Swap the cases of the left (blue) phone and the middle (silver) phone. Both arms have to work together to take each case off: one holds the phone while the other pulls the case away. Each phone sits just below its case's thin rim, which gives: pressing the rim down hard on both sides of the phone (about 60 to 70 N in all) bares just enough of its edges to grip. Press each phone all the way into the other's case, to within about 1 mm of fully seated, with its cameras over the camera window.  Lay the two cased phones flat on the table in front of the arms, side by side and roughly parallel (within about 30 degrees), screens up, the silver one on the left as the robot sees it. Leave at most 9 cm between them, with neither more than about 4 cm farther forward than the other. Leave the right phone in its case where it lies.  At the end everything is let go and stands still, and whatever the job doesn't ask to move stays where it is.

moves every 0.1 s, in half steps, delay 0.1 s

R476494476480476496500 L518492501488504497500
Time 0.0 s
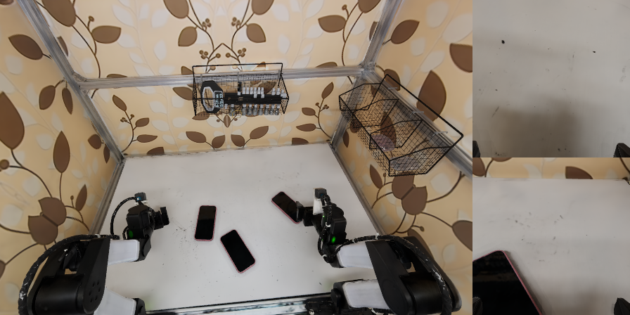C546 R568684365495536593600499505093 L411693362479556580596498526093

R454488452458450493500 L538484501478506496500
R433478434445430485500 L552468506470508494500
R420490421431418480500 L558456507470508494500
R412532396416412469500 L552468496462506495500
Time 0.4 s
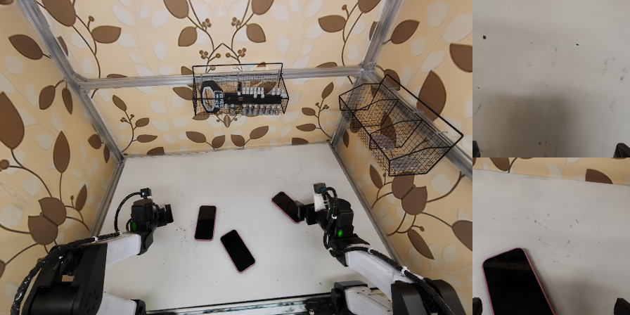C546 R563675362481545587597495524093 L417690363484563576598498522093

R414550376411410462500 L549484484456506496500
R414540370419408457500 L550490478452506498500
R418524373428406454500 L548490478452506500500
R426514375440408451500 L550496476452506500500
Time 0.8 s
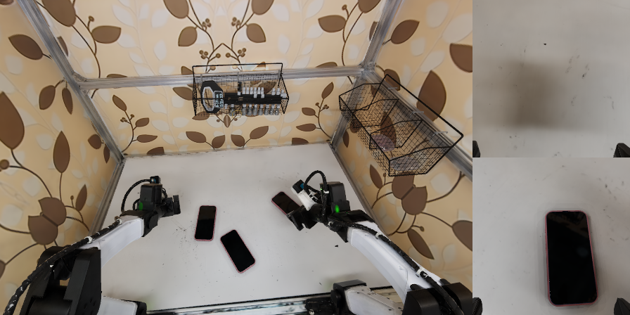C546 R550677351463576553577493563093 L427684366491575566599498516093

R434508380448408448500 L548502474450506500500
R443508385460410445500 L548504472450506500500
R451506394469410443500 L550504474450508500500
R454508404478408446500 L554504472450510498500
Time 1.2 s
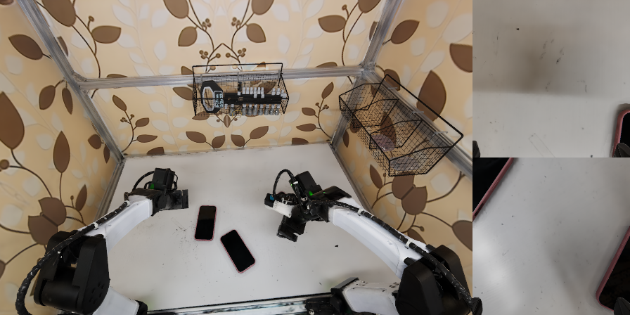C546 R535677337467593518537495593093 L435682366494586550599501511093

R455506412486406447500 L555506470450510498500
R456510420494404451500 L555508468450510498500
R456510426498404456500 L555510468450508498500
R455512434503402462500 L555510466448508498500
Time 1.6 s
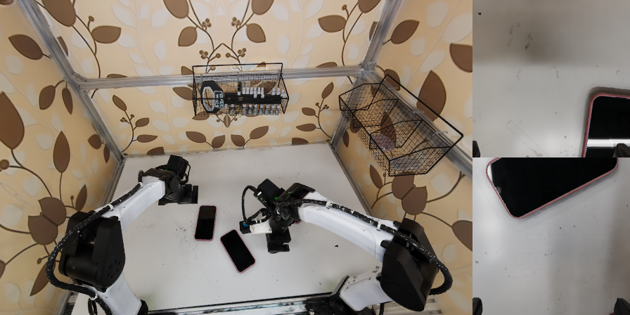C546 R523678325485599502486496599093 L445681367497594533600501504093

R453512442507402466500 L555510466448508500500
R446514445510398471500 L553510464448508500500
R442514449512398471500 L553510460448510500500
R436518453514396475500 L546508458450508500500
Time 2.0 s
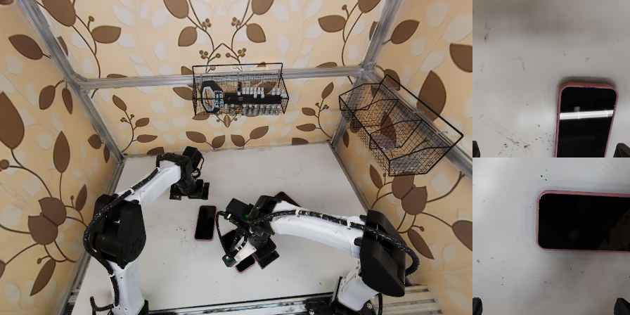C546 R510681316496600504439495579093 L455682369500599514600500498093

R431518456516396477500 L538506457452506502500
R413524461518396481500 L526504456460504503500
R392528467519396486500 L518504455466504503500
R385530478519410490500 L506502454472502504500
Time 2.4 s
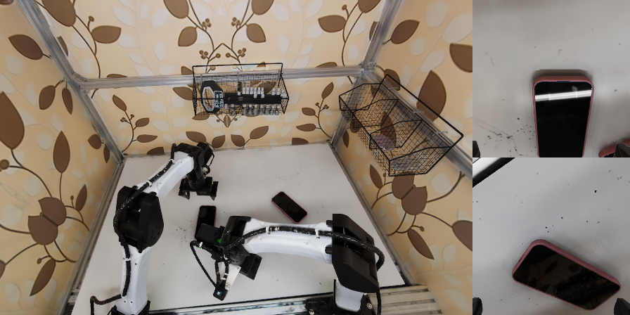C546 R494685308499599512407495537093 L462683369501600499600499495093

R391530489517422491500 L499500462478500504500
R420522497513442493500 L497500468484500503500
R444516501509456493500 L496500472486500503500
R478508500505472490500 L496500474488500503500
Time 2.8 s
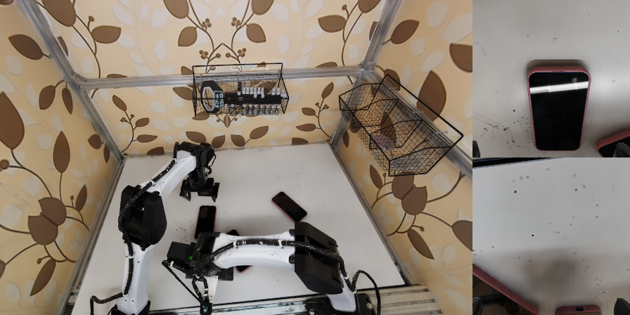C546 R475690306493598518400493501093 L463683367501600495600499494093

R498504500503484490500 L496502476488500503500
R510504497501490488500 L498502480490500503500
R514504495501492488500 L499502486492500501500
R514504495501494488500 L501502492
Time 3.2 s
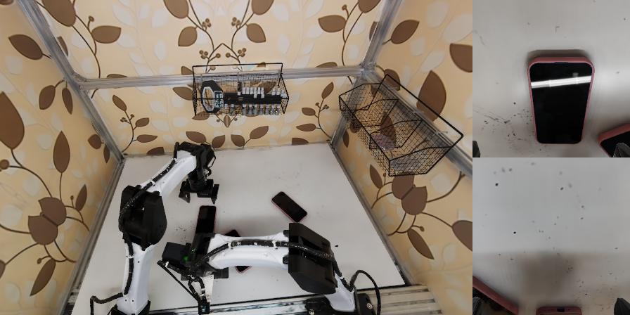C546 R472690306491598519401492494093 L462683365500600490600499494093

R514504495501496488500
R514504495501496490500
R514504497501498492500
R512502499500500494500
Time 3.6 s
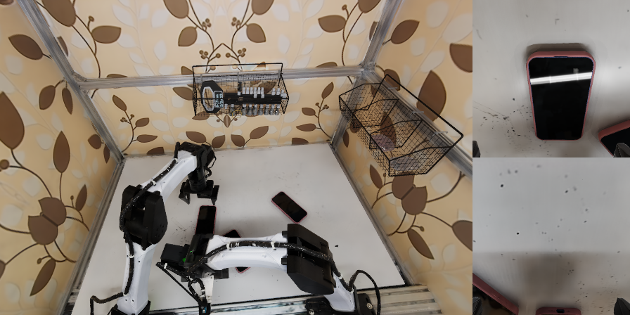C546 R472690306493598519400495491093 L463684364500599489600499494093

R508502501
R504502500
hold
hold
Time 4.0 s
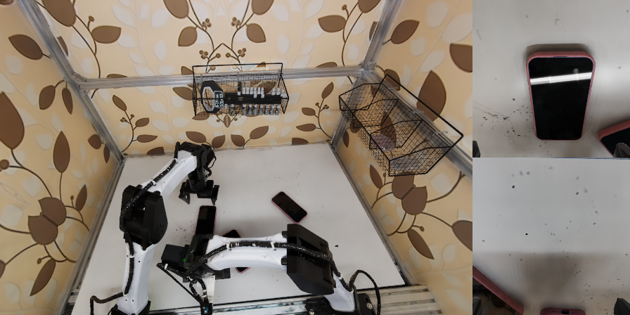C546 R474691306496598519400497491093 L463684364500599489600499494093

hold
R512504501 L507528507
R524508502 L515554509502498500500
R534512503 L519570512
R530500504 L517570507
R514482505501502510500 L513560509
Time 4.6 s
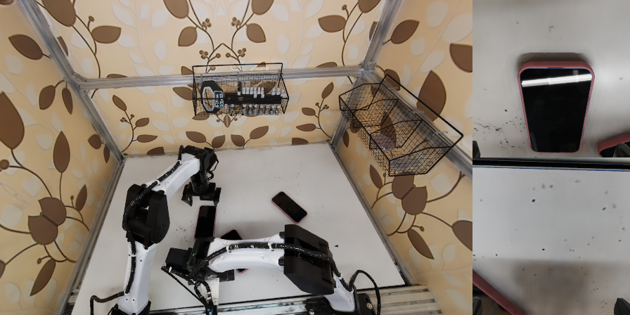C546 R478695305501598518400502491093 L464690364500599488600500494093

R503474508501502514500 L507548509502496500500
R503476508501502512500 L503542506
R507482509501502508500 L502538504
R507484509501502508500 L502536500
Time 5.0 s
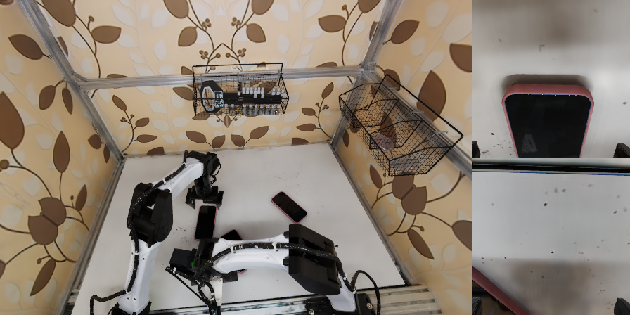C546 R480695305499598519400501491093 L466696366500599489600500496093

R507482509501502508500 L502530498
R505480508501502508500 L500528496
R501478510501502508500 L498528496
R501478510501502508500 L498530496
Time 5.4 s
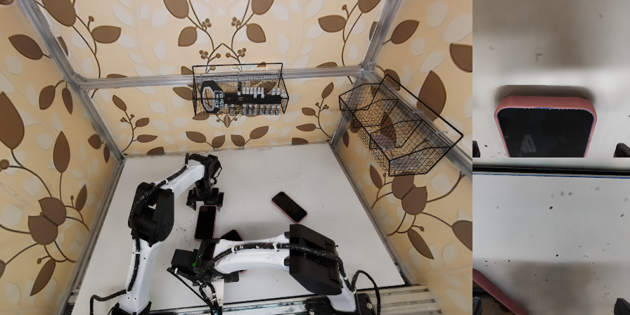C546 R481696304499598519400501491093 L466700366500599489600500496093

R501478510501502508500 L498528496
R501478510501502508500 L499522494
R499480508501502508500 L497516494
R500488504 L497512494
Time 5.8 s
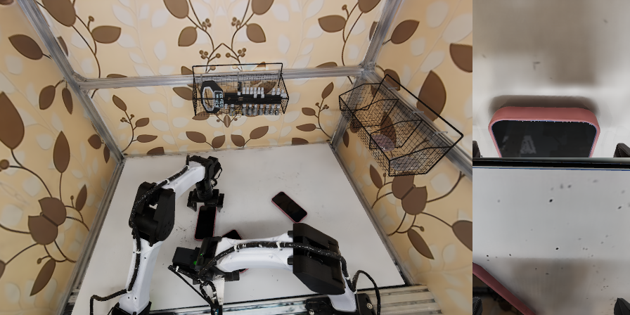C546 R481694305497598519400499492093 L466702366500599489600500496093

L497510494
R502504500 L497510494
L497508494
L498504496
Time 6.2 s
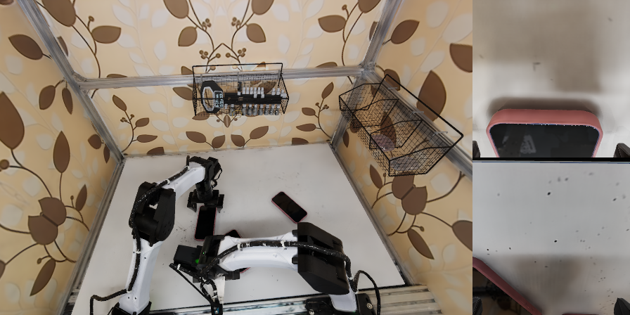C546 R481693306495598519400497492093 L466703366500599488600500496093

hold
hold
hold
hold
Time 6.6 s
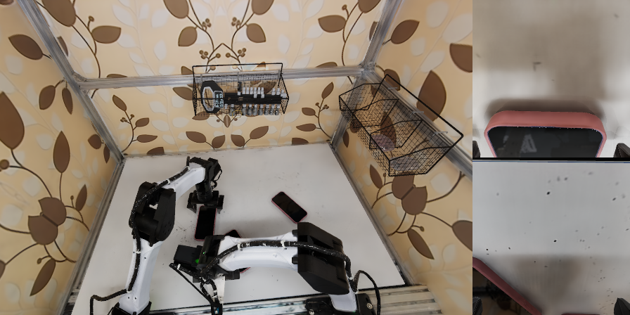C546 R481693306495598519400497492093 L466703365500599488600500496093

hold
L500498500500500500469
L500498500500500500469
L500498500500500500483
L500498502502500498489
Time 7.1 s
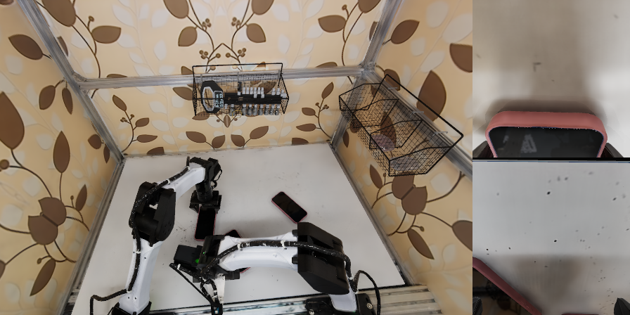C546 R481693306495598519400497492093 L466703365500599488600500496074

L500498502502500498489
L500498500500500500489
L499482462500496500490
L496466425502492500490
L498466385502486500490
L501468370502484498490
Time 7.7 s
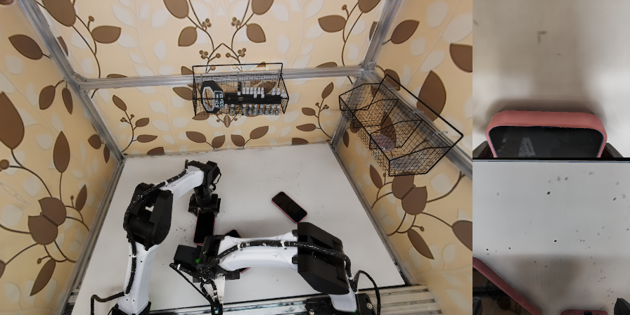C546 R481693306495598519400497492093 L465703358499599488600501498074

L504472376508482497490
L507474390515478493490
R470504498 L511486419515478493490
R442508495500496498500 L513498441515480493490
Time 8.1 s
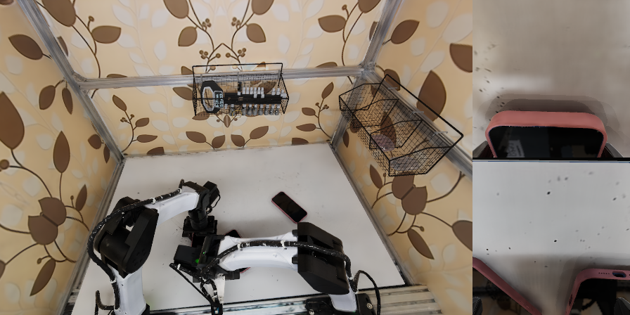C546 R481693306495598519400497492093 L463702334497599486600503504074

R424510494 L514506479511486493490
R427514490498496498500 L512508501509490493490
R451512484498496496500 L511504513508494495490
R465508483498496496500 L507510509506496495490
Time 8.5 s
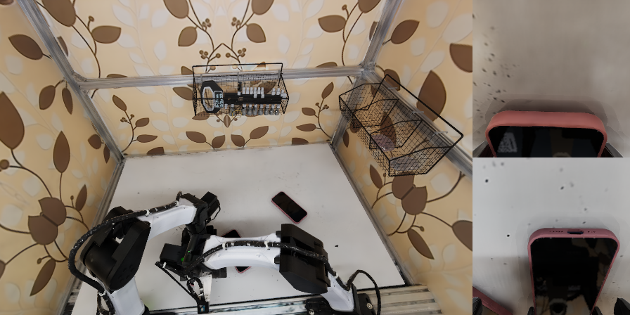C546 R470694307494598520400495491093 L464703327499599489600502509074

R483506487498496496500 L507508511504496494490
R491506487 L507508511504496496490
R497508490 L507508511504496496490
R495506490 L509508511504496496490
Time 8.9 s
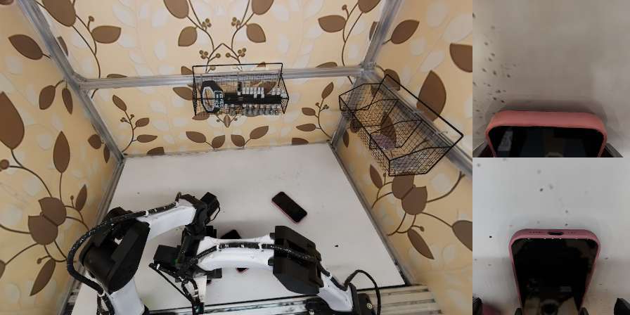C546 R467694307494598520401496491093 L464703327499599490600502509074

R495506490 L507508511504496496490
R495506490 L507508511504496496490
R495506490 L507508511504496496490
R497504492 L507508511504496496490
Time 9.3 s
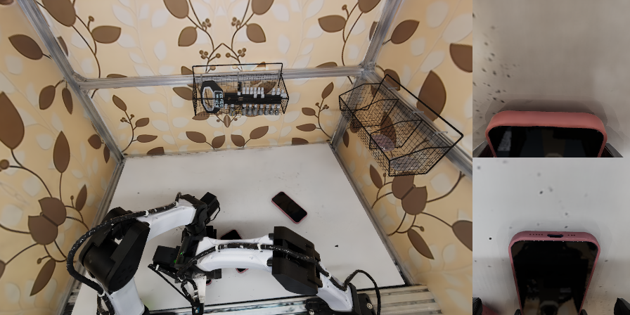C546 R467694306495598519401497490093 L464703327499599490600502509074

R498502496 L507508511504496496490
L507508511504496496490
L507508511504496496490
L507508511504496496490
R496512496500504500495 L504504504502498498514
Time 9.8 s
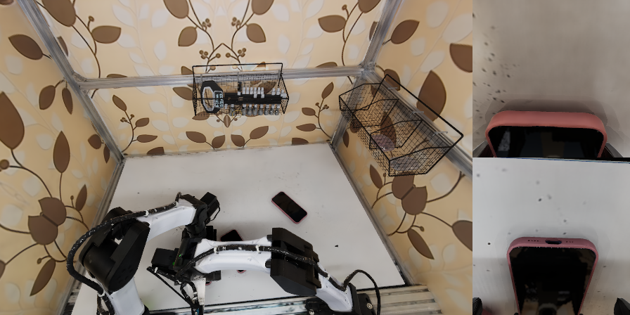C546 R466695305495598519401497489093 L464703327499599490600502509074

R493522489500508500495 L500500500500500500511
R493532489500508500500 L500482500500502498507
R493532491500506502500 L500466500
R492526497 L500458502498504496500
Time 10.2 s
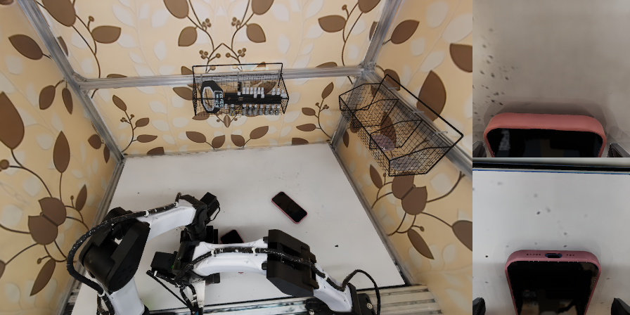C546 R466698304497598519400499491089 L464704327499599490600502510084

R496520502 L502448504
R502522500 L503448508502504494500
R504522500 L504452504
R506522500 L500458504
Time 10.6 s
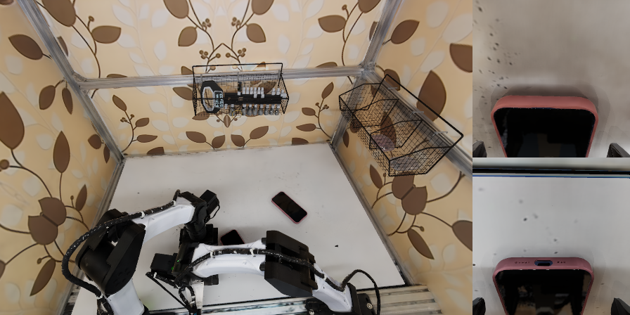C546 R465699304495598519400497492089 L464699327500599489600501509084

R504520500 L500460504
R506518500 L502464504
R506516500 L501470506502502498488
R506516500 L501476506502502498488
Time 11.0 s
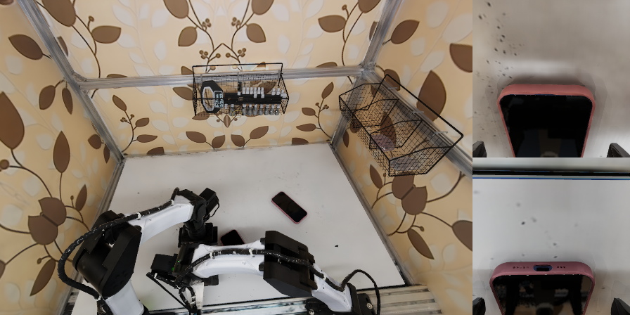C546 R465700304495598519400496492089 L464697327500599489600501508081

R506514500 L501482506502502498494
R506514500 L501486508
R506512500 L503486508
R504506500 L503486508
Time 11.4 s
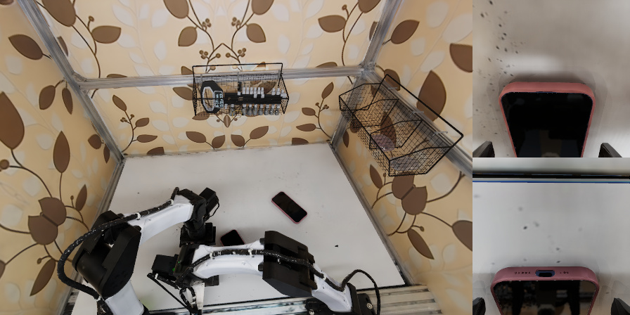C546 R465701304495598519400497492089 L464696326500599488600501508072

L503486508
L501486508
L501486508
L503486508
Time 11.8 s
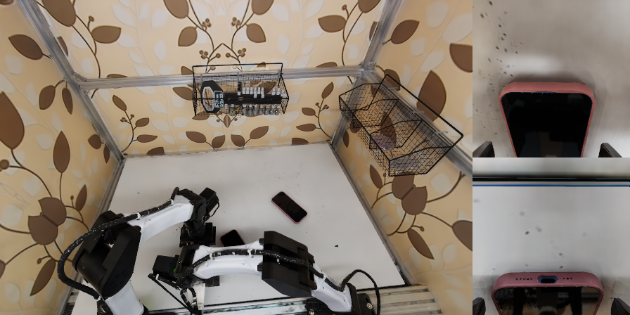C546 R466702303496598519400497493089 L464696327500599488600501508072

L501488506
L500492502
L498496500
hold
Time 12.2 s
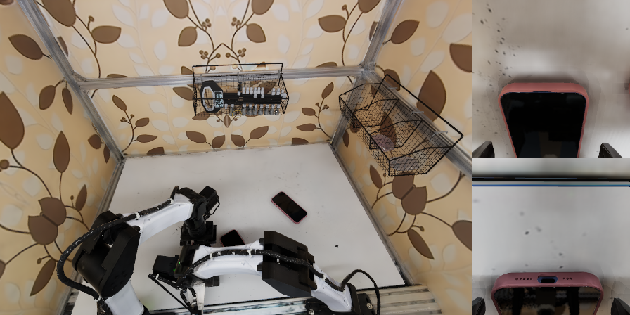C546 R466702303496598519400497493089 L465695327501599489600500507072

hold
hold
hold
R500498500502500500473
R500498500500500500473
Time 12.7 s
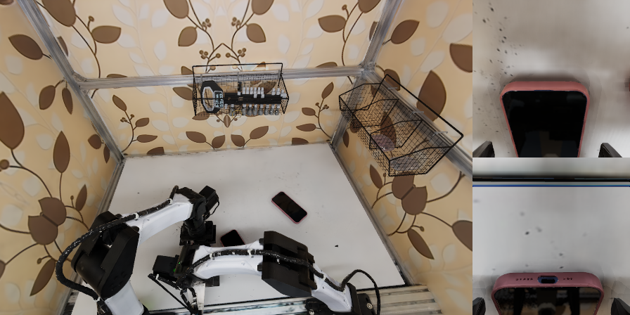C546 R466702303496598519400497493083 L464695327501599489600500507072

R500498500500500500486
R498498500500500500489
R500498500500500500489
R500498500500500500489
L498504498500498498500
L498508496500496498500
R500532506500502498490 L498514496
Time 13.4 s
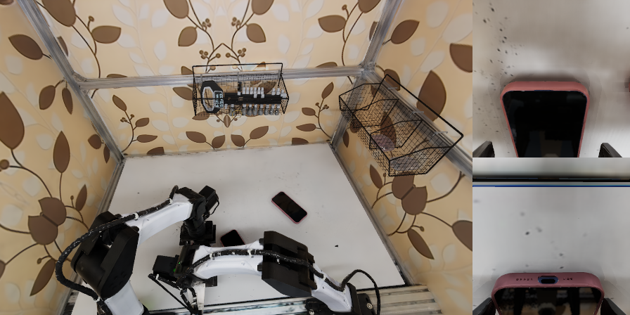C546 R466702303496598519400497493074 L464695327501599489600500507072

R501568512500502496490 L499522494
R501594516500504496490 L497526494
R503620516499504492490 L499528494
R503618516499504492490 L498528496
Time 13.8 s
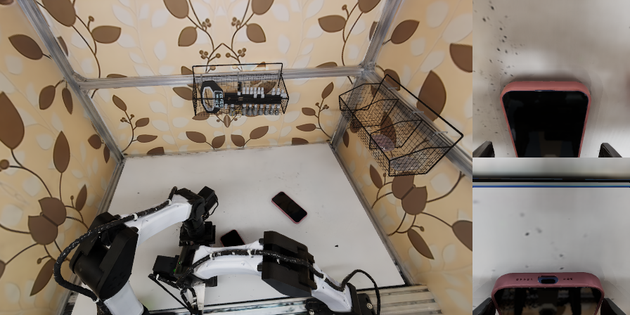C546 R466702303496598519400497493074 L464695327502599490600499508072

R503616516499504494490 L499528494
R503616516499504494490 L499524494
R503616516499504494490 L497522494
R503616516499504494490 L497522494
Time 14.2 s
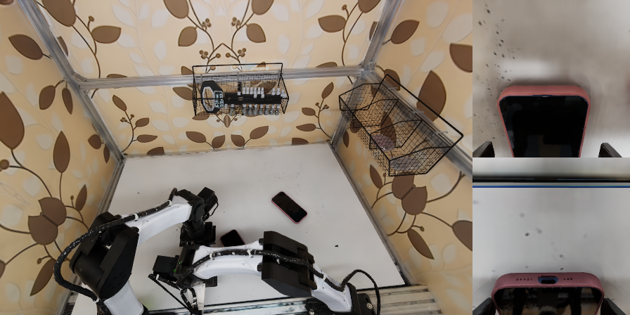C546 R466702303496598519400497493074 L464696327502600491600498508072

R503616516499504494490 L497520492
R503616516499504494490 L497522492
R503616516499504494490 L497518492496498504500
R503616516499504494490 L497516494
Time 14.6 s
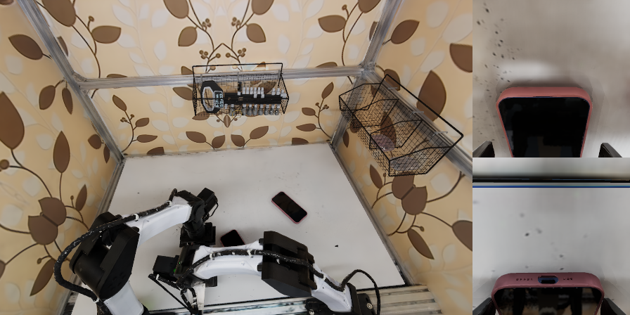C546 R466702303496598519400497493074 L464697327502600490600498508072

R503616516499504492490 L498510496
R503616516499504492490 L500504498
R503616516499504494490
R503616516499504494490
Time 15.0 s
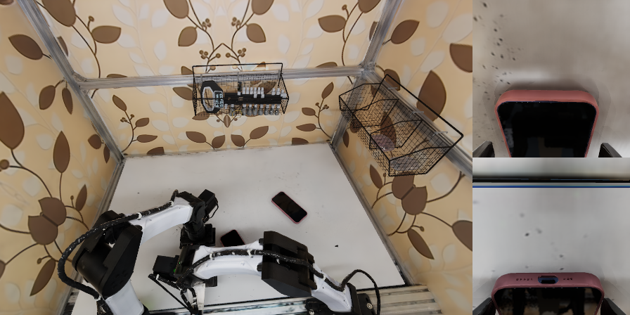C546 R466703303496598519400497493074 L464699326502599489600499509072

R503616516499504494490
R503616516499504494490
R503616516499504494490 L500502502
R503616516499504494490 L502506504
R503616516499504494490 L502514504
R503616516500504494490 L502518502
R503616516501504492490 L502520502
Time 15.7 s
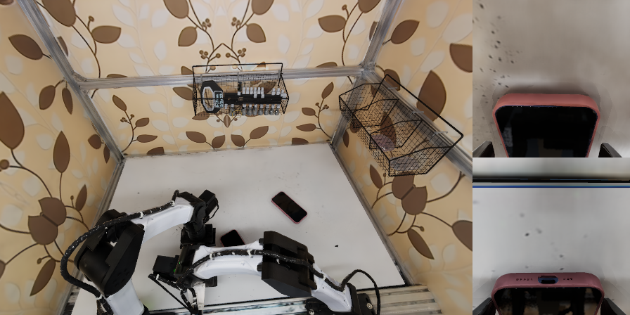C546 R466703303496598519400497493074 L464700327501599489600500509072

R503616516499504494490 L500520500
R503616516499504494490 L500518500
R503616516499504494490 L500518498
R503616516499504494490 L500512498
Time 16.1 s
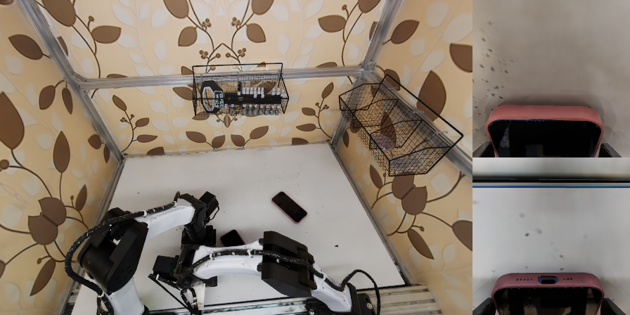C546 R466703303496598519400497493074 L464703327501599489600500509072

R503616516499504494490 L500512500
R503616516499504494490 L500512500
R503616516499504494490 L500512500
R503616516499504494490 L500512500
R503616516499504494490 L500512500
R503616516499504494490 L500512500
R503616516499504494490 L500512498
R503616516499504494490 L500480498
R503616516500504494490 L498448496
R503616516501504492490 L498454496
R503616516499504492490 L500464500
R503616516499504494490 L500482500
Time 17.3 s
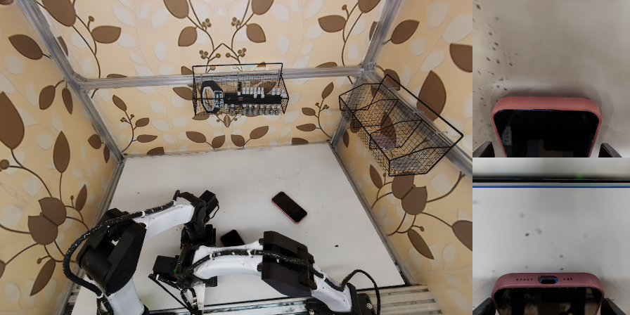C546 R466703303496598519400497493074 L464700327501599488600500509072

R503616516499504494490 L500496500
R503616516499504494490 L502500500
R503616516499504494490 L502504500
R503616516499504494490 L500508500
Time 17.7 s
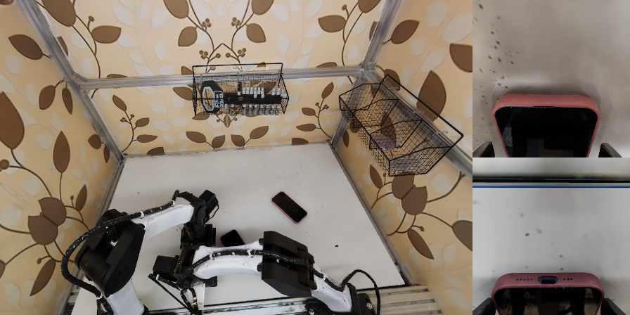C546 R466703303496598519400497493074 L464700327501599488600500509072

R503616516499504494490 L500512500
R503616516499504494490 L500514500
R503616516499504494490 L500516498
R503616516499504494490 L500518500
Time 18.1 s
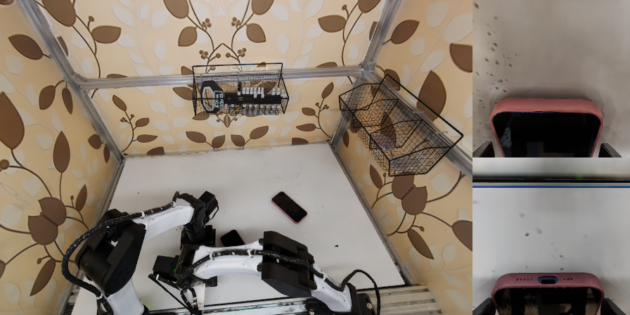C546 R466703303496598519400497493074 L464702326501599489600500509072

R503616516499504494490 L500518498
R503616516499504494490 L500514500
R503616516499504494490 L500512500
R503616516499504492490 L500512500
R503616516499504492490 L500512500
R503616516499504494490 L500512500
R503616516499504494490 L500512500
R503616516499504494490 L500512498
R503614516500504494490 L500512498
R503614516500504494490 L494534503502500504500
R503616516499504494490 L487558509505500506500
R503614516499504494490 L483580515507500511500
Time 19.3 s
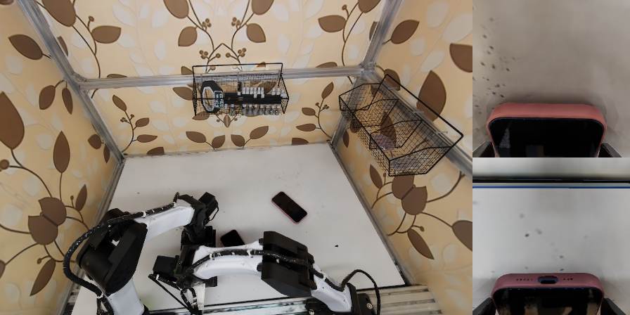C546 R466703303496598519400497493074 L464703326501599489600500509072

R503614516499504494490 L478600520509500515500
R503614516499504494490 L482596525509500513500
R503612516499504494490 L484590525511500511500
R503612516499504494490 L484588525511500511500
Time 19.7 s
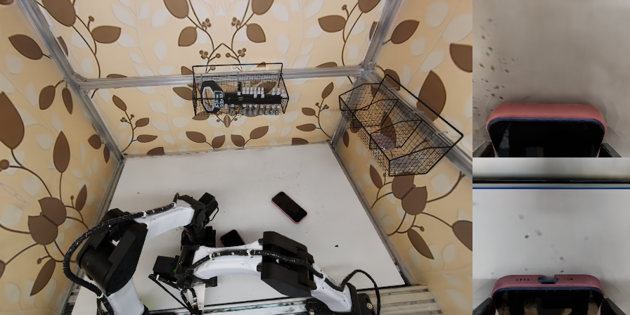C546 R466703303496598519400497493074 L464703326502599489600499509072

R503612516499504494490 L484588525511500511500
R503612516499504494490 L484588525511500511489
R503612516499504494490 L484588525511500511489
R503612516499504494490 L482586525511500513491
R503612516499504494490 L478590518509500513491
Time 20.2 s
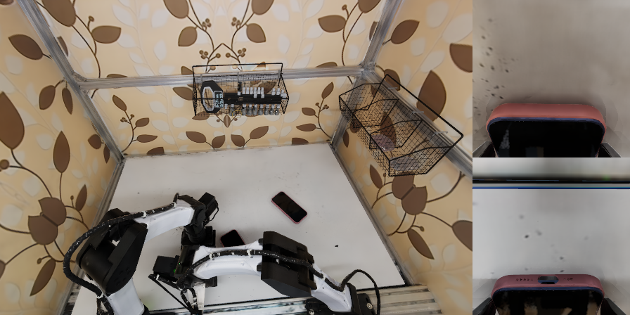C546 R466703303496598519400497493074 L464703326502599489600499509071

R503612516499504494490 L482582525511500511491
R503612516499504494490 L488562519509500509490
R503612516499504494490 L495542514508500505490
R503612516500504494490 L501522510504500500490
R503612516500504494490 L506502504502500498490
R503612516499504494490 L502510498
R503614516499504494490 L502512498
R503614516499504494490 L500512500
R503614516499504494490 L500512500
R503614516499504494490 L500512500
R503614516499504494490 L500512500
R503614516499504492490 L500512500
R503614516499504494490 L500512500
R503614516499504494490 L500504500
R503614516499504494490 L500494500
R503614516499504494490 L500484500
R503614516499504494490 L500476500
R503614516499504494490 L502464500
R503614516499504494490 L502454502
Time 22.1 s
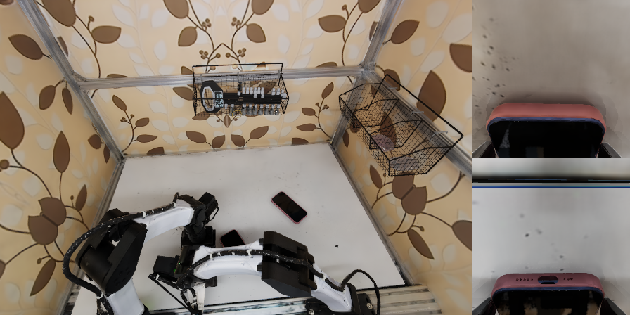C546 R466703303496598519400497493074 L464703326502599489600499509071

R503616516499504492490 L502442502
R503616516499504492490 L502434502
R503614516499504492490 L502444500
R503616516499504494490 L500454498
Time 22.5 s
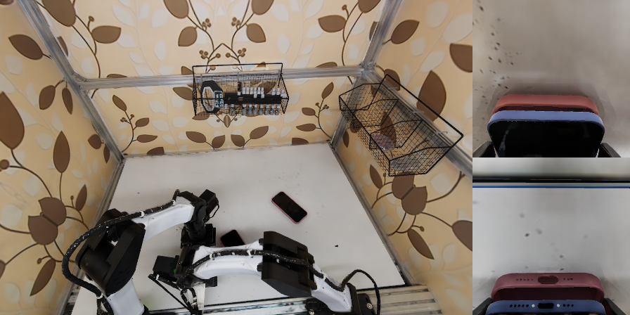C546 R466703303496598519400497493074 L464699327501599488600500509071

R503614516499504494490 L498462498
R503616516499504492490 L500464500
R503614516499504492490 L502464502
R503614516499504494490 L502464502
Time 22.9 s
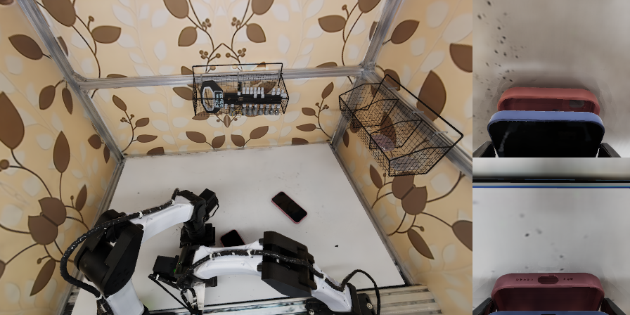C546 R466703303496598519400497492074 L464698326500599488600501509071

R503614516499504494490 L502470504
R503616516499504492490 L502482502
R503616516499504492490 L500494500
R503614516499504494490
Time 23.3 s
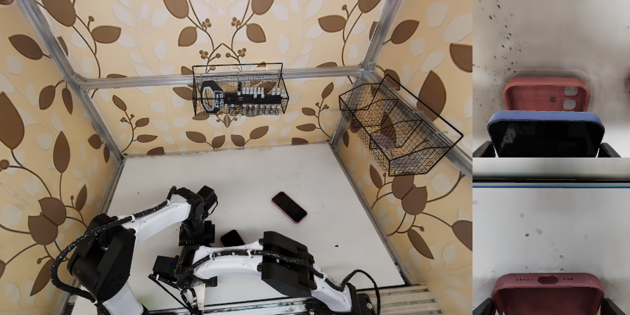C546 R466703303496598519400497492074 L464694327502599490600499510071

R503614516499504494490
R503614516499504492490
R503616516499504492490
R503614516499504494490
R503614516499504494490
R503614516499504494490
R503614516499504492490
R503614516499504492490
R503614516499504494490
R503616516499504494490
R503616516499504494490
R503616516499504492490
R503616516499504492490
R503614516499504494490
R501580510 L496502544
R502548504498502496490 L493500588
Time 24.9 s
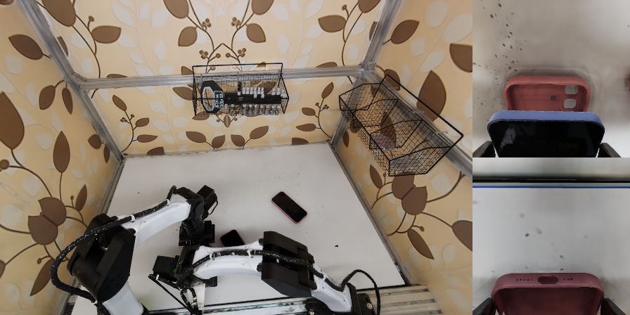C546 R466703303496598519400497492074 L464693327502599490600499509071

R502520500500500498490 L455504585
R500496494500498500490 L419506559502498498490
R500494496500500500516 L385508508498498500490
R500494498500500500516 L375512482494500501490
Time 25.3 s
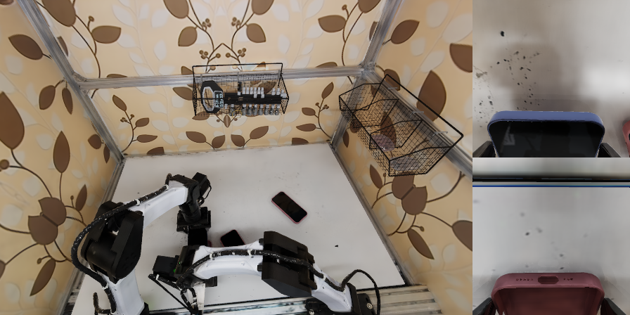C546 R466702304496598519400497492075 L457695341503600491599498514071

R500476500500500500512 L386508474
R500460500 L399500480502506500490
R496440500 L423496488504508500490
R492426501 L439498487504508500490
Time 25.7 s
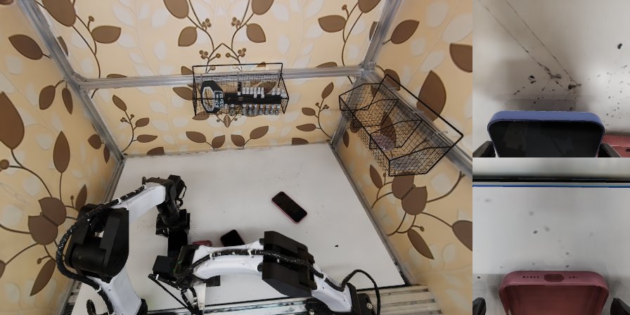C546 R467701303498598519400499493088 L439697339503599487598499518071

R532440507 L465510489502508500490
R573460510500502504500 L481522486502508502490
R605476513 L491528487502506502490
R601482520501504506500 L493532489
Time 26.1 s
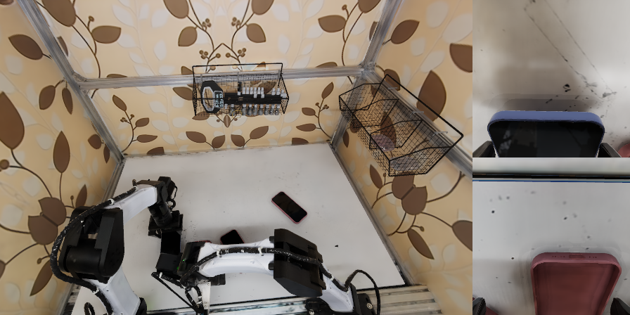C546 R474696303500598519400501493088 L434699338503599488599499517071

R576484524501502512500 L495534492
R562490521503500512500 L495536492
R541490517503498512500 L495532490
R525490514503498510500 L493528485496504502490
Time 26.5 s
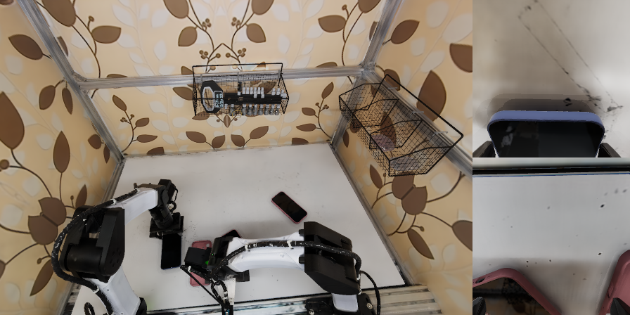C546 R491695305501598519400502496088 L434702339504599490599498516071

R505490510501498510500 L493514485496504502518
R497490510501498508500 L493508483494504501518
R493490507501498508500 L493502483494504501513
R493490507501498506500 L493498483496502502500
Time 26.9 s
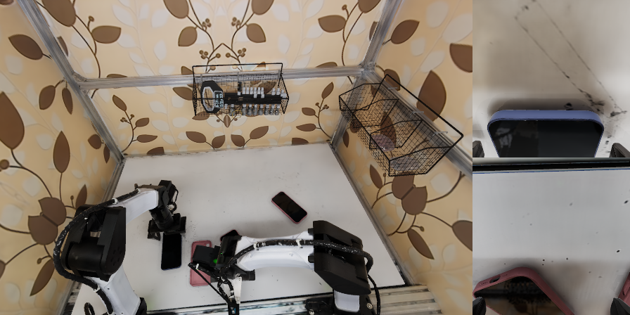C546 R494695306499598519400500496088 L434703339504599490599498516088

R496490506501498506500 L493466485
R496488506501498506500 L493436485
R496490506 L527410488498496502500
R498492504 L561398487500490502500
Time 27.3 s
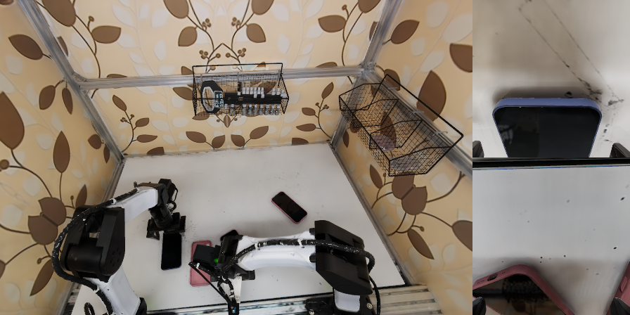C546 R493695306498598519400498496088 L434699339503599489599498516088

L606424477498480502500
L635454465494472501500
L645478464492462501500
L647488472492456499500
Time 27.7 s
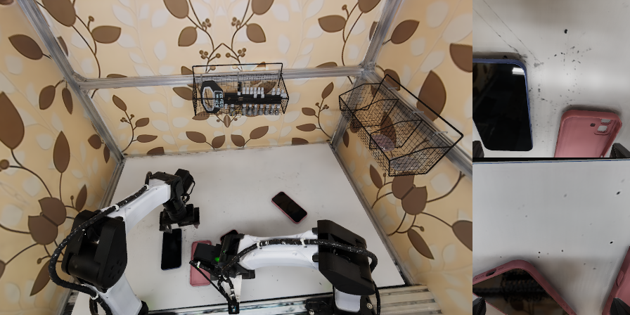C546 R493694307496598520400497495088 L452687339503600493598498519088

L646498480492452501500
L644504480492450501500
L630506481492454503500
L614506483494456503500
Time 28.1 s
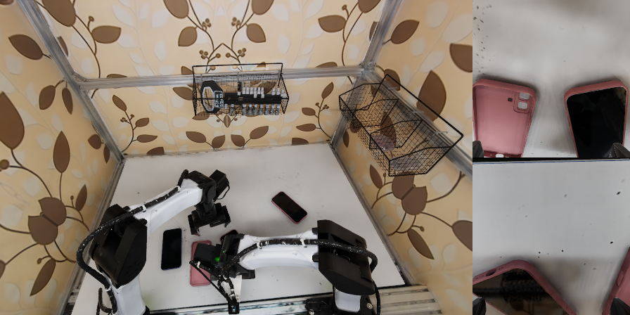C546 R493694307496598520400497495088 L478686337506600493594497534088

L573514486494464503500
L543522486494472503500
L515522487494480505500
L504516494494488503500
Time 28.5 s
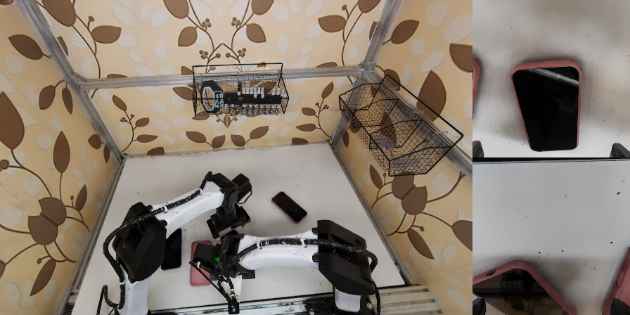C546 R493694307496598520400497495088 L491687335506600493588498547088

L500510498496492502500
L500506498
L500506496
L498506496
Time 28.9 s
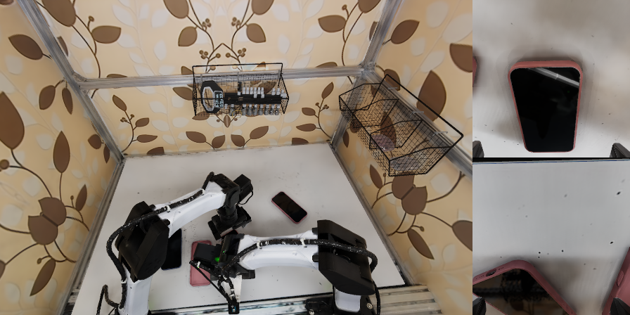C546 R493694307496598520400497495088 L492687335506600492586499550088

L498506498
L498506498
L498506496
L498504496
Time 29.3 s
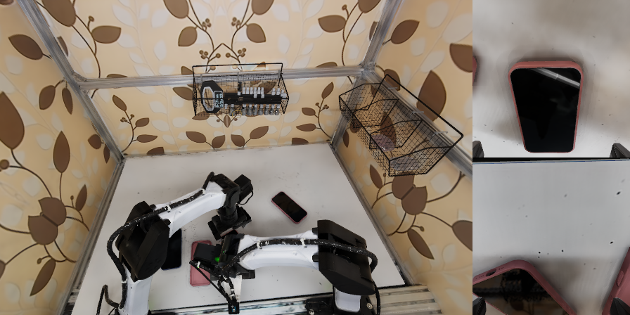C546 R493694307496598520400497495088 L492688335506600492586499551088

L498502498
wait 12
L498524504
L496544506500496500500
L493556509
L497542514
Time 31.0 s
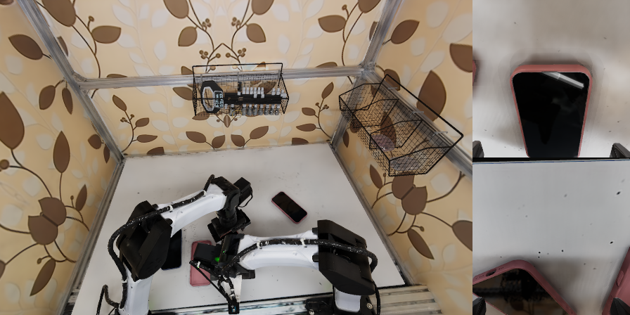C546 R493694307496598520400497495088 L491692334504599490586501551088

L500532518504496496500
L503524516504496496500
L503526512
L501524512
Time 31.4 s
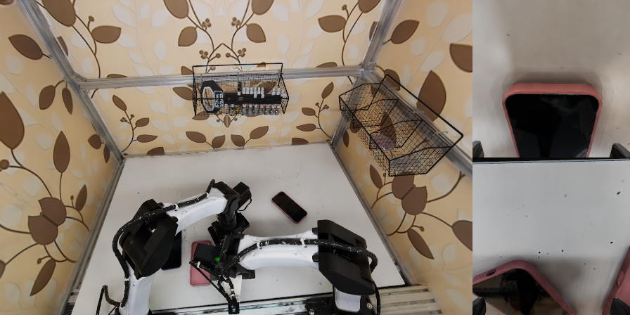C546 R493694307496598520400497495088 L491698335505599491586501552088

L499520510
L499518510
L499518510
L499520510
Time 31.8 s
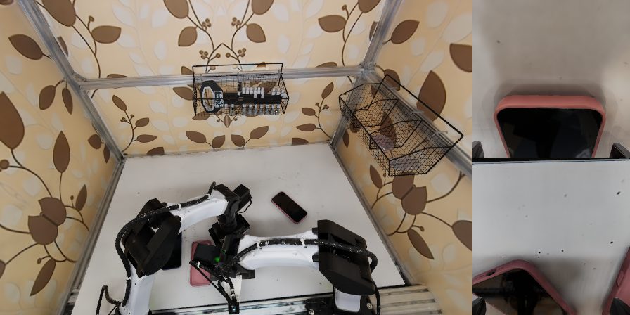C546 R493694307496598520400497495088 L491701335505599491586501552088

L497516508
L497510508
L497504508
L497502508
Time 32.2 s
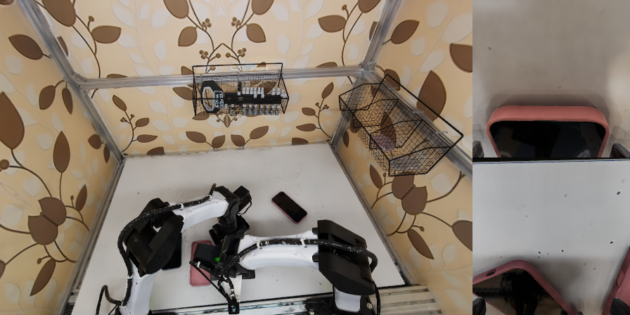C546 R493694307496598520400497495088 L491703335505599491586500552088

L498502506
L496502506
L496502506
L498502504
hold
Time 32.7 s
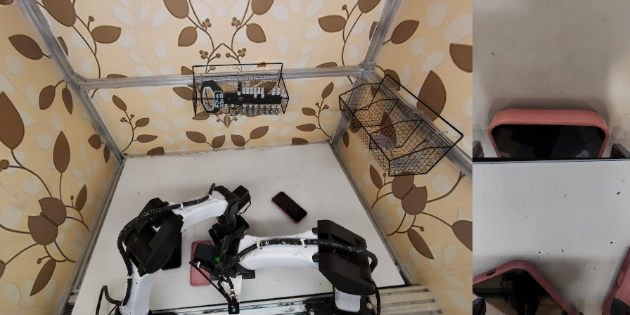C546 R493694307496598520400497495088 L490703336505599491585500552088

hold
hold
hold
L500498500502500500474
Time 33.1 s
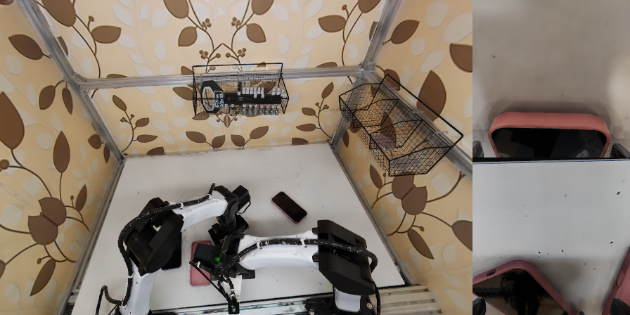C546 R493694307496598520400497495088 L490704336505599491585501553088

L502498500502500500474
L500498500500500500486
L500498498500500500489
L502498498500500500489
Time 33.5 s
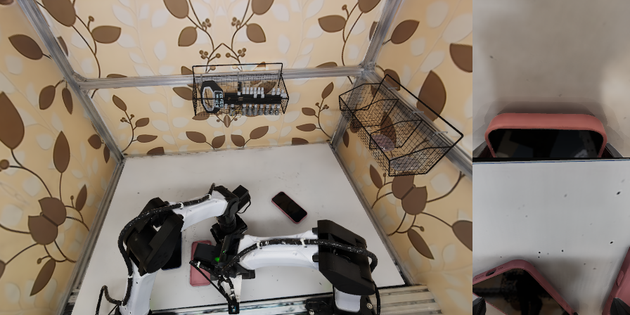C546 R493694307496598520400497495088 L490704336505599491585500553074

L502498500500500500489
L502482494502514500490
L505466488502530500490
L505466482502546500490
L506466480504558500490
L512470481506564499490
L511472483506566497490
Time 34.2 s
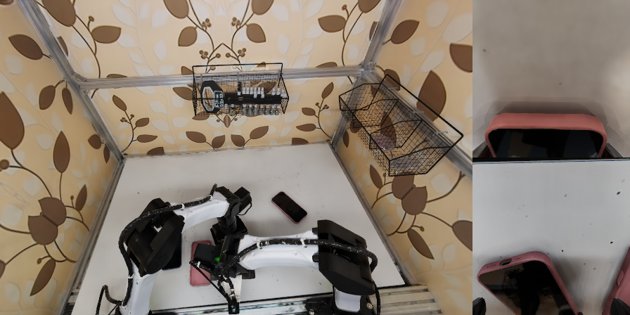C546 R493694307496598520400497495088 L490703333502599489593502538074

L509482487506558497490
L505490490506550497490
L500496494506534497490
L498502496504524498490
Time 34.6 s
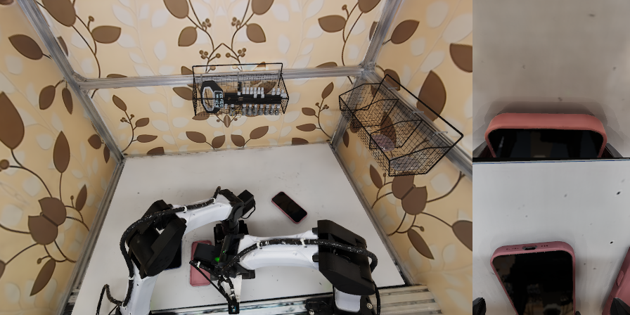C546 R493694307496598520400497495088 L492704331502599490599500515074

L496506498506518500490
L494512498504516502490
L492512495504514504490
L492510495504514504490
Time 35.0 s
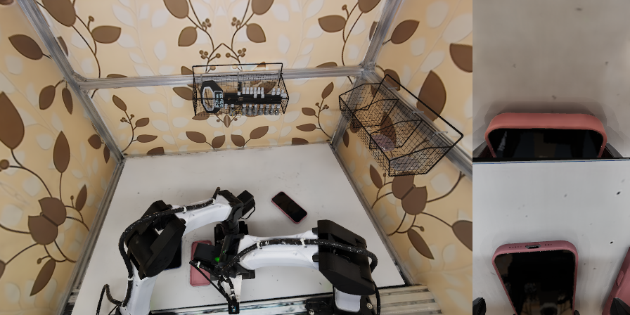C546 R493694307496598520400497495088 L493704331503599490599498512074

L492510495504514504490
L492510495504514504490
L492510495504514504490
L492510495504514504490
L492510495504514504490
L492510495504514504490
R510516503500492500500 L496504498502506502514
R520530504500484500500 L500498500500500500511
R516536505500486500500 L500480500500500502507
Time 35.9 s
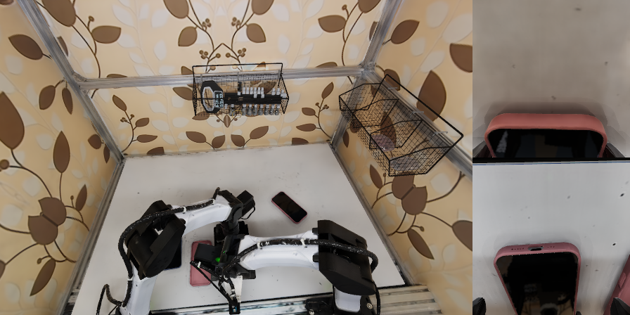C546 R495695307497598520400498494088 L492704331503599490599498512080

R499532508500490504500 L502464500500500504500
R481522506501494508500 L504456502
R484518505501496506500 L504452502
R488518503 L500458498
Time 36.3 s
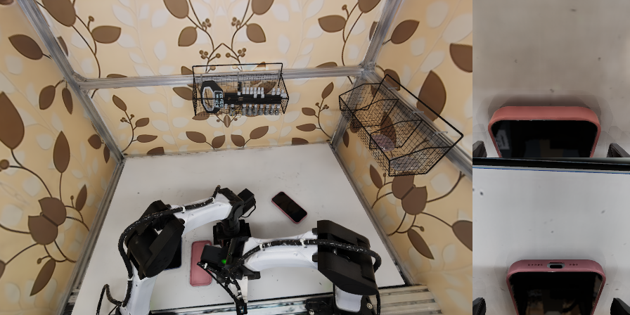C546 R497699307497598520401499490088 L493701332503599490599498513084

R490518503 L498458498
R492518501 L500456500
R496520502 L504454502
R496520502 L504456502
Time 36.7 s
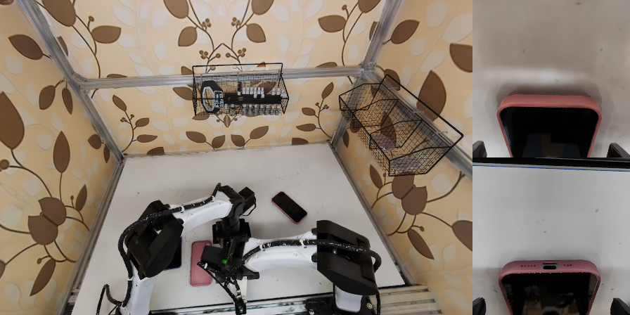C546 R496700307495598520401497489088 L492699331501599488599500513084

R498520502 L504462502504500498488
R496518502 L504470502504500498488
R498518502 L506474502504502496494
R498518502 L506478504506502497500
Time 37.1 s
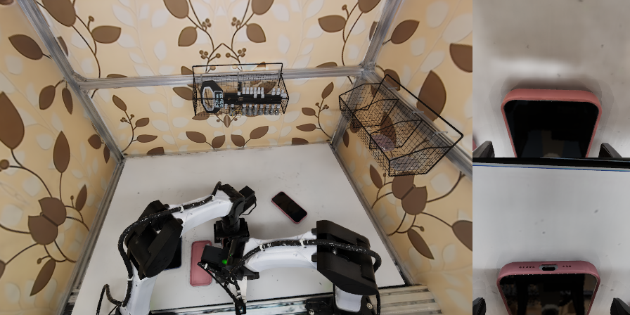C546 R496700307494598520401496489088 L492698331500599487599501513072

R498518502 L506476504506502497500
R500516500 L506476504506502497500
R500510500 L506478504506502497500
R500504500 L506476504506502497500
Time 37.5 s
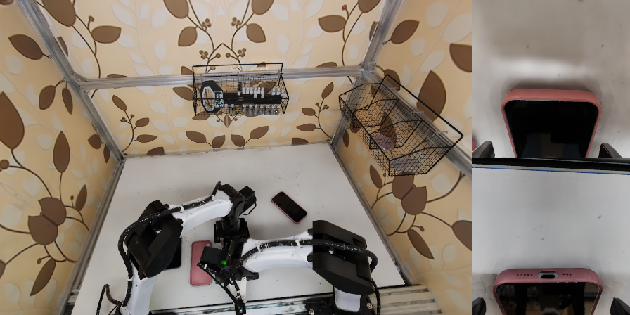C546 R496702307495598520401497489088 L492698331500599487599501513072

L506476504506502497500
L506478504504502496500
L506480504504502496500
L504486504
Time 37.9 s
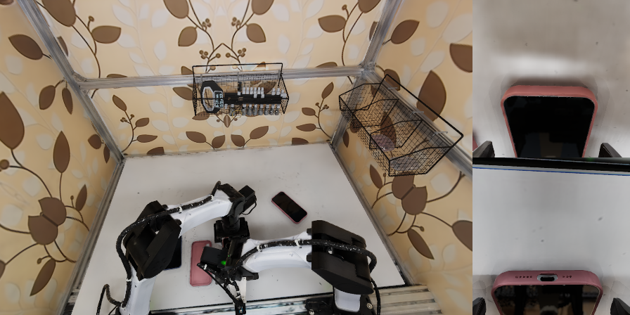C546 R496702307495598520401497488088 L493696331502599488599500513072

L502494502
hold
hold
hold
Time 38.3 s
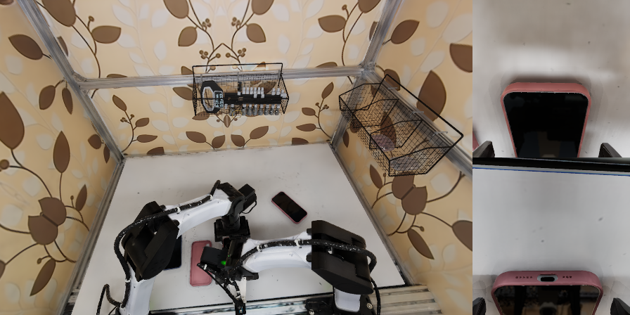C546 R496702307495598520401497488088 L493695331502599489599499513072

R500500500498500500473
R500500500498500500473
R500500500500500500486
R500500500500500500489
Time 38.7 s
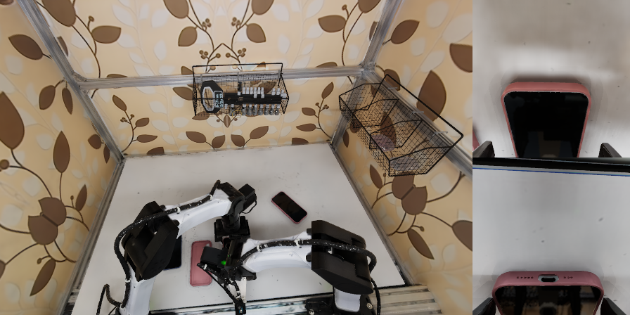C546 R496702307495598520401497488074 L493695331502599489599499513072

R500500500500500500489
R500500500500500500489
L498504500
L500508498
R496522506500502502490 L500512498
R491544513502504502490 L498518498
R489562517 L498522498
R486578521504506504490 L498526498
R486578521504506504490 L496528496
R484574521504506504490 L496530496
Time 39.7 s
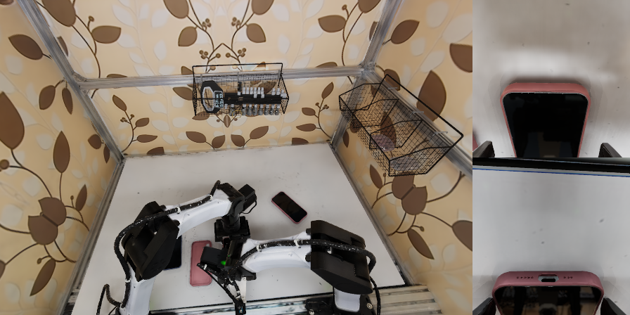C546 R496702307495598520401498488073 L493696331503599490599499513072

R484568521503506506490 L494528496
R484568521503506506490 L494526496
R484568521503506506490 L494524496
R484568521503506506490 L495524494
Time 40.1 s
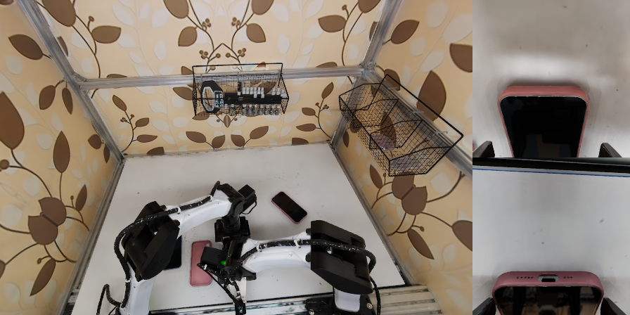C546 R496702307495598520401497488073 L493696332503599490599498513072

R484568521503506506490 L493524493
R484568521503506506490 L493524493
R484568521503506506490 L495520494
R484568521503506506490 L496516498
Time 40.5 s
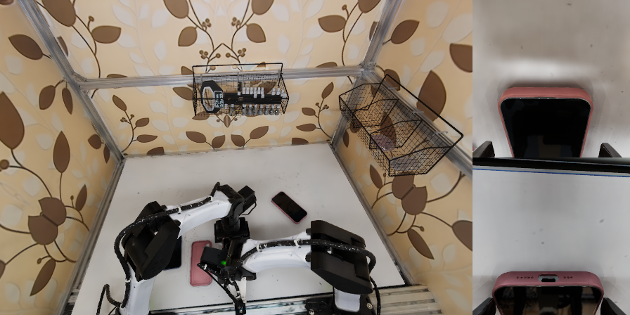C546 R496702307495598520401497488073 L493697331503599490599499513072

R484568521503506506490 L498512498
R484568521503506506490 L498510498
R484568521503506506490 L498506498
R484568521503506506490
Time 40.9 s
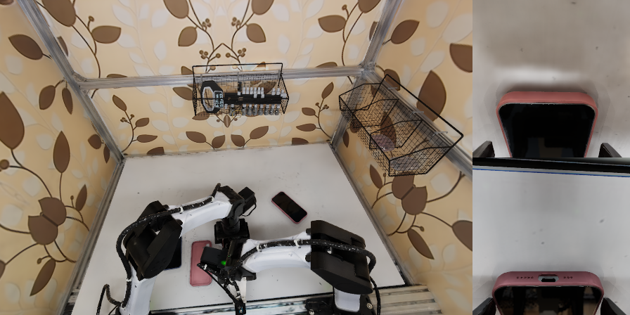C546 R496702307495598520401497488073 L493699331502599489599499513072

R484568521503506506490
R484568521503506506490
R484568521503506506490 L500502500
R484568521503506506490 L502506502
R484568521503506506490 L502514502
R484568521503506506490 L502518502
R484568521503506506490 L502520500
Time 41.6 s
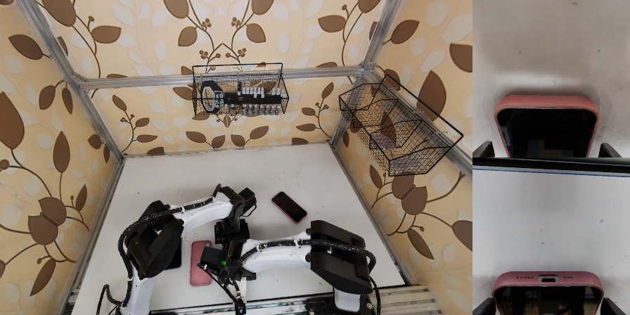C546 R496702307495598520401497488073 L493700331502599489599500513072

R484568521503506506490 L502518500
R484568521503506506490 L502516502
R484568521503506506490 L504514502
R482566521503506506490 L502512502
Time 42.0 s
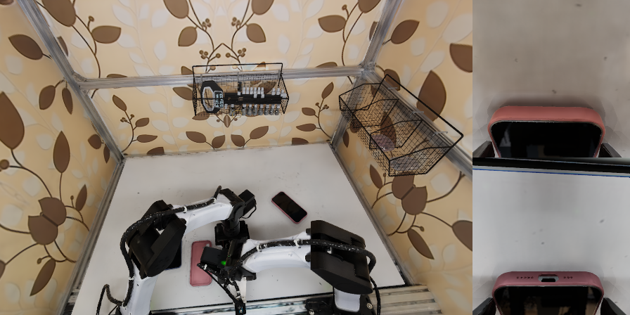C546 R496702307495598520401497488073 L493703331502599489599500513072

R484566521503506506490 L502512500
R484566521503506506490 L502512500
R484568521503506506490 L502512500
R484568521503506506490 L502512500
R484566521503506506490 L502512500
R484566521503506506490 L500512500
R484566521503506506490 L502512500
R484568521503506506490 L490540503501500506500
R484566521503506506490 L480566504501500512500
R484566521503506506490 L469594507502500518500
R484566521503506506490 L459620509502500522500
R484566521503506506490 L459618509502500522500
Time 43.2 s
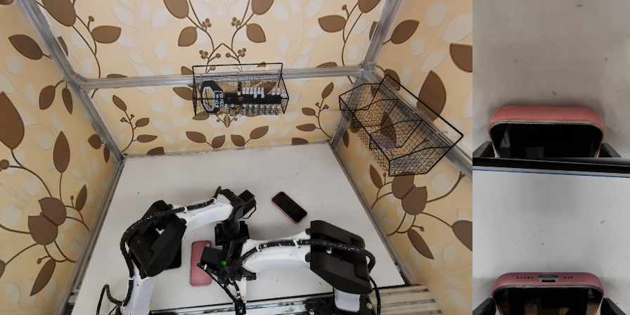C546 R496703307495598520401497488073 L493703331502599489599500513072

R484564521503506506490 L463612511502500522500
R484564521503506506490 L467604511504500520500
R484564521505506506490 L467604511504500520500
R484564521503506506490 L467604509504500520490
R484564521503506506490 L467604509504502520490
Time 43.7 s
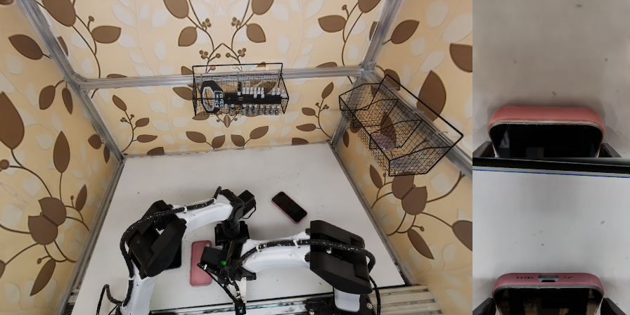C546 R496703307495598519401497488073 L493703331502599489599499513072

R484564521503506506490 L467600511504500520491
R484564521503506506490 L459610507502500524491
R484566521503506506490 L467600509504500520491
R484564521503506506490 L477574508503500514490
R484564521503506506490 L488548505503500508490
R484564521503506506490 L498528502502502504490
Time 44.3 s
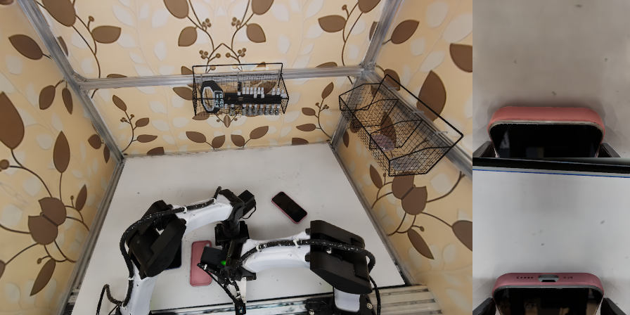C546 R496703307495598519401497488073 L493703331502599489599499512071

R484564521503506506490 L504508498500502500490
R482564521505506506490 L500510498
R484566521503506506490 L500512500
R484566521503506506490 L500512498
R484566521503506506490 L500512498
R484566521503506506490 L500512500
R484566521503506506490 L500512500
R484566521503506506490 L500512498
R484566521503506506490 L500512498
R484566521505506506490 L500504500
R484566521505506506490 L500494500
R484566521503506506490 L500484498
R484566521503506506490 L502476500
R484566521503506506490 L502464500
R482566521503506506490 L502454500
R484568521503506506490 L502442500
R482568521503506506490 L502432500
R484566521503506506490 L502440500
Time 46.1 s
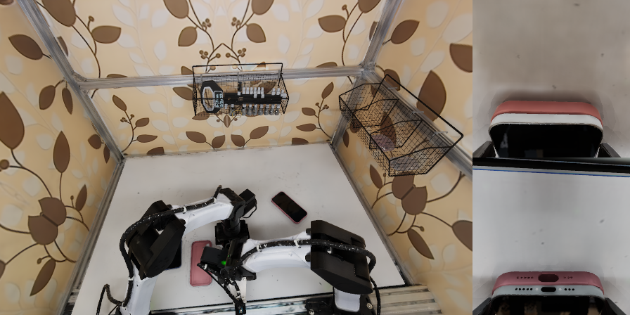C546 R496702307495598519401497488073 L493701331501599489599501512071

R484566521503506506490 L500452498
R484566521503506506490 L502460500
R484566521503506506490 L504460502
R484566521503506506490 L504460502
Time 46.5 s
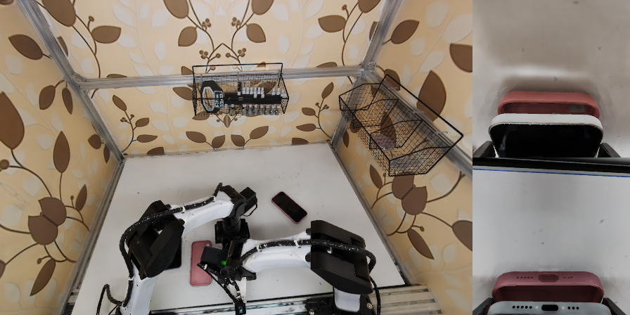C546 R496702307495598519401497488073 L492699331500599488599502512071

R484566521503506506490 L504464500
R484566521503506506490 L504472500
R484566521503506506490 L504482500
R484566521503506506490 L504494502
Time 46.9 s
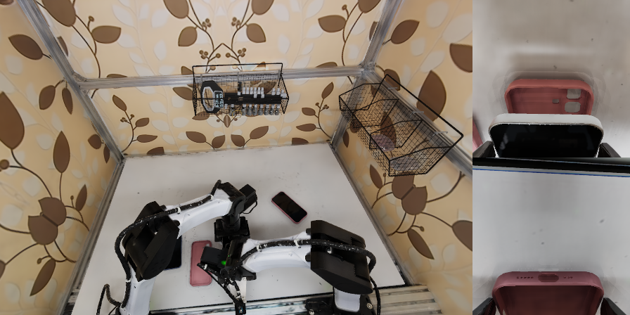C546 R496702307495598519401497488073 L493694331501599489599501512071

R484566521503506506490 L504502502
R484566521503506506490 L504504502
R484566521503506506490 L504504502
R484566521503506506490 L504504502
R484566521503506506490 L502504502
R484566521503506506490 L502504502
R484566521503506506490 L504504502
R484566521503506506490 L502504502
R484566521503506506490
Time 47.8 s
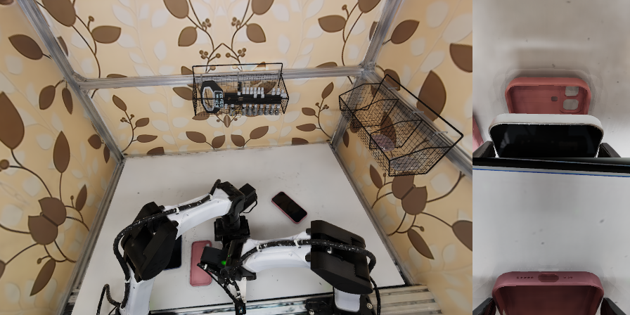C546 R496702307495598519401497488073 L493694331501599490599500512071

R484566521503506506490
R484568521503506506490
R482566521503506506490
R484566521503506506490
R484566521503506506490
R484568521503506506490
R484566521503506506490
R487544515504504504490 L495500542
R493522509504502504490 L489500585
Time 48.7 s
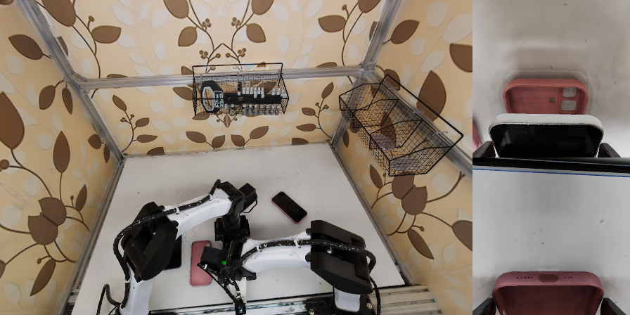C546 R496702307495598519401497488073 L493694332502600490599499512071

R496506504502502502490 L447492578
R502496498500500500490 L399488552500500502490
R502494498500500500516 L362490499498504504490
R502492500500500500516 L348486465500510502490
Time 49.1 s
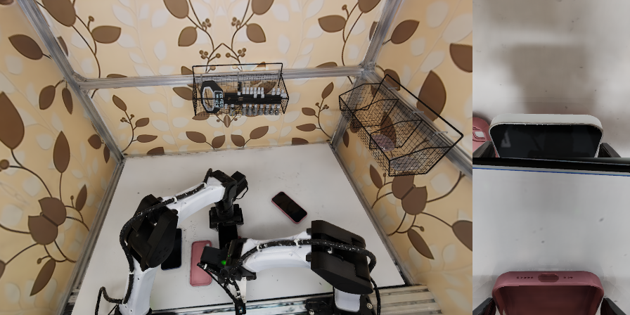C546 R496702307495598520401497488075 L485694342502599489599499513071

R500476500500500500512 L380486446504512500490
R498460500 L413490441508512499490
R498440502 L456500444508510499490
R494422503 L486504453506508500490
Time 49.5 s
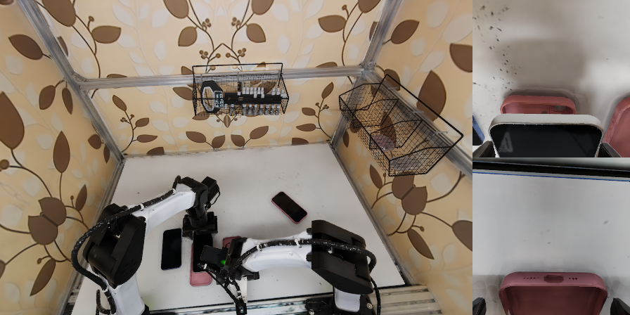C546 R496701307497598518401499488088 L465692332502599487599500511071

R544426508500526502500 L500504478506504500490
R592436510496552502500 L505502492506502500490
R638448511492572499500
R660460507486582497500 L496498500
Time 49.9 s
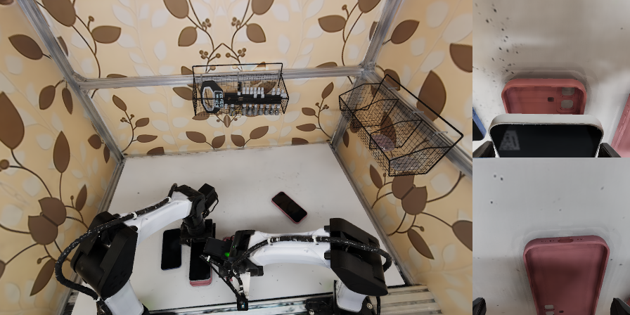C546 R503693309498598518400498501088 L465693328502599489600499508071

R660464503484582499500 L494496498
R656464501484580503500 L494496498
R641468496486572505500 L494498498
R625472492488562505500 L496500498
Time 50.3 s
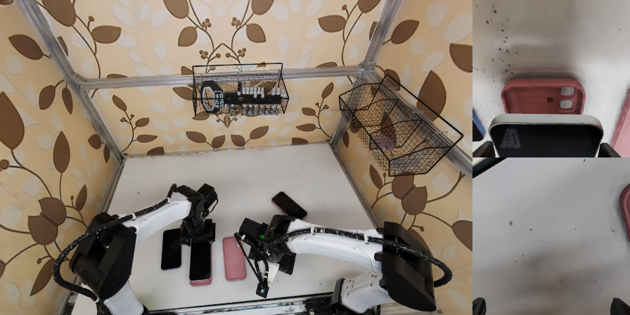C546 R528687312503599511409499542088 L465693328503599490600498508071

R591480488488546503500
R569488486490532503500
R537494485492518501500
R519496486494508501500
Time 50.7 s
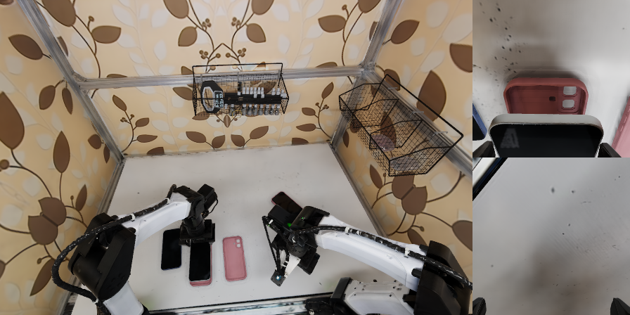C546 R543684313503600506423499564088 L464693328502599490600499509071

R507496487
R505496490
R505496492
R505496492
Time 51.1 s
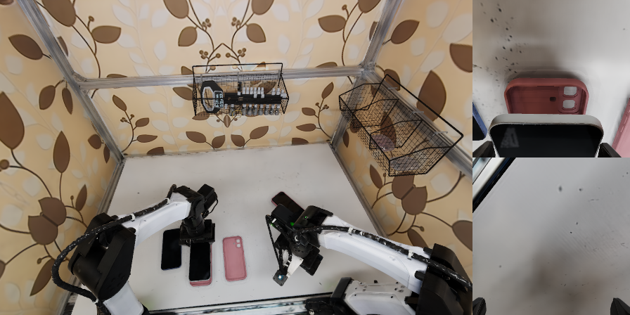C546 R544684312503600504424500565088 L464693328502599490600499509071

R503498492
R502498494
hold
hold
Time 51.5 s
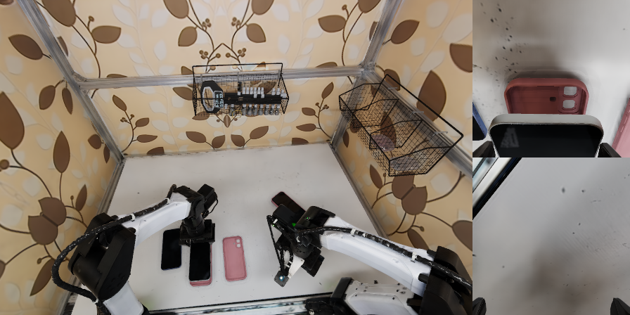C546 R544684311502600503424500565088 L464693328502599490600499509071

hold
hold
L500516500498502500490
L500532498496502498490
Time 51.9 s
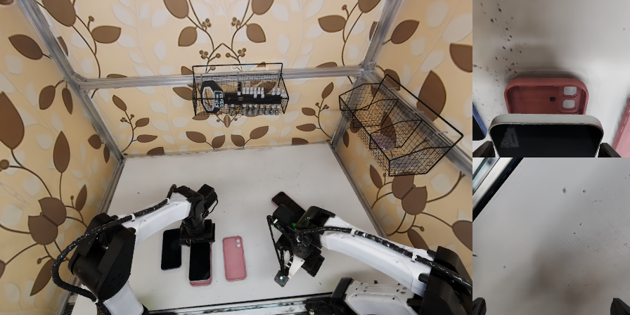C546 R545684311502600503424500566088 L464693328502599490600499509071

L500538498
L502536500
L502528504
L502522504
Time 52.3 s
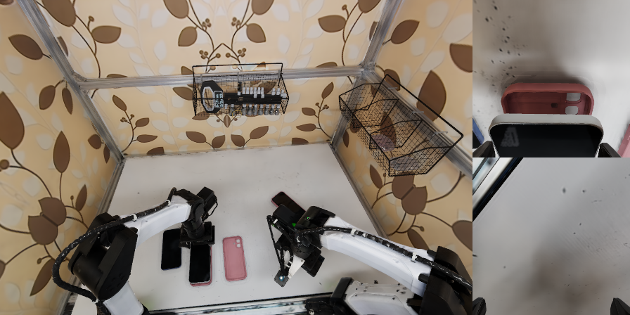C546 R545684311502600503425500566088 L464696327502600491600499509071

L500520500
L500518498494502501490
L498518496494502501490
L498518496494502501490
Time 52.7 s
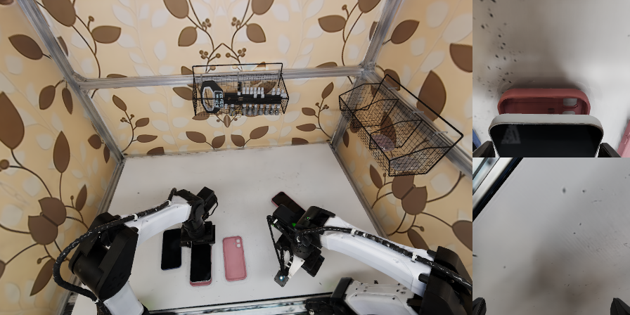C546 R545684311502600503425500566088 L464696328503600491600498509071

L498514496494502501490
L500508498
hold
hold
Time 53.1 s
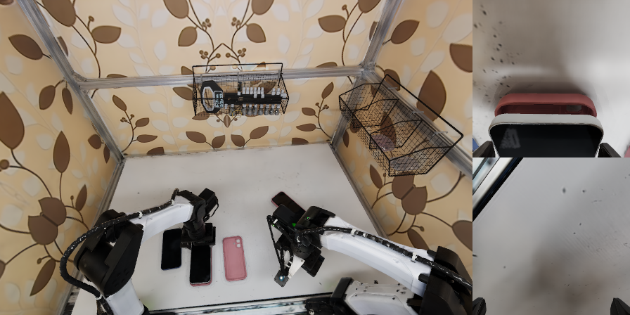C546 R545684311502600503425500566088 L464699327501599489600500508071

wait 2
L500500504502498500490
L499502508504498502490
L496512506500498504490
L494522501497498508490
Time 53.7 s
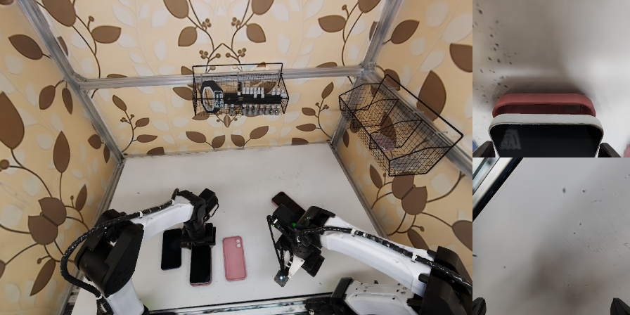C546 R545684311502600503425500566088 L464699327502599488600499507071

L492530497493498509490
L490532495491498509490
L492520497495498508490
L492516497496498506490
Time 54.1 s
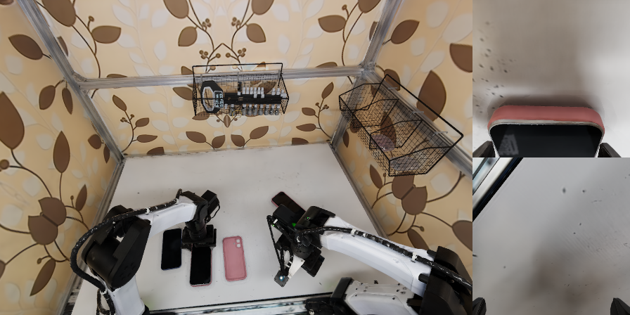C546 R545684311502600503425500566088 L464702327500599485600501507071

L492516495498498506490
L492516497498498506490
L492516497498498506490
L492516497498498506490
L492516497498498506490
L492516497498498506490
L496504498500500502514
L500494500500500500510
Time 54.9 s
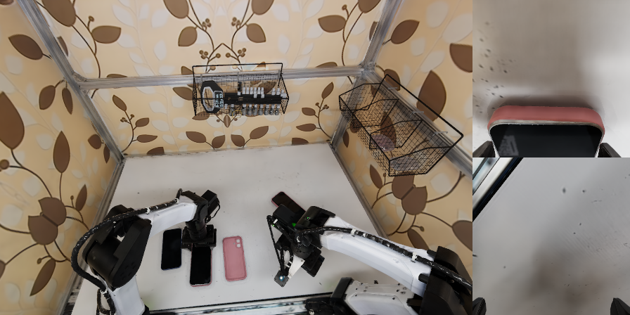C546 R545684311502600503425500566088 L464702327499599485600502507072

L500480500500500500507
L504468504
L504462504
L502458504
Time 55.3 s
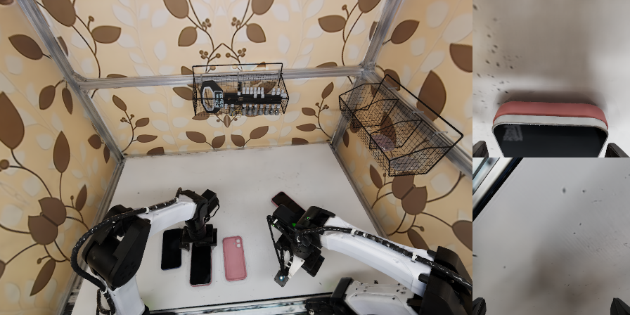C546 R545684311502600503425500566088 L464701327499599484600502508081

L500472476510500499464
L500484452518498498464
L501500440520498498481
L504512450522494498500
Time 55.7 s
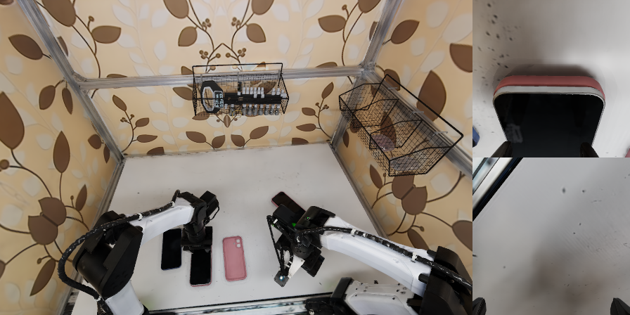C546 R545684311502600503425500566088 L464698321500599485600501506046

L505522484520492498500
L503526506516492499500
L504522520514492499500
L502522522514494499500
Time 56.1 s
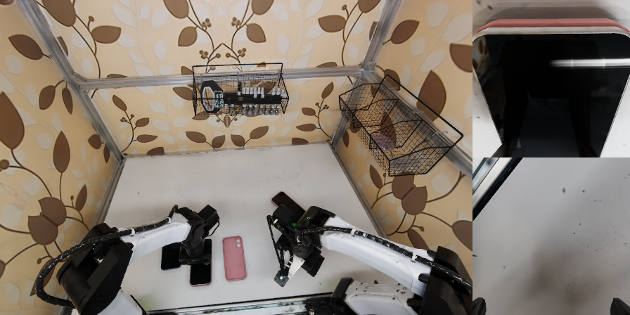C546 R545684311502600503425500566088 L464701314501599489600500507045

L500534518512494501500
L500544518512496501500
L500548518510496501500
L501560516510496501500
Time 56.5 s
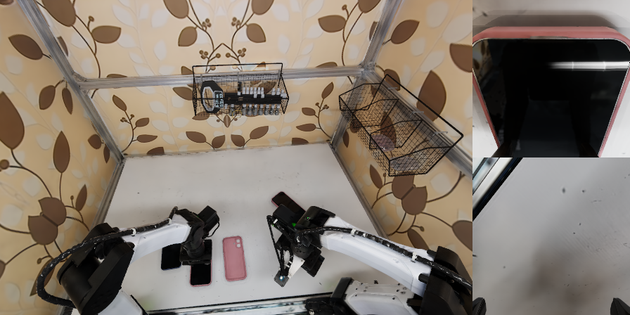C546 R545684311502600503425500566088 L464703315502599490600499507045

L501560516510496501500
L500558518510496501500
L504518522512496501500
L504480522512496501500
L501460516510496503540
L501438516510496503540
L465434553502494504525
L427440586492494505500
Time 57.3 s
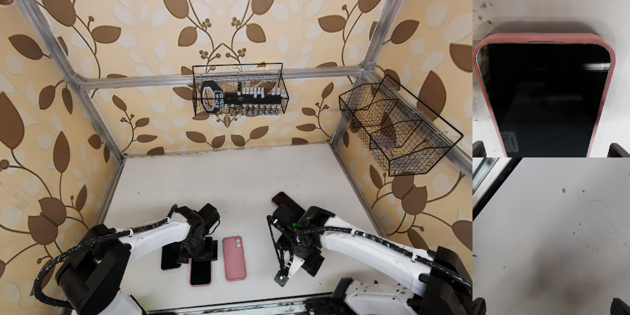C546 R545684311502600503425500566088 L465699317502600492600498508085

L383456599489492507500
L361474583487498507500
L368480545492504505500
L381478534498508504500
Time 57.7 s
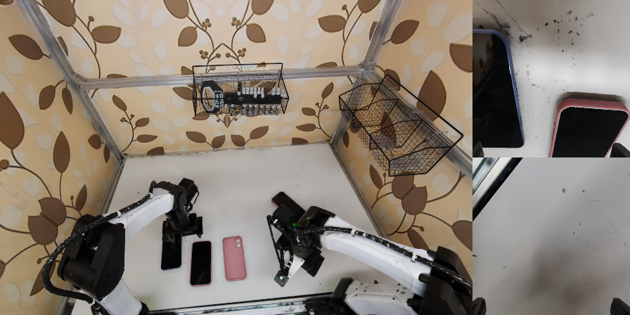C546 R545684311502600503425500566088 L449692333504599490598498518088

L410482525502510502500
L432486520502510502500
L461492513502508504500
L477494508502508504500
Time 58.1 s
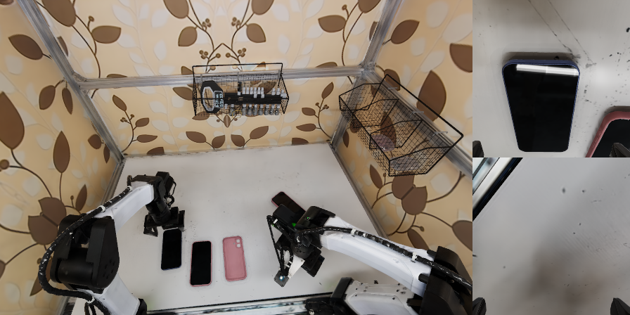C546 R545684311502600503425500566088 L435689337505599489598497517088

L488496505500506504500
L488496505
L488496505
L488496505
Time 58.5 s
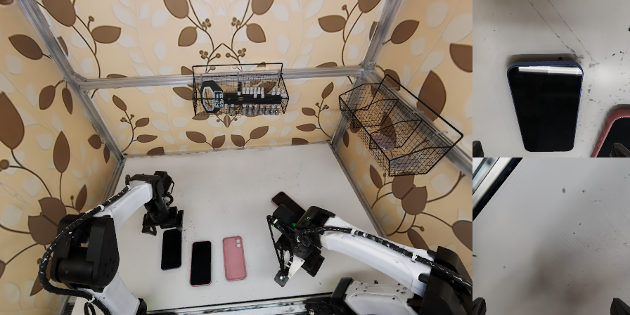C546 R545684311502600503425500566088 L434689338505599489599497514088

L490498505
L494498503
L496500502
hold
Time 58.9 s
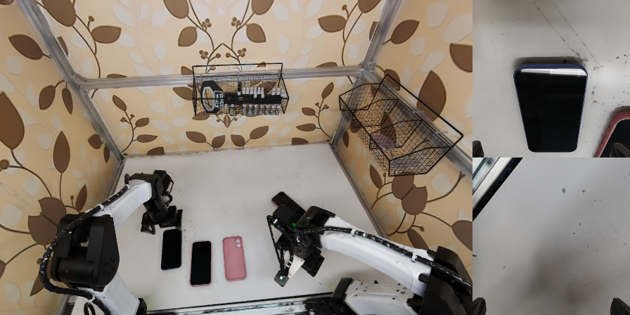C546 R545684311502600503425500566088 L433689338504599489599498514088

hold
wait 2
L504524498500498500500
L506542499502496500500
L508556497
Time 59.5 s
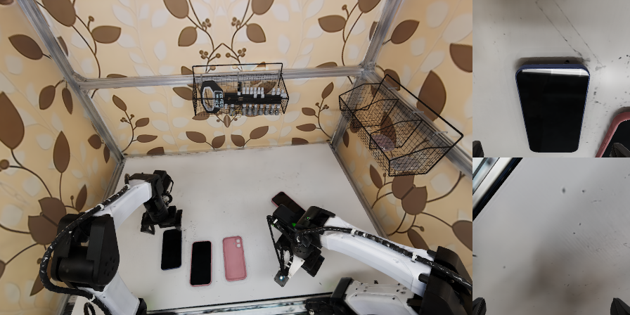C546 R545684311502600503425500566088 L433690338503599489599499514088

L508548495
L508542501
L508536505
L506536502502496500500
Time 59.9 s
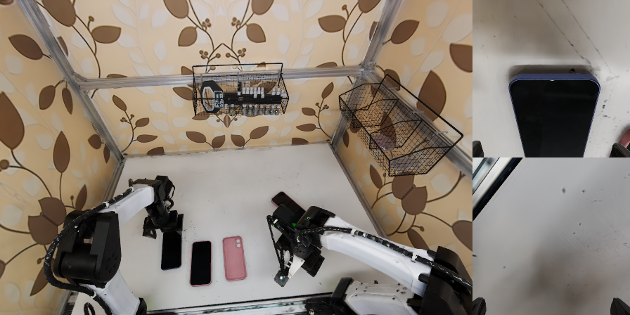C546 R545684311502600503425500566088 L433696337503599488599499515088

L506534499
L506528497
L506526497
L506528497
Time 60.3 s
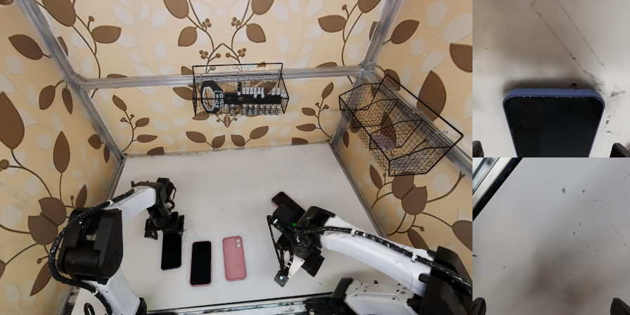C546 R545684311502600503425500566088 L433699338503599489599499516088

L506530495
L505526492
L505520492
L504514494
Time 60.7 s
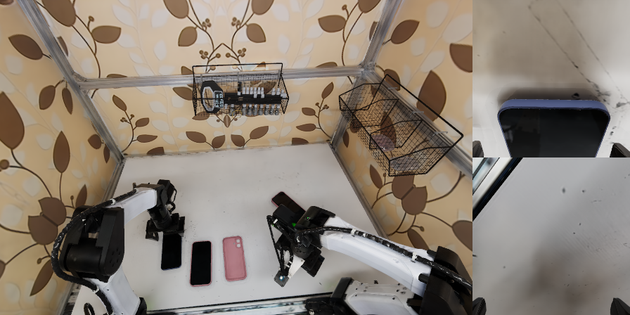C546 R545684311502600503425500566088 L433702338503599489599499516088

L504512494
L505512492
L505512492
L505510492
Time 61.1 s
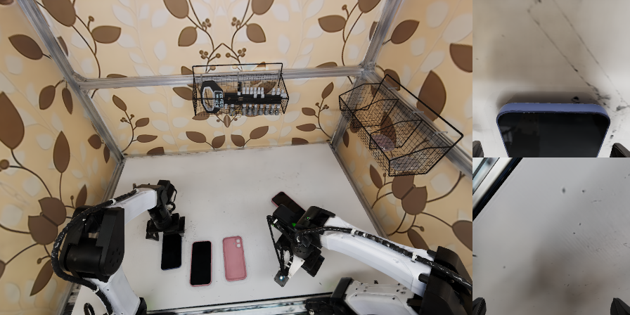C546 R545684311502600503425500566088 L433702338503599489599499517088

L504504496
L504502500
hold
hold
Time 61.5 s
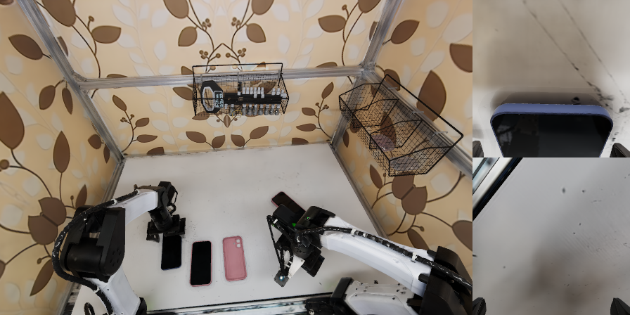C546 R545684311502600503425500566088 L433703337503599489599499517088

hold
hold
L500500498500500500474
L500500498500500500474
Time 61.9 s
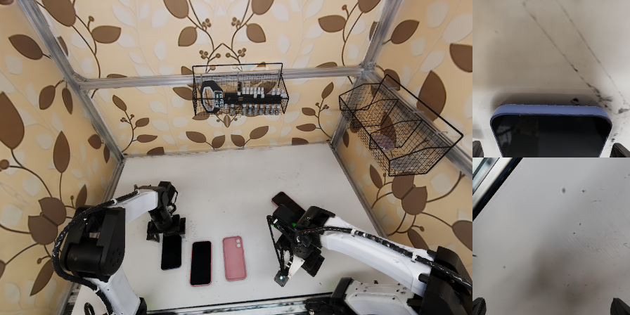C546 R545684311502600503425500566088 L433703337503599489598499517082

L500500498500500500485
L500500498500500500491
L500498498500500500491
L500498498500500500491
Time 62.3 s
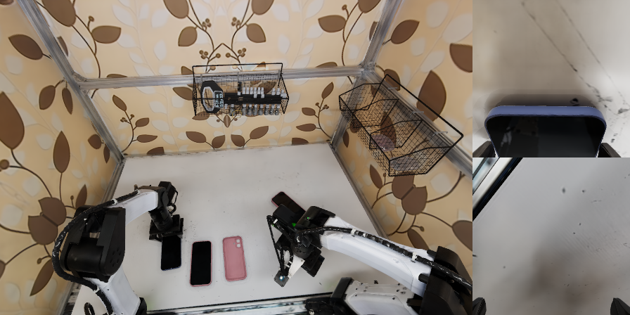C546 R545684311502600503425500566088 L433703337503599489599499517071

L500480498
L500460498
L500440500
L502420502
L544416504506502499490
L589424497506502499490
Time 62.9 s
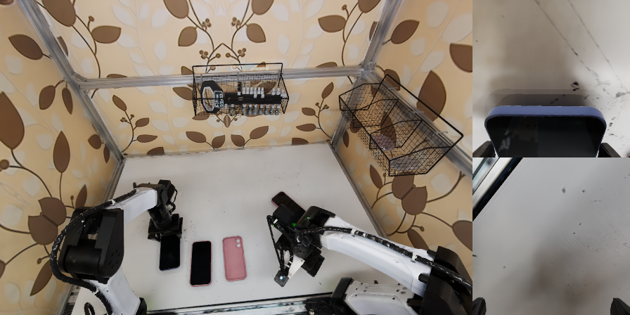C546 R545684311502600503425500566088 L434699337502599488599500517071

L628448483504504498490
L644464478
L644472480502494496490
L646476486502490496490
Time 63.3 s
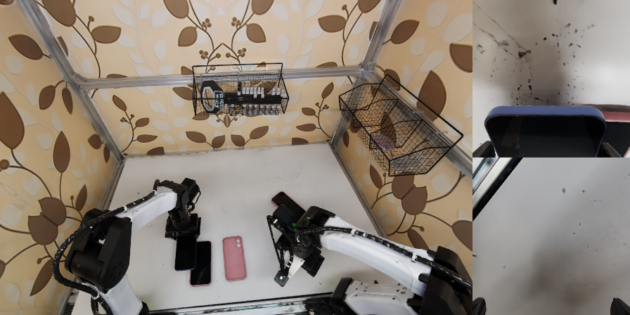C546 R545684311502600503425500566088 L453694334500599490600501509071

L647486488500488496490
L648492484498488496490
L634490485498488496490
L619488488498488496490
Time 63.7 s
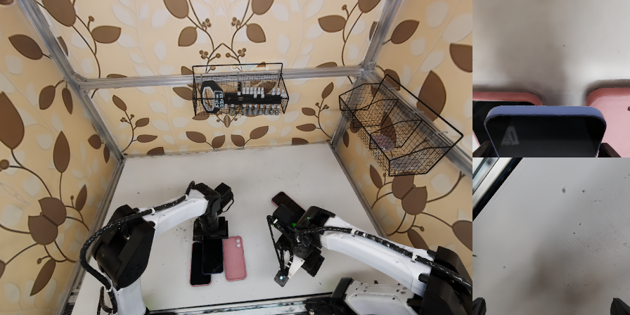C546 R545684311502600503425500566088 L477694331500600491600501507071

L589484493498490496490
L565484495496490498490
L534484497496492498490
L516484497496494498490
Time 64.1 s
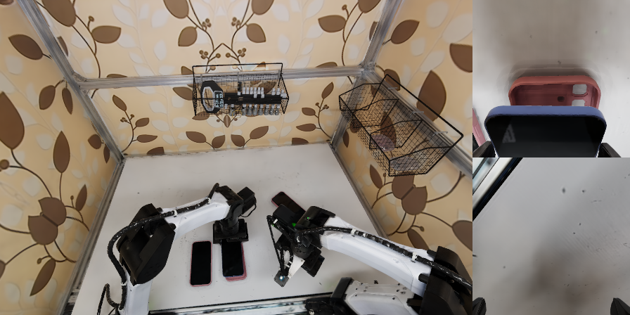C546 R545684311502600503425500566088 L492695330500600492600500509071

L506484499496494498490
L506482499
L508482501
L508484501
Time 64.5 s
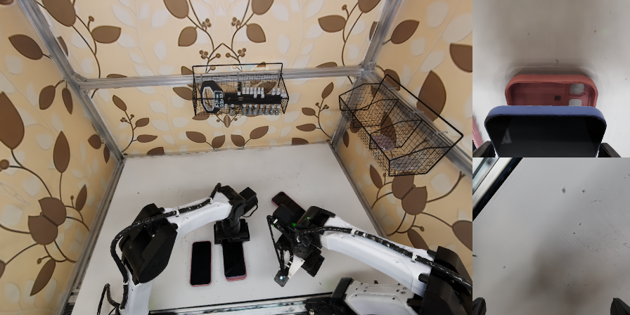C546 R545684311502600503425500566088 L492695329500600491599501511071

L508486501
L504492500
L500494500
L500496500
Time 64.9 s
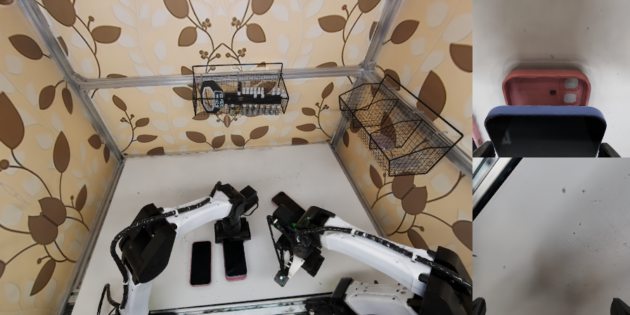C546 R545684311502600503425500566088 L493693329501600490599500512071

hold
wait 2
L502516502
L502534500502504500490
L502542502
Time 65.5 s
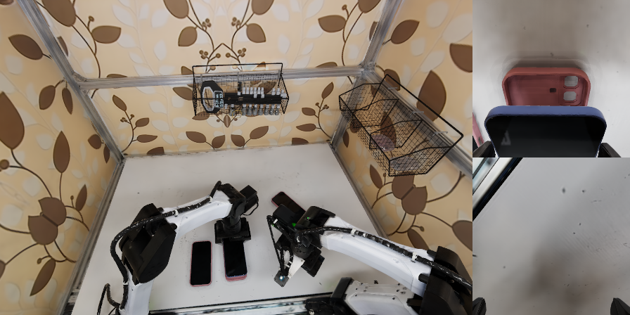C546 R545684311502600503425500566088 L493693329501600490599500512071

L498546500
L496536500
L496524500
L496518502
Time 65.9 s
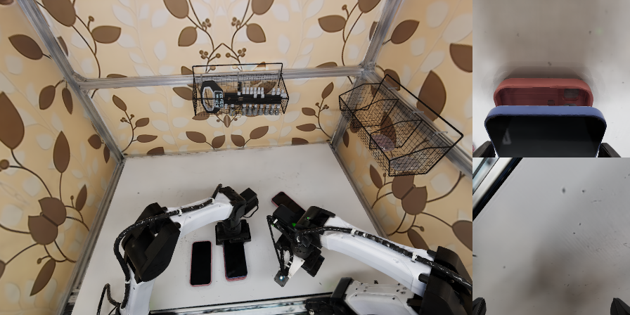C546 R545684311502600503425500566088 L494697329502600490599500512071

L496516500
L494516498
L494516498
L494514498
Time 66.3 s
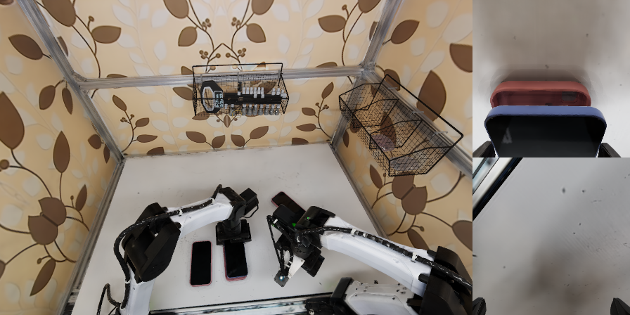C546 R545684311502600503425500566088 L494698329502600491599499512071

L496508500
L498506502
hold
hold
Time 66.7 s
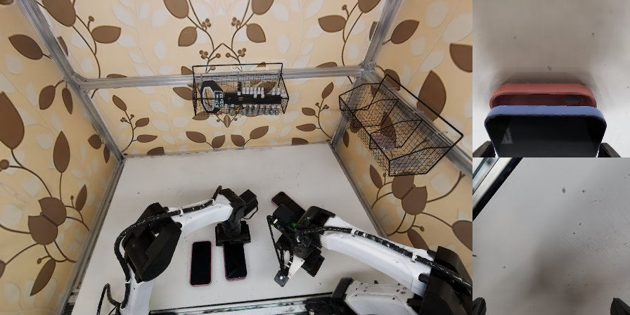C546 R545684311502600503425500566088 L494699329502600490599499511071

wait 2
L496502502
L496502502502500504490
L494512500500500506490
L492522497497500508490
L490530495495498510490
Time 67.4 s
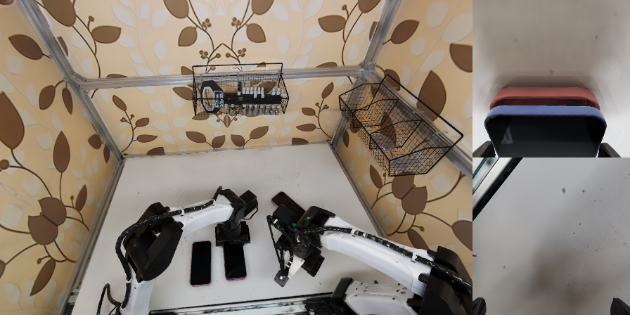C546 R545684311502600503425500566088 L493700329500600490599501510071

L491534493493500509490
L490526495495500508490
L490524495495498508490
L491520493495500508490
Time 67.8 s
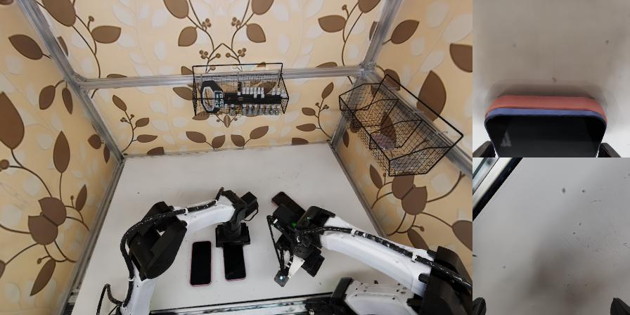C546 R545684311502600503425500566088 L493702329499599489599502510071

L491520493495498508490
L491520493495498508490
L491520493495498508490
L491520493495500508490
L491520493495500508490
L496508498498500504514
L500496500500500500510
L502482500500500500507
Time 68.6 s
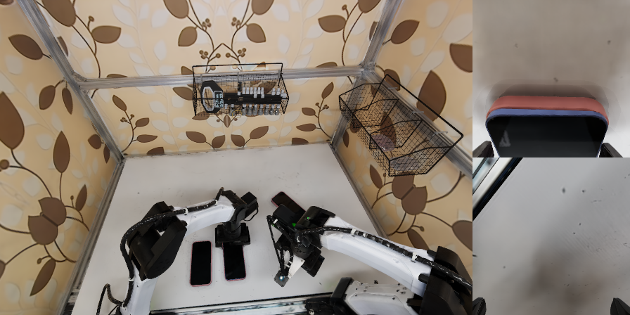C546 R545684311502600503425500566088 L492702329498599489599504510077

L506470499
L508464501
L508458501
L510466481504500494464
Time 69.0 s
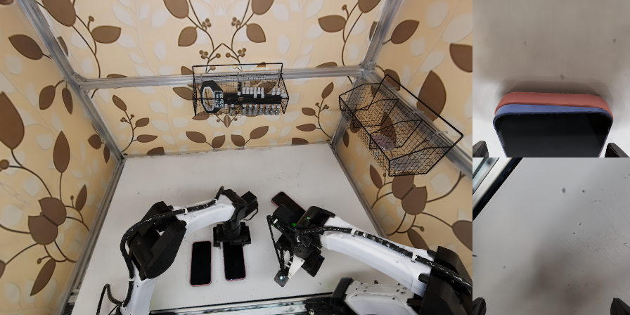C546 R545684311502600503425500566088 L492701329497599489599505510081

L509478463509498493464
L510488451511498491481
L514496457513494489500
L517502485515492489500
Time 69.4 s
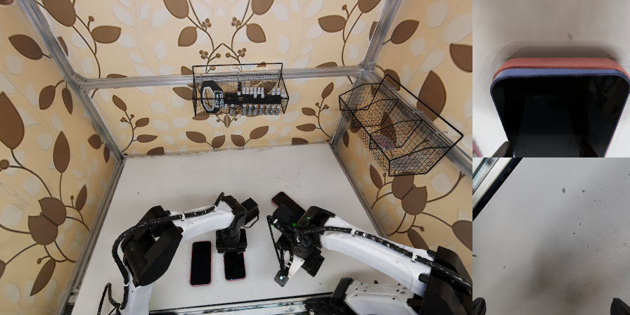C546 R545684311502600503425500566088 L491701322496599489600505508045

L518508503513492489500
L515510511511492491500
L511514511508494495500
L511526511506494495500
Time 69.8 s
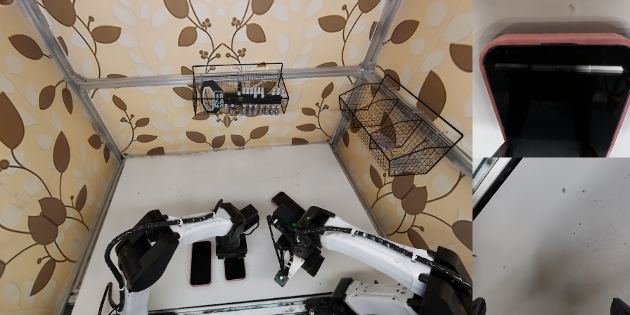C546 R545684311502600503425500566088 L492703319498600491600502509045

L511538511506496497500
L511550511506496497500
L511562511506496497500
L511562511506496497500
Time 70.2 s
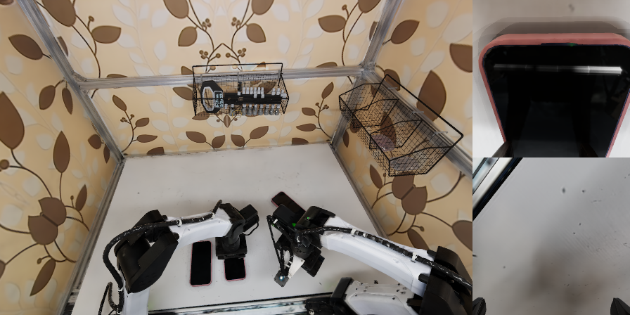C546 R545684311502600503425500566088 L492703319499600492600501510045

L511560511504496498500
L511522511504496498500
L509486511504496500500
L509462511504496500540
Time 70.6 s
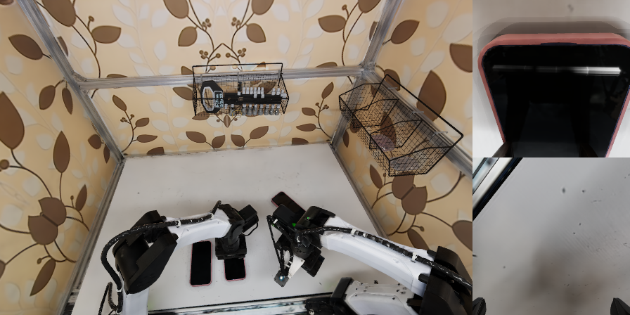C546 R545684311502600503425500566088 L492703319500600493600500510045

L509438511504496500540
L486416519502498504529
L458402523497500508509
L439390505501502506505
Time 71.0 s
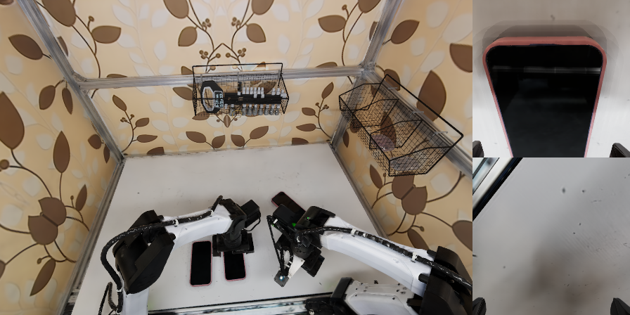C546 R545684311502600503425500566088 L493697321500600493600500510090

L427380490508502503500
L432384470512504499500
L439398463512504499500
L449432468508502503500
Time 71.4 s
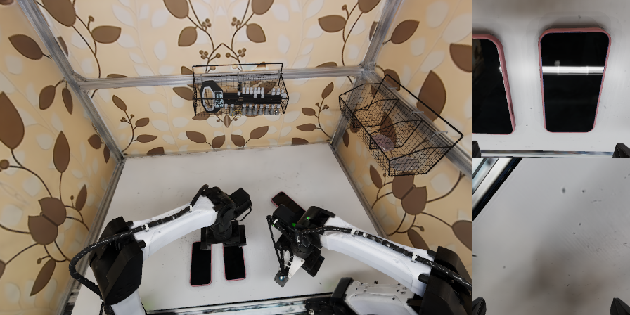C546 R545684311502600503425500566088 L486680321502600497600499509092

L458454474506502504500
L471474484
L481482490
L486486495
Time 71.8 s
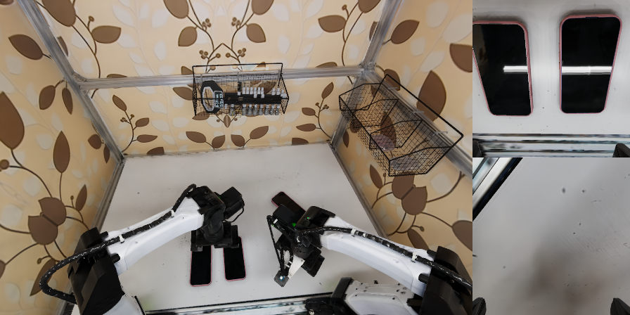C546 R545684311502600503425500566088 L481674318501600498600499508092

L490486497
L490486499
L490486499
L492488499
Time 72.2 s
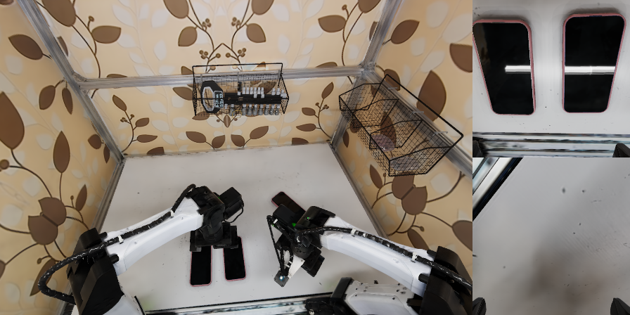C546 R545684311502600503425500566088 L480674317500600498600500508092

L494492500
hold
hold
hold
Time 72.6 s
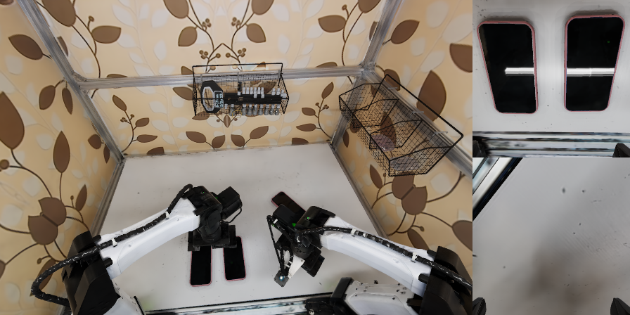C546 R545684311502600503425500566088 L479673317500600500600500508092

hold
hold
hold
hold
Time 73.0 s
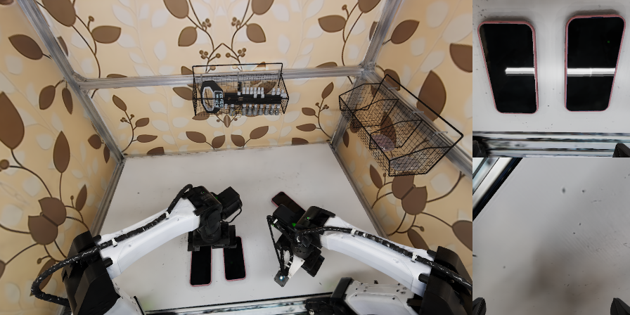C546 R545684311502600503425500566088 L479673317500600500600500508092

hold
hold
hold
hold
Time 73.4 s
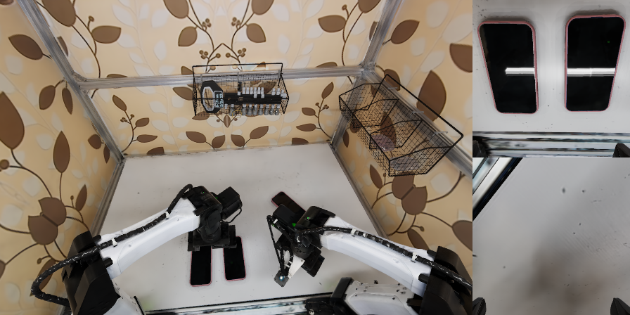C546 R545684311502600503425500566088 L479673317500600500600500508092

hold
hold
hold
hold
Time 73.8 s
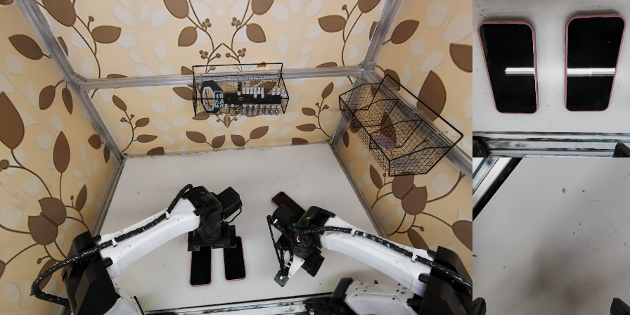C546 R545684311502600503425500566088 L479673317500600500600500508092

done
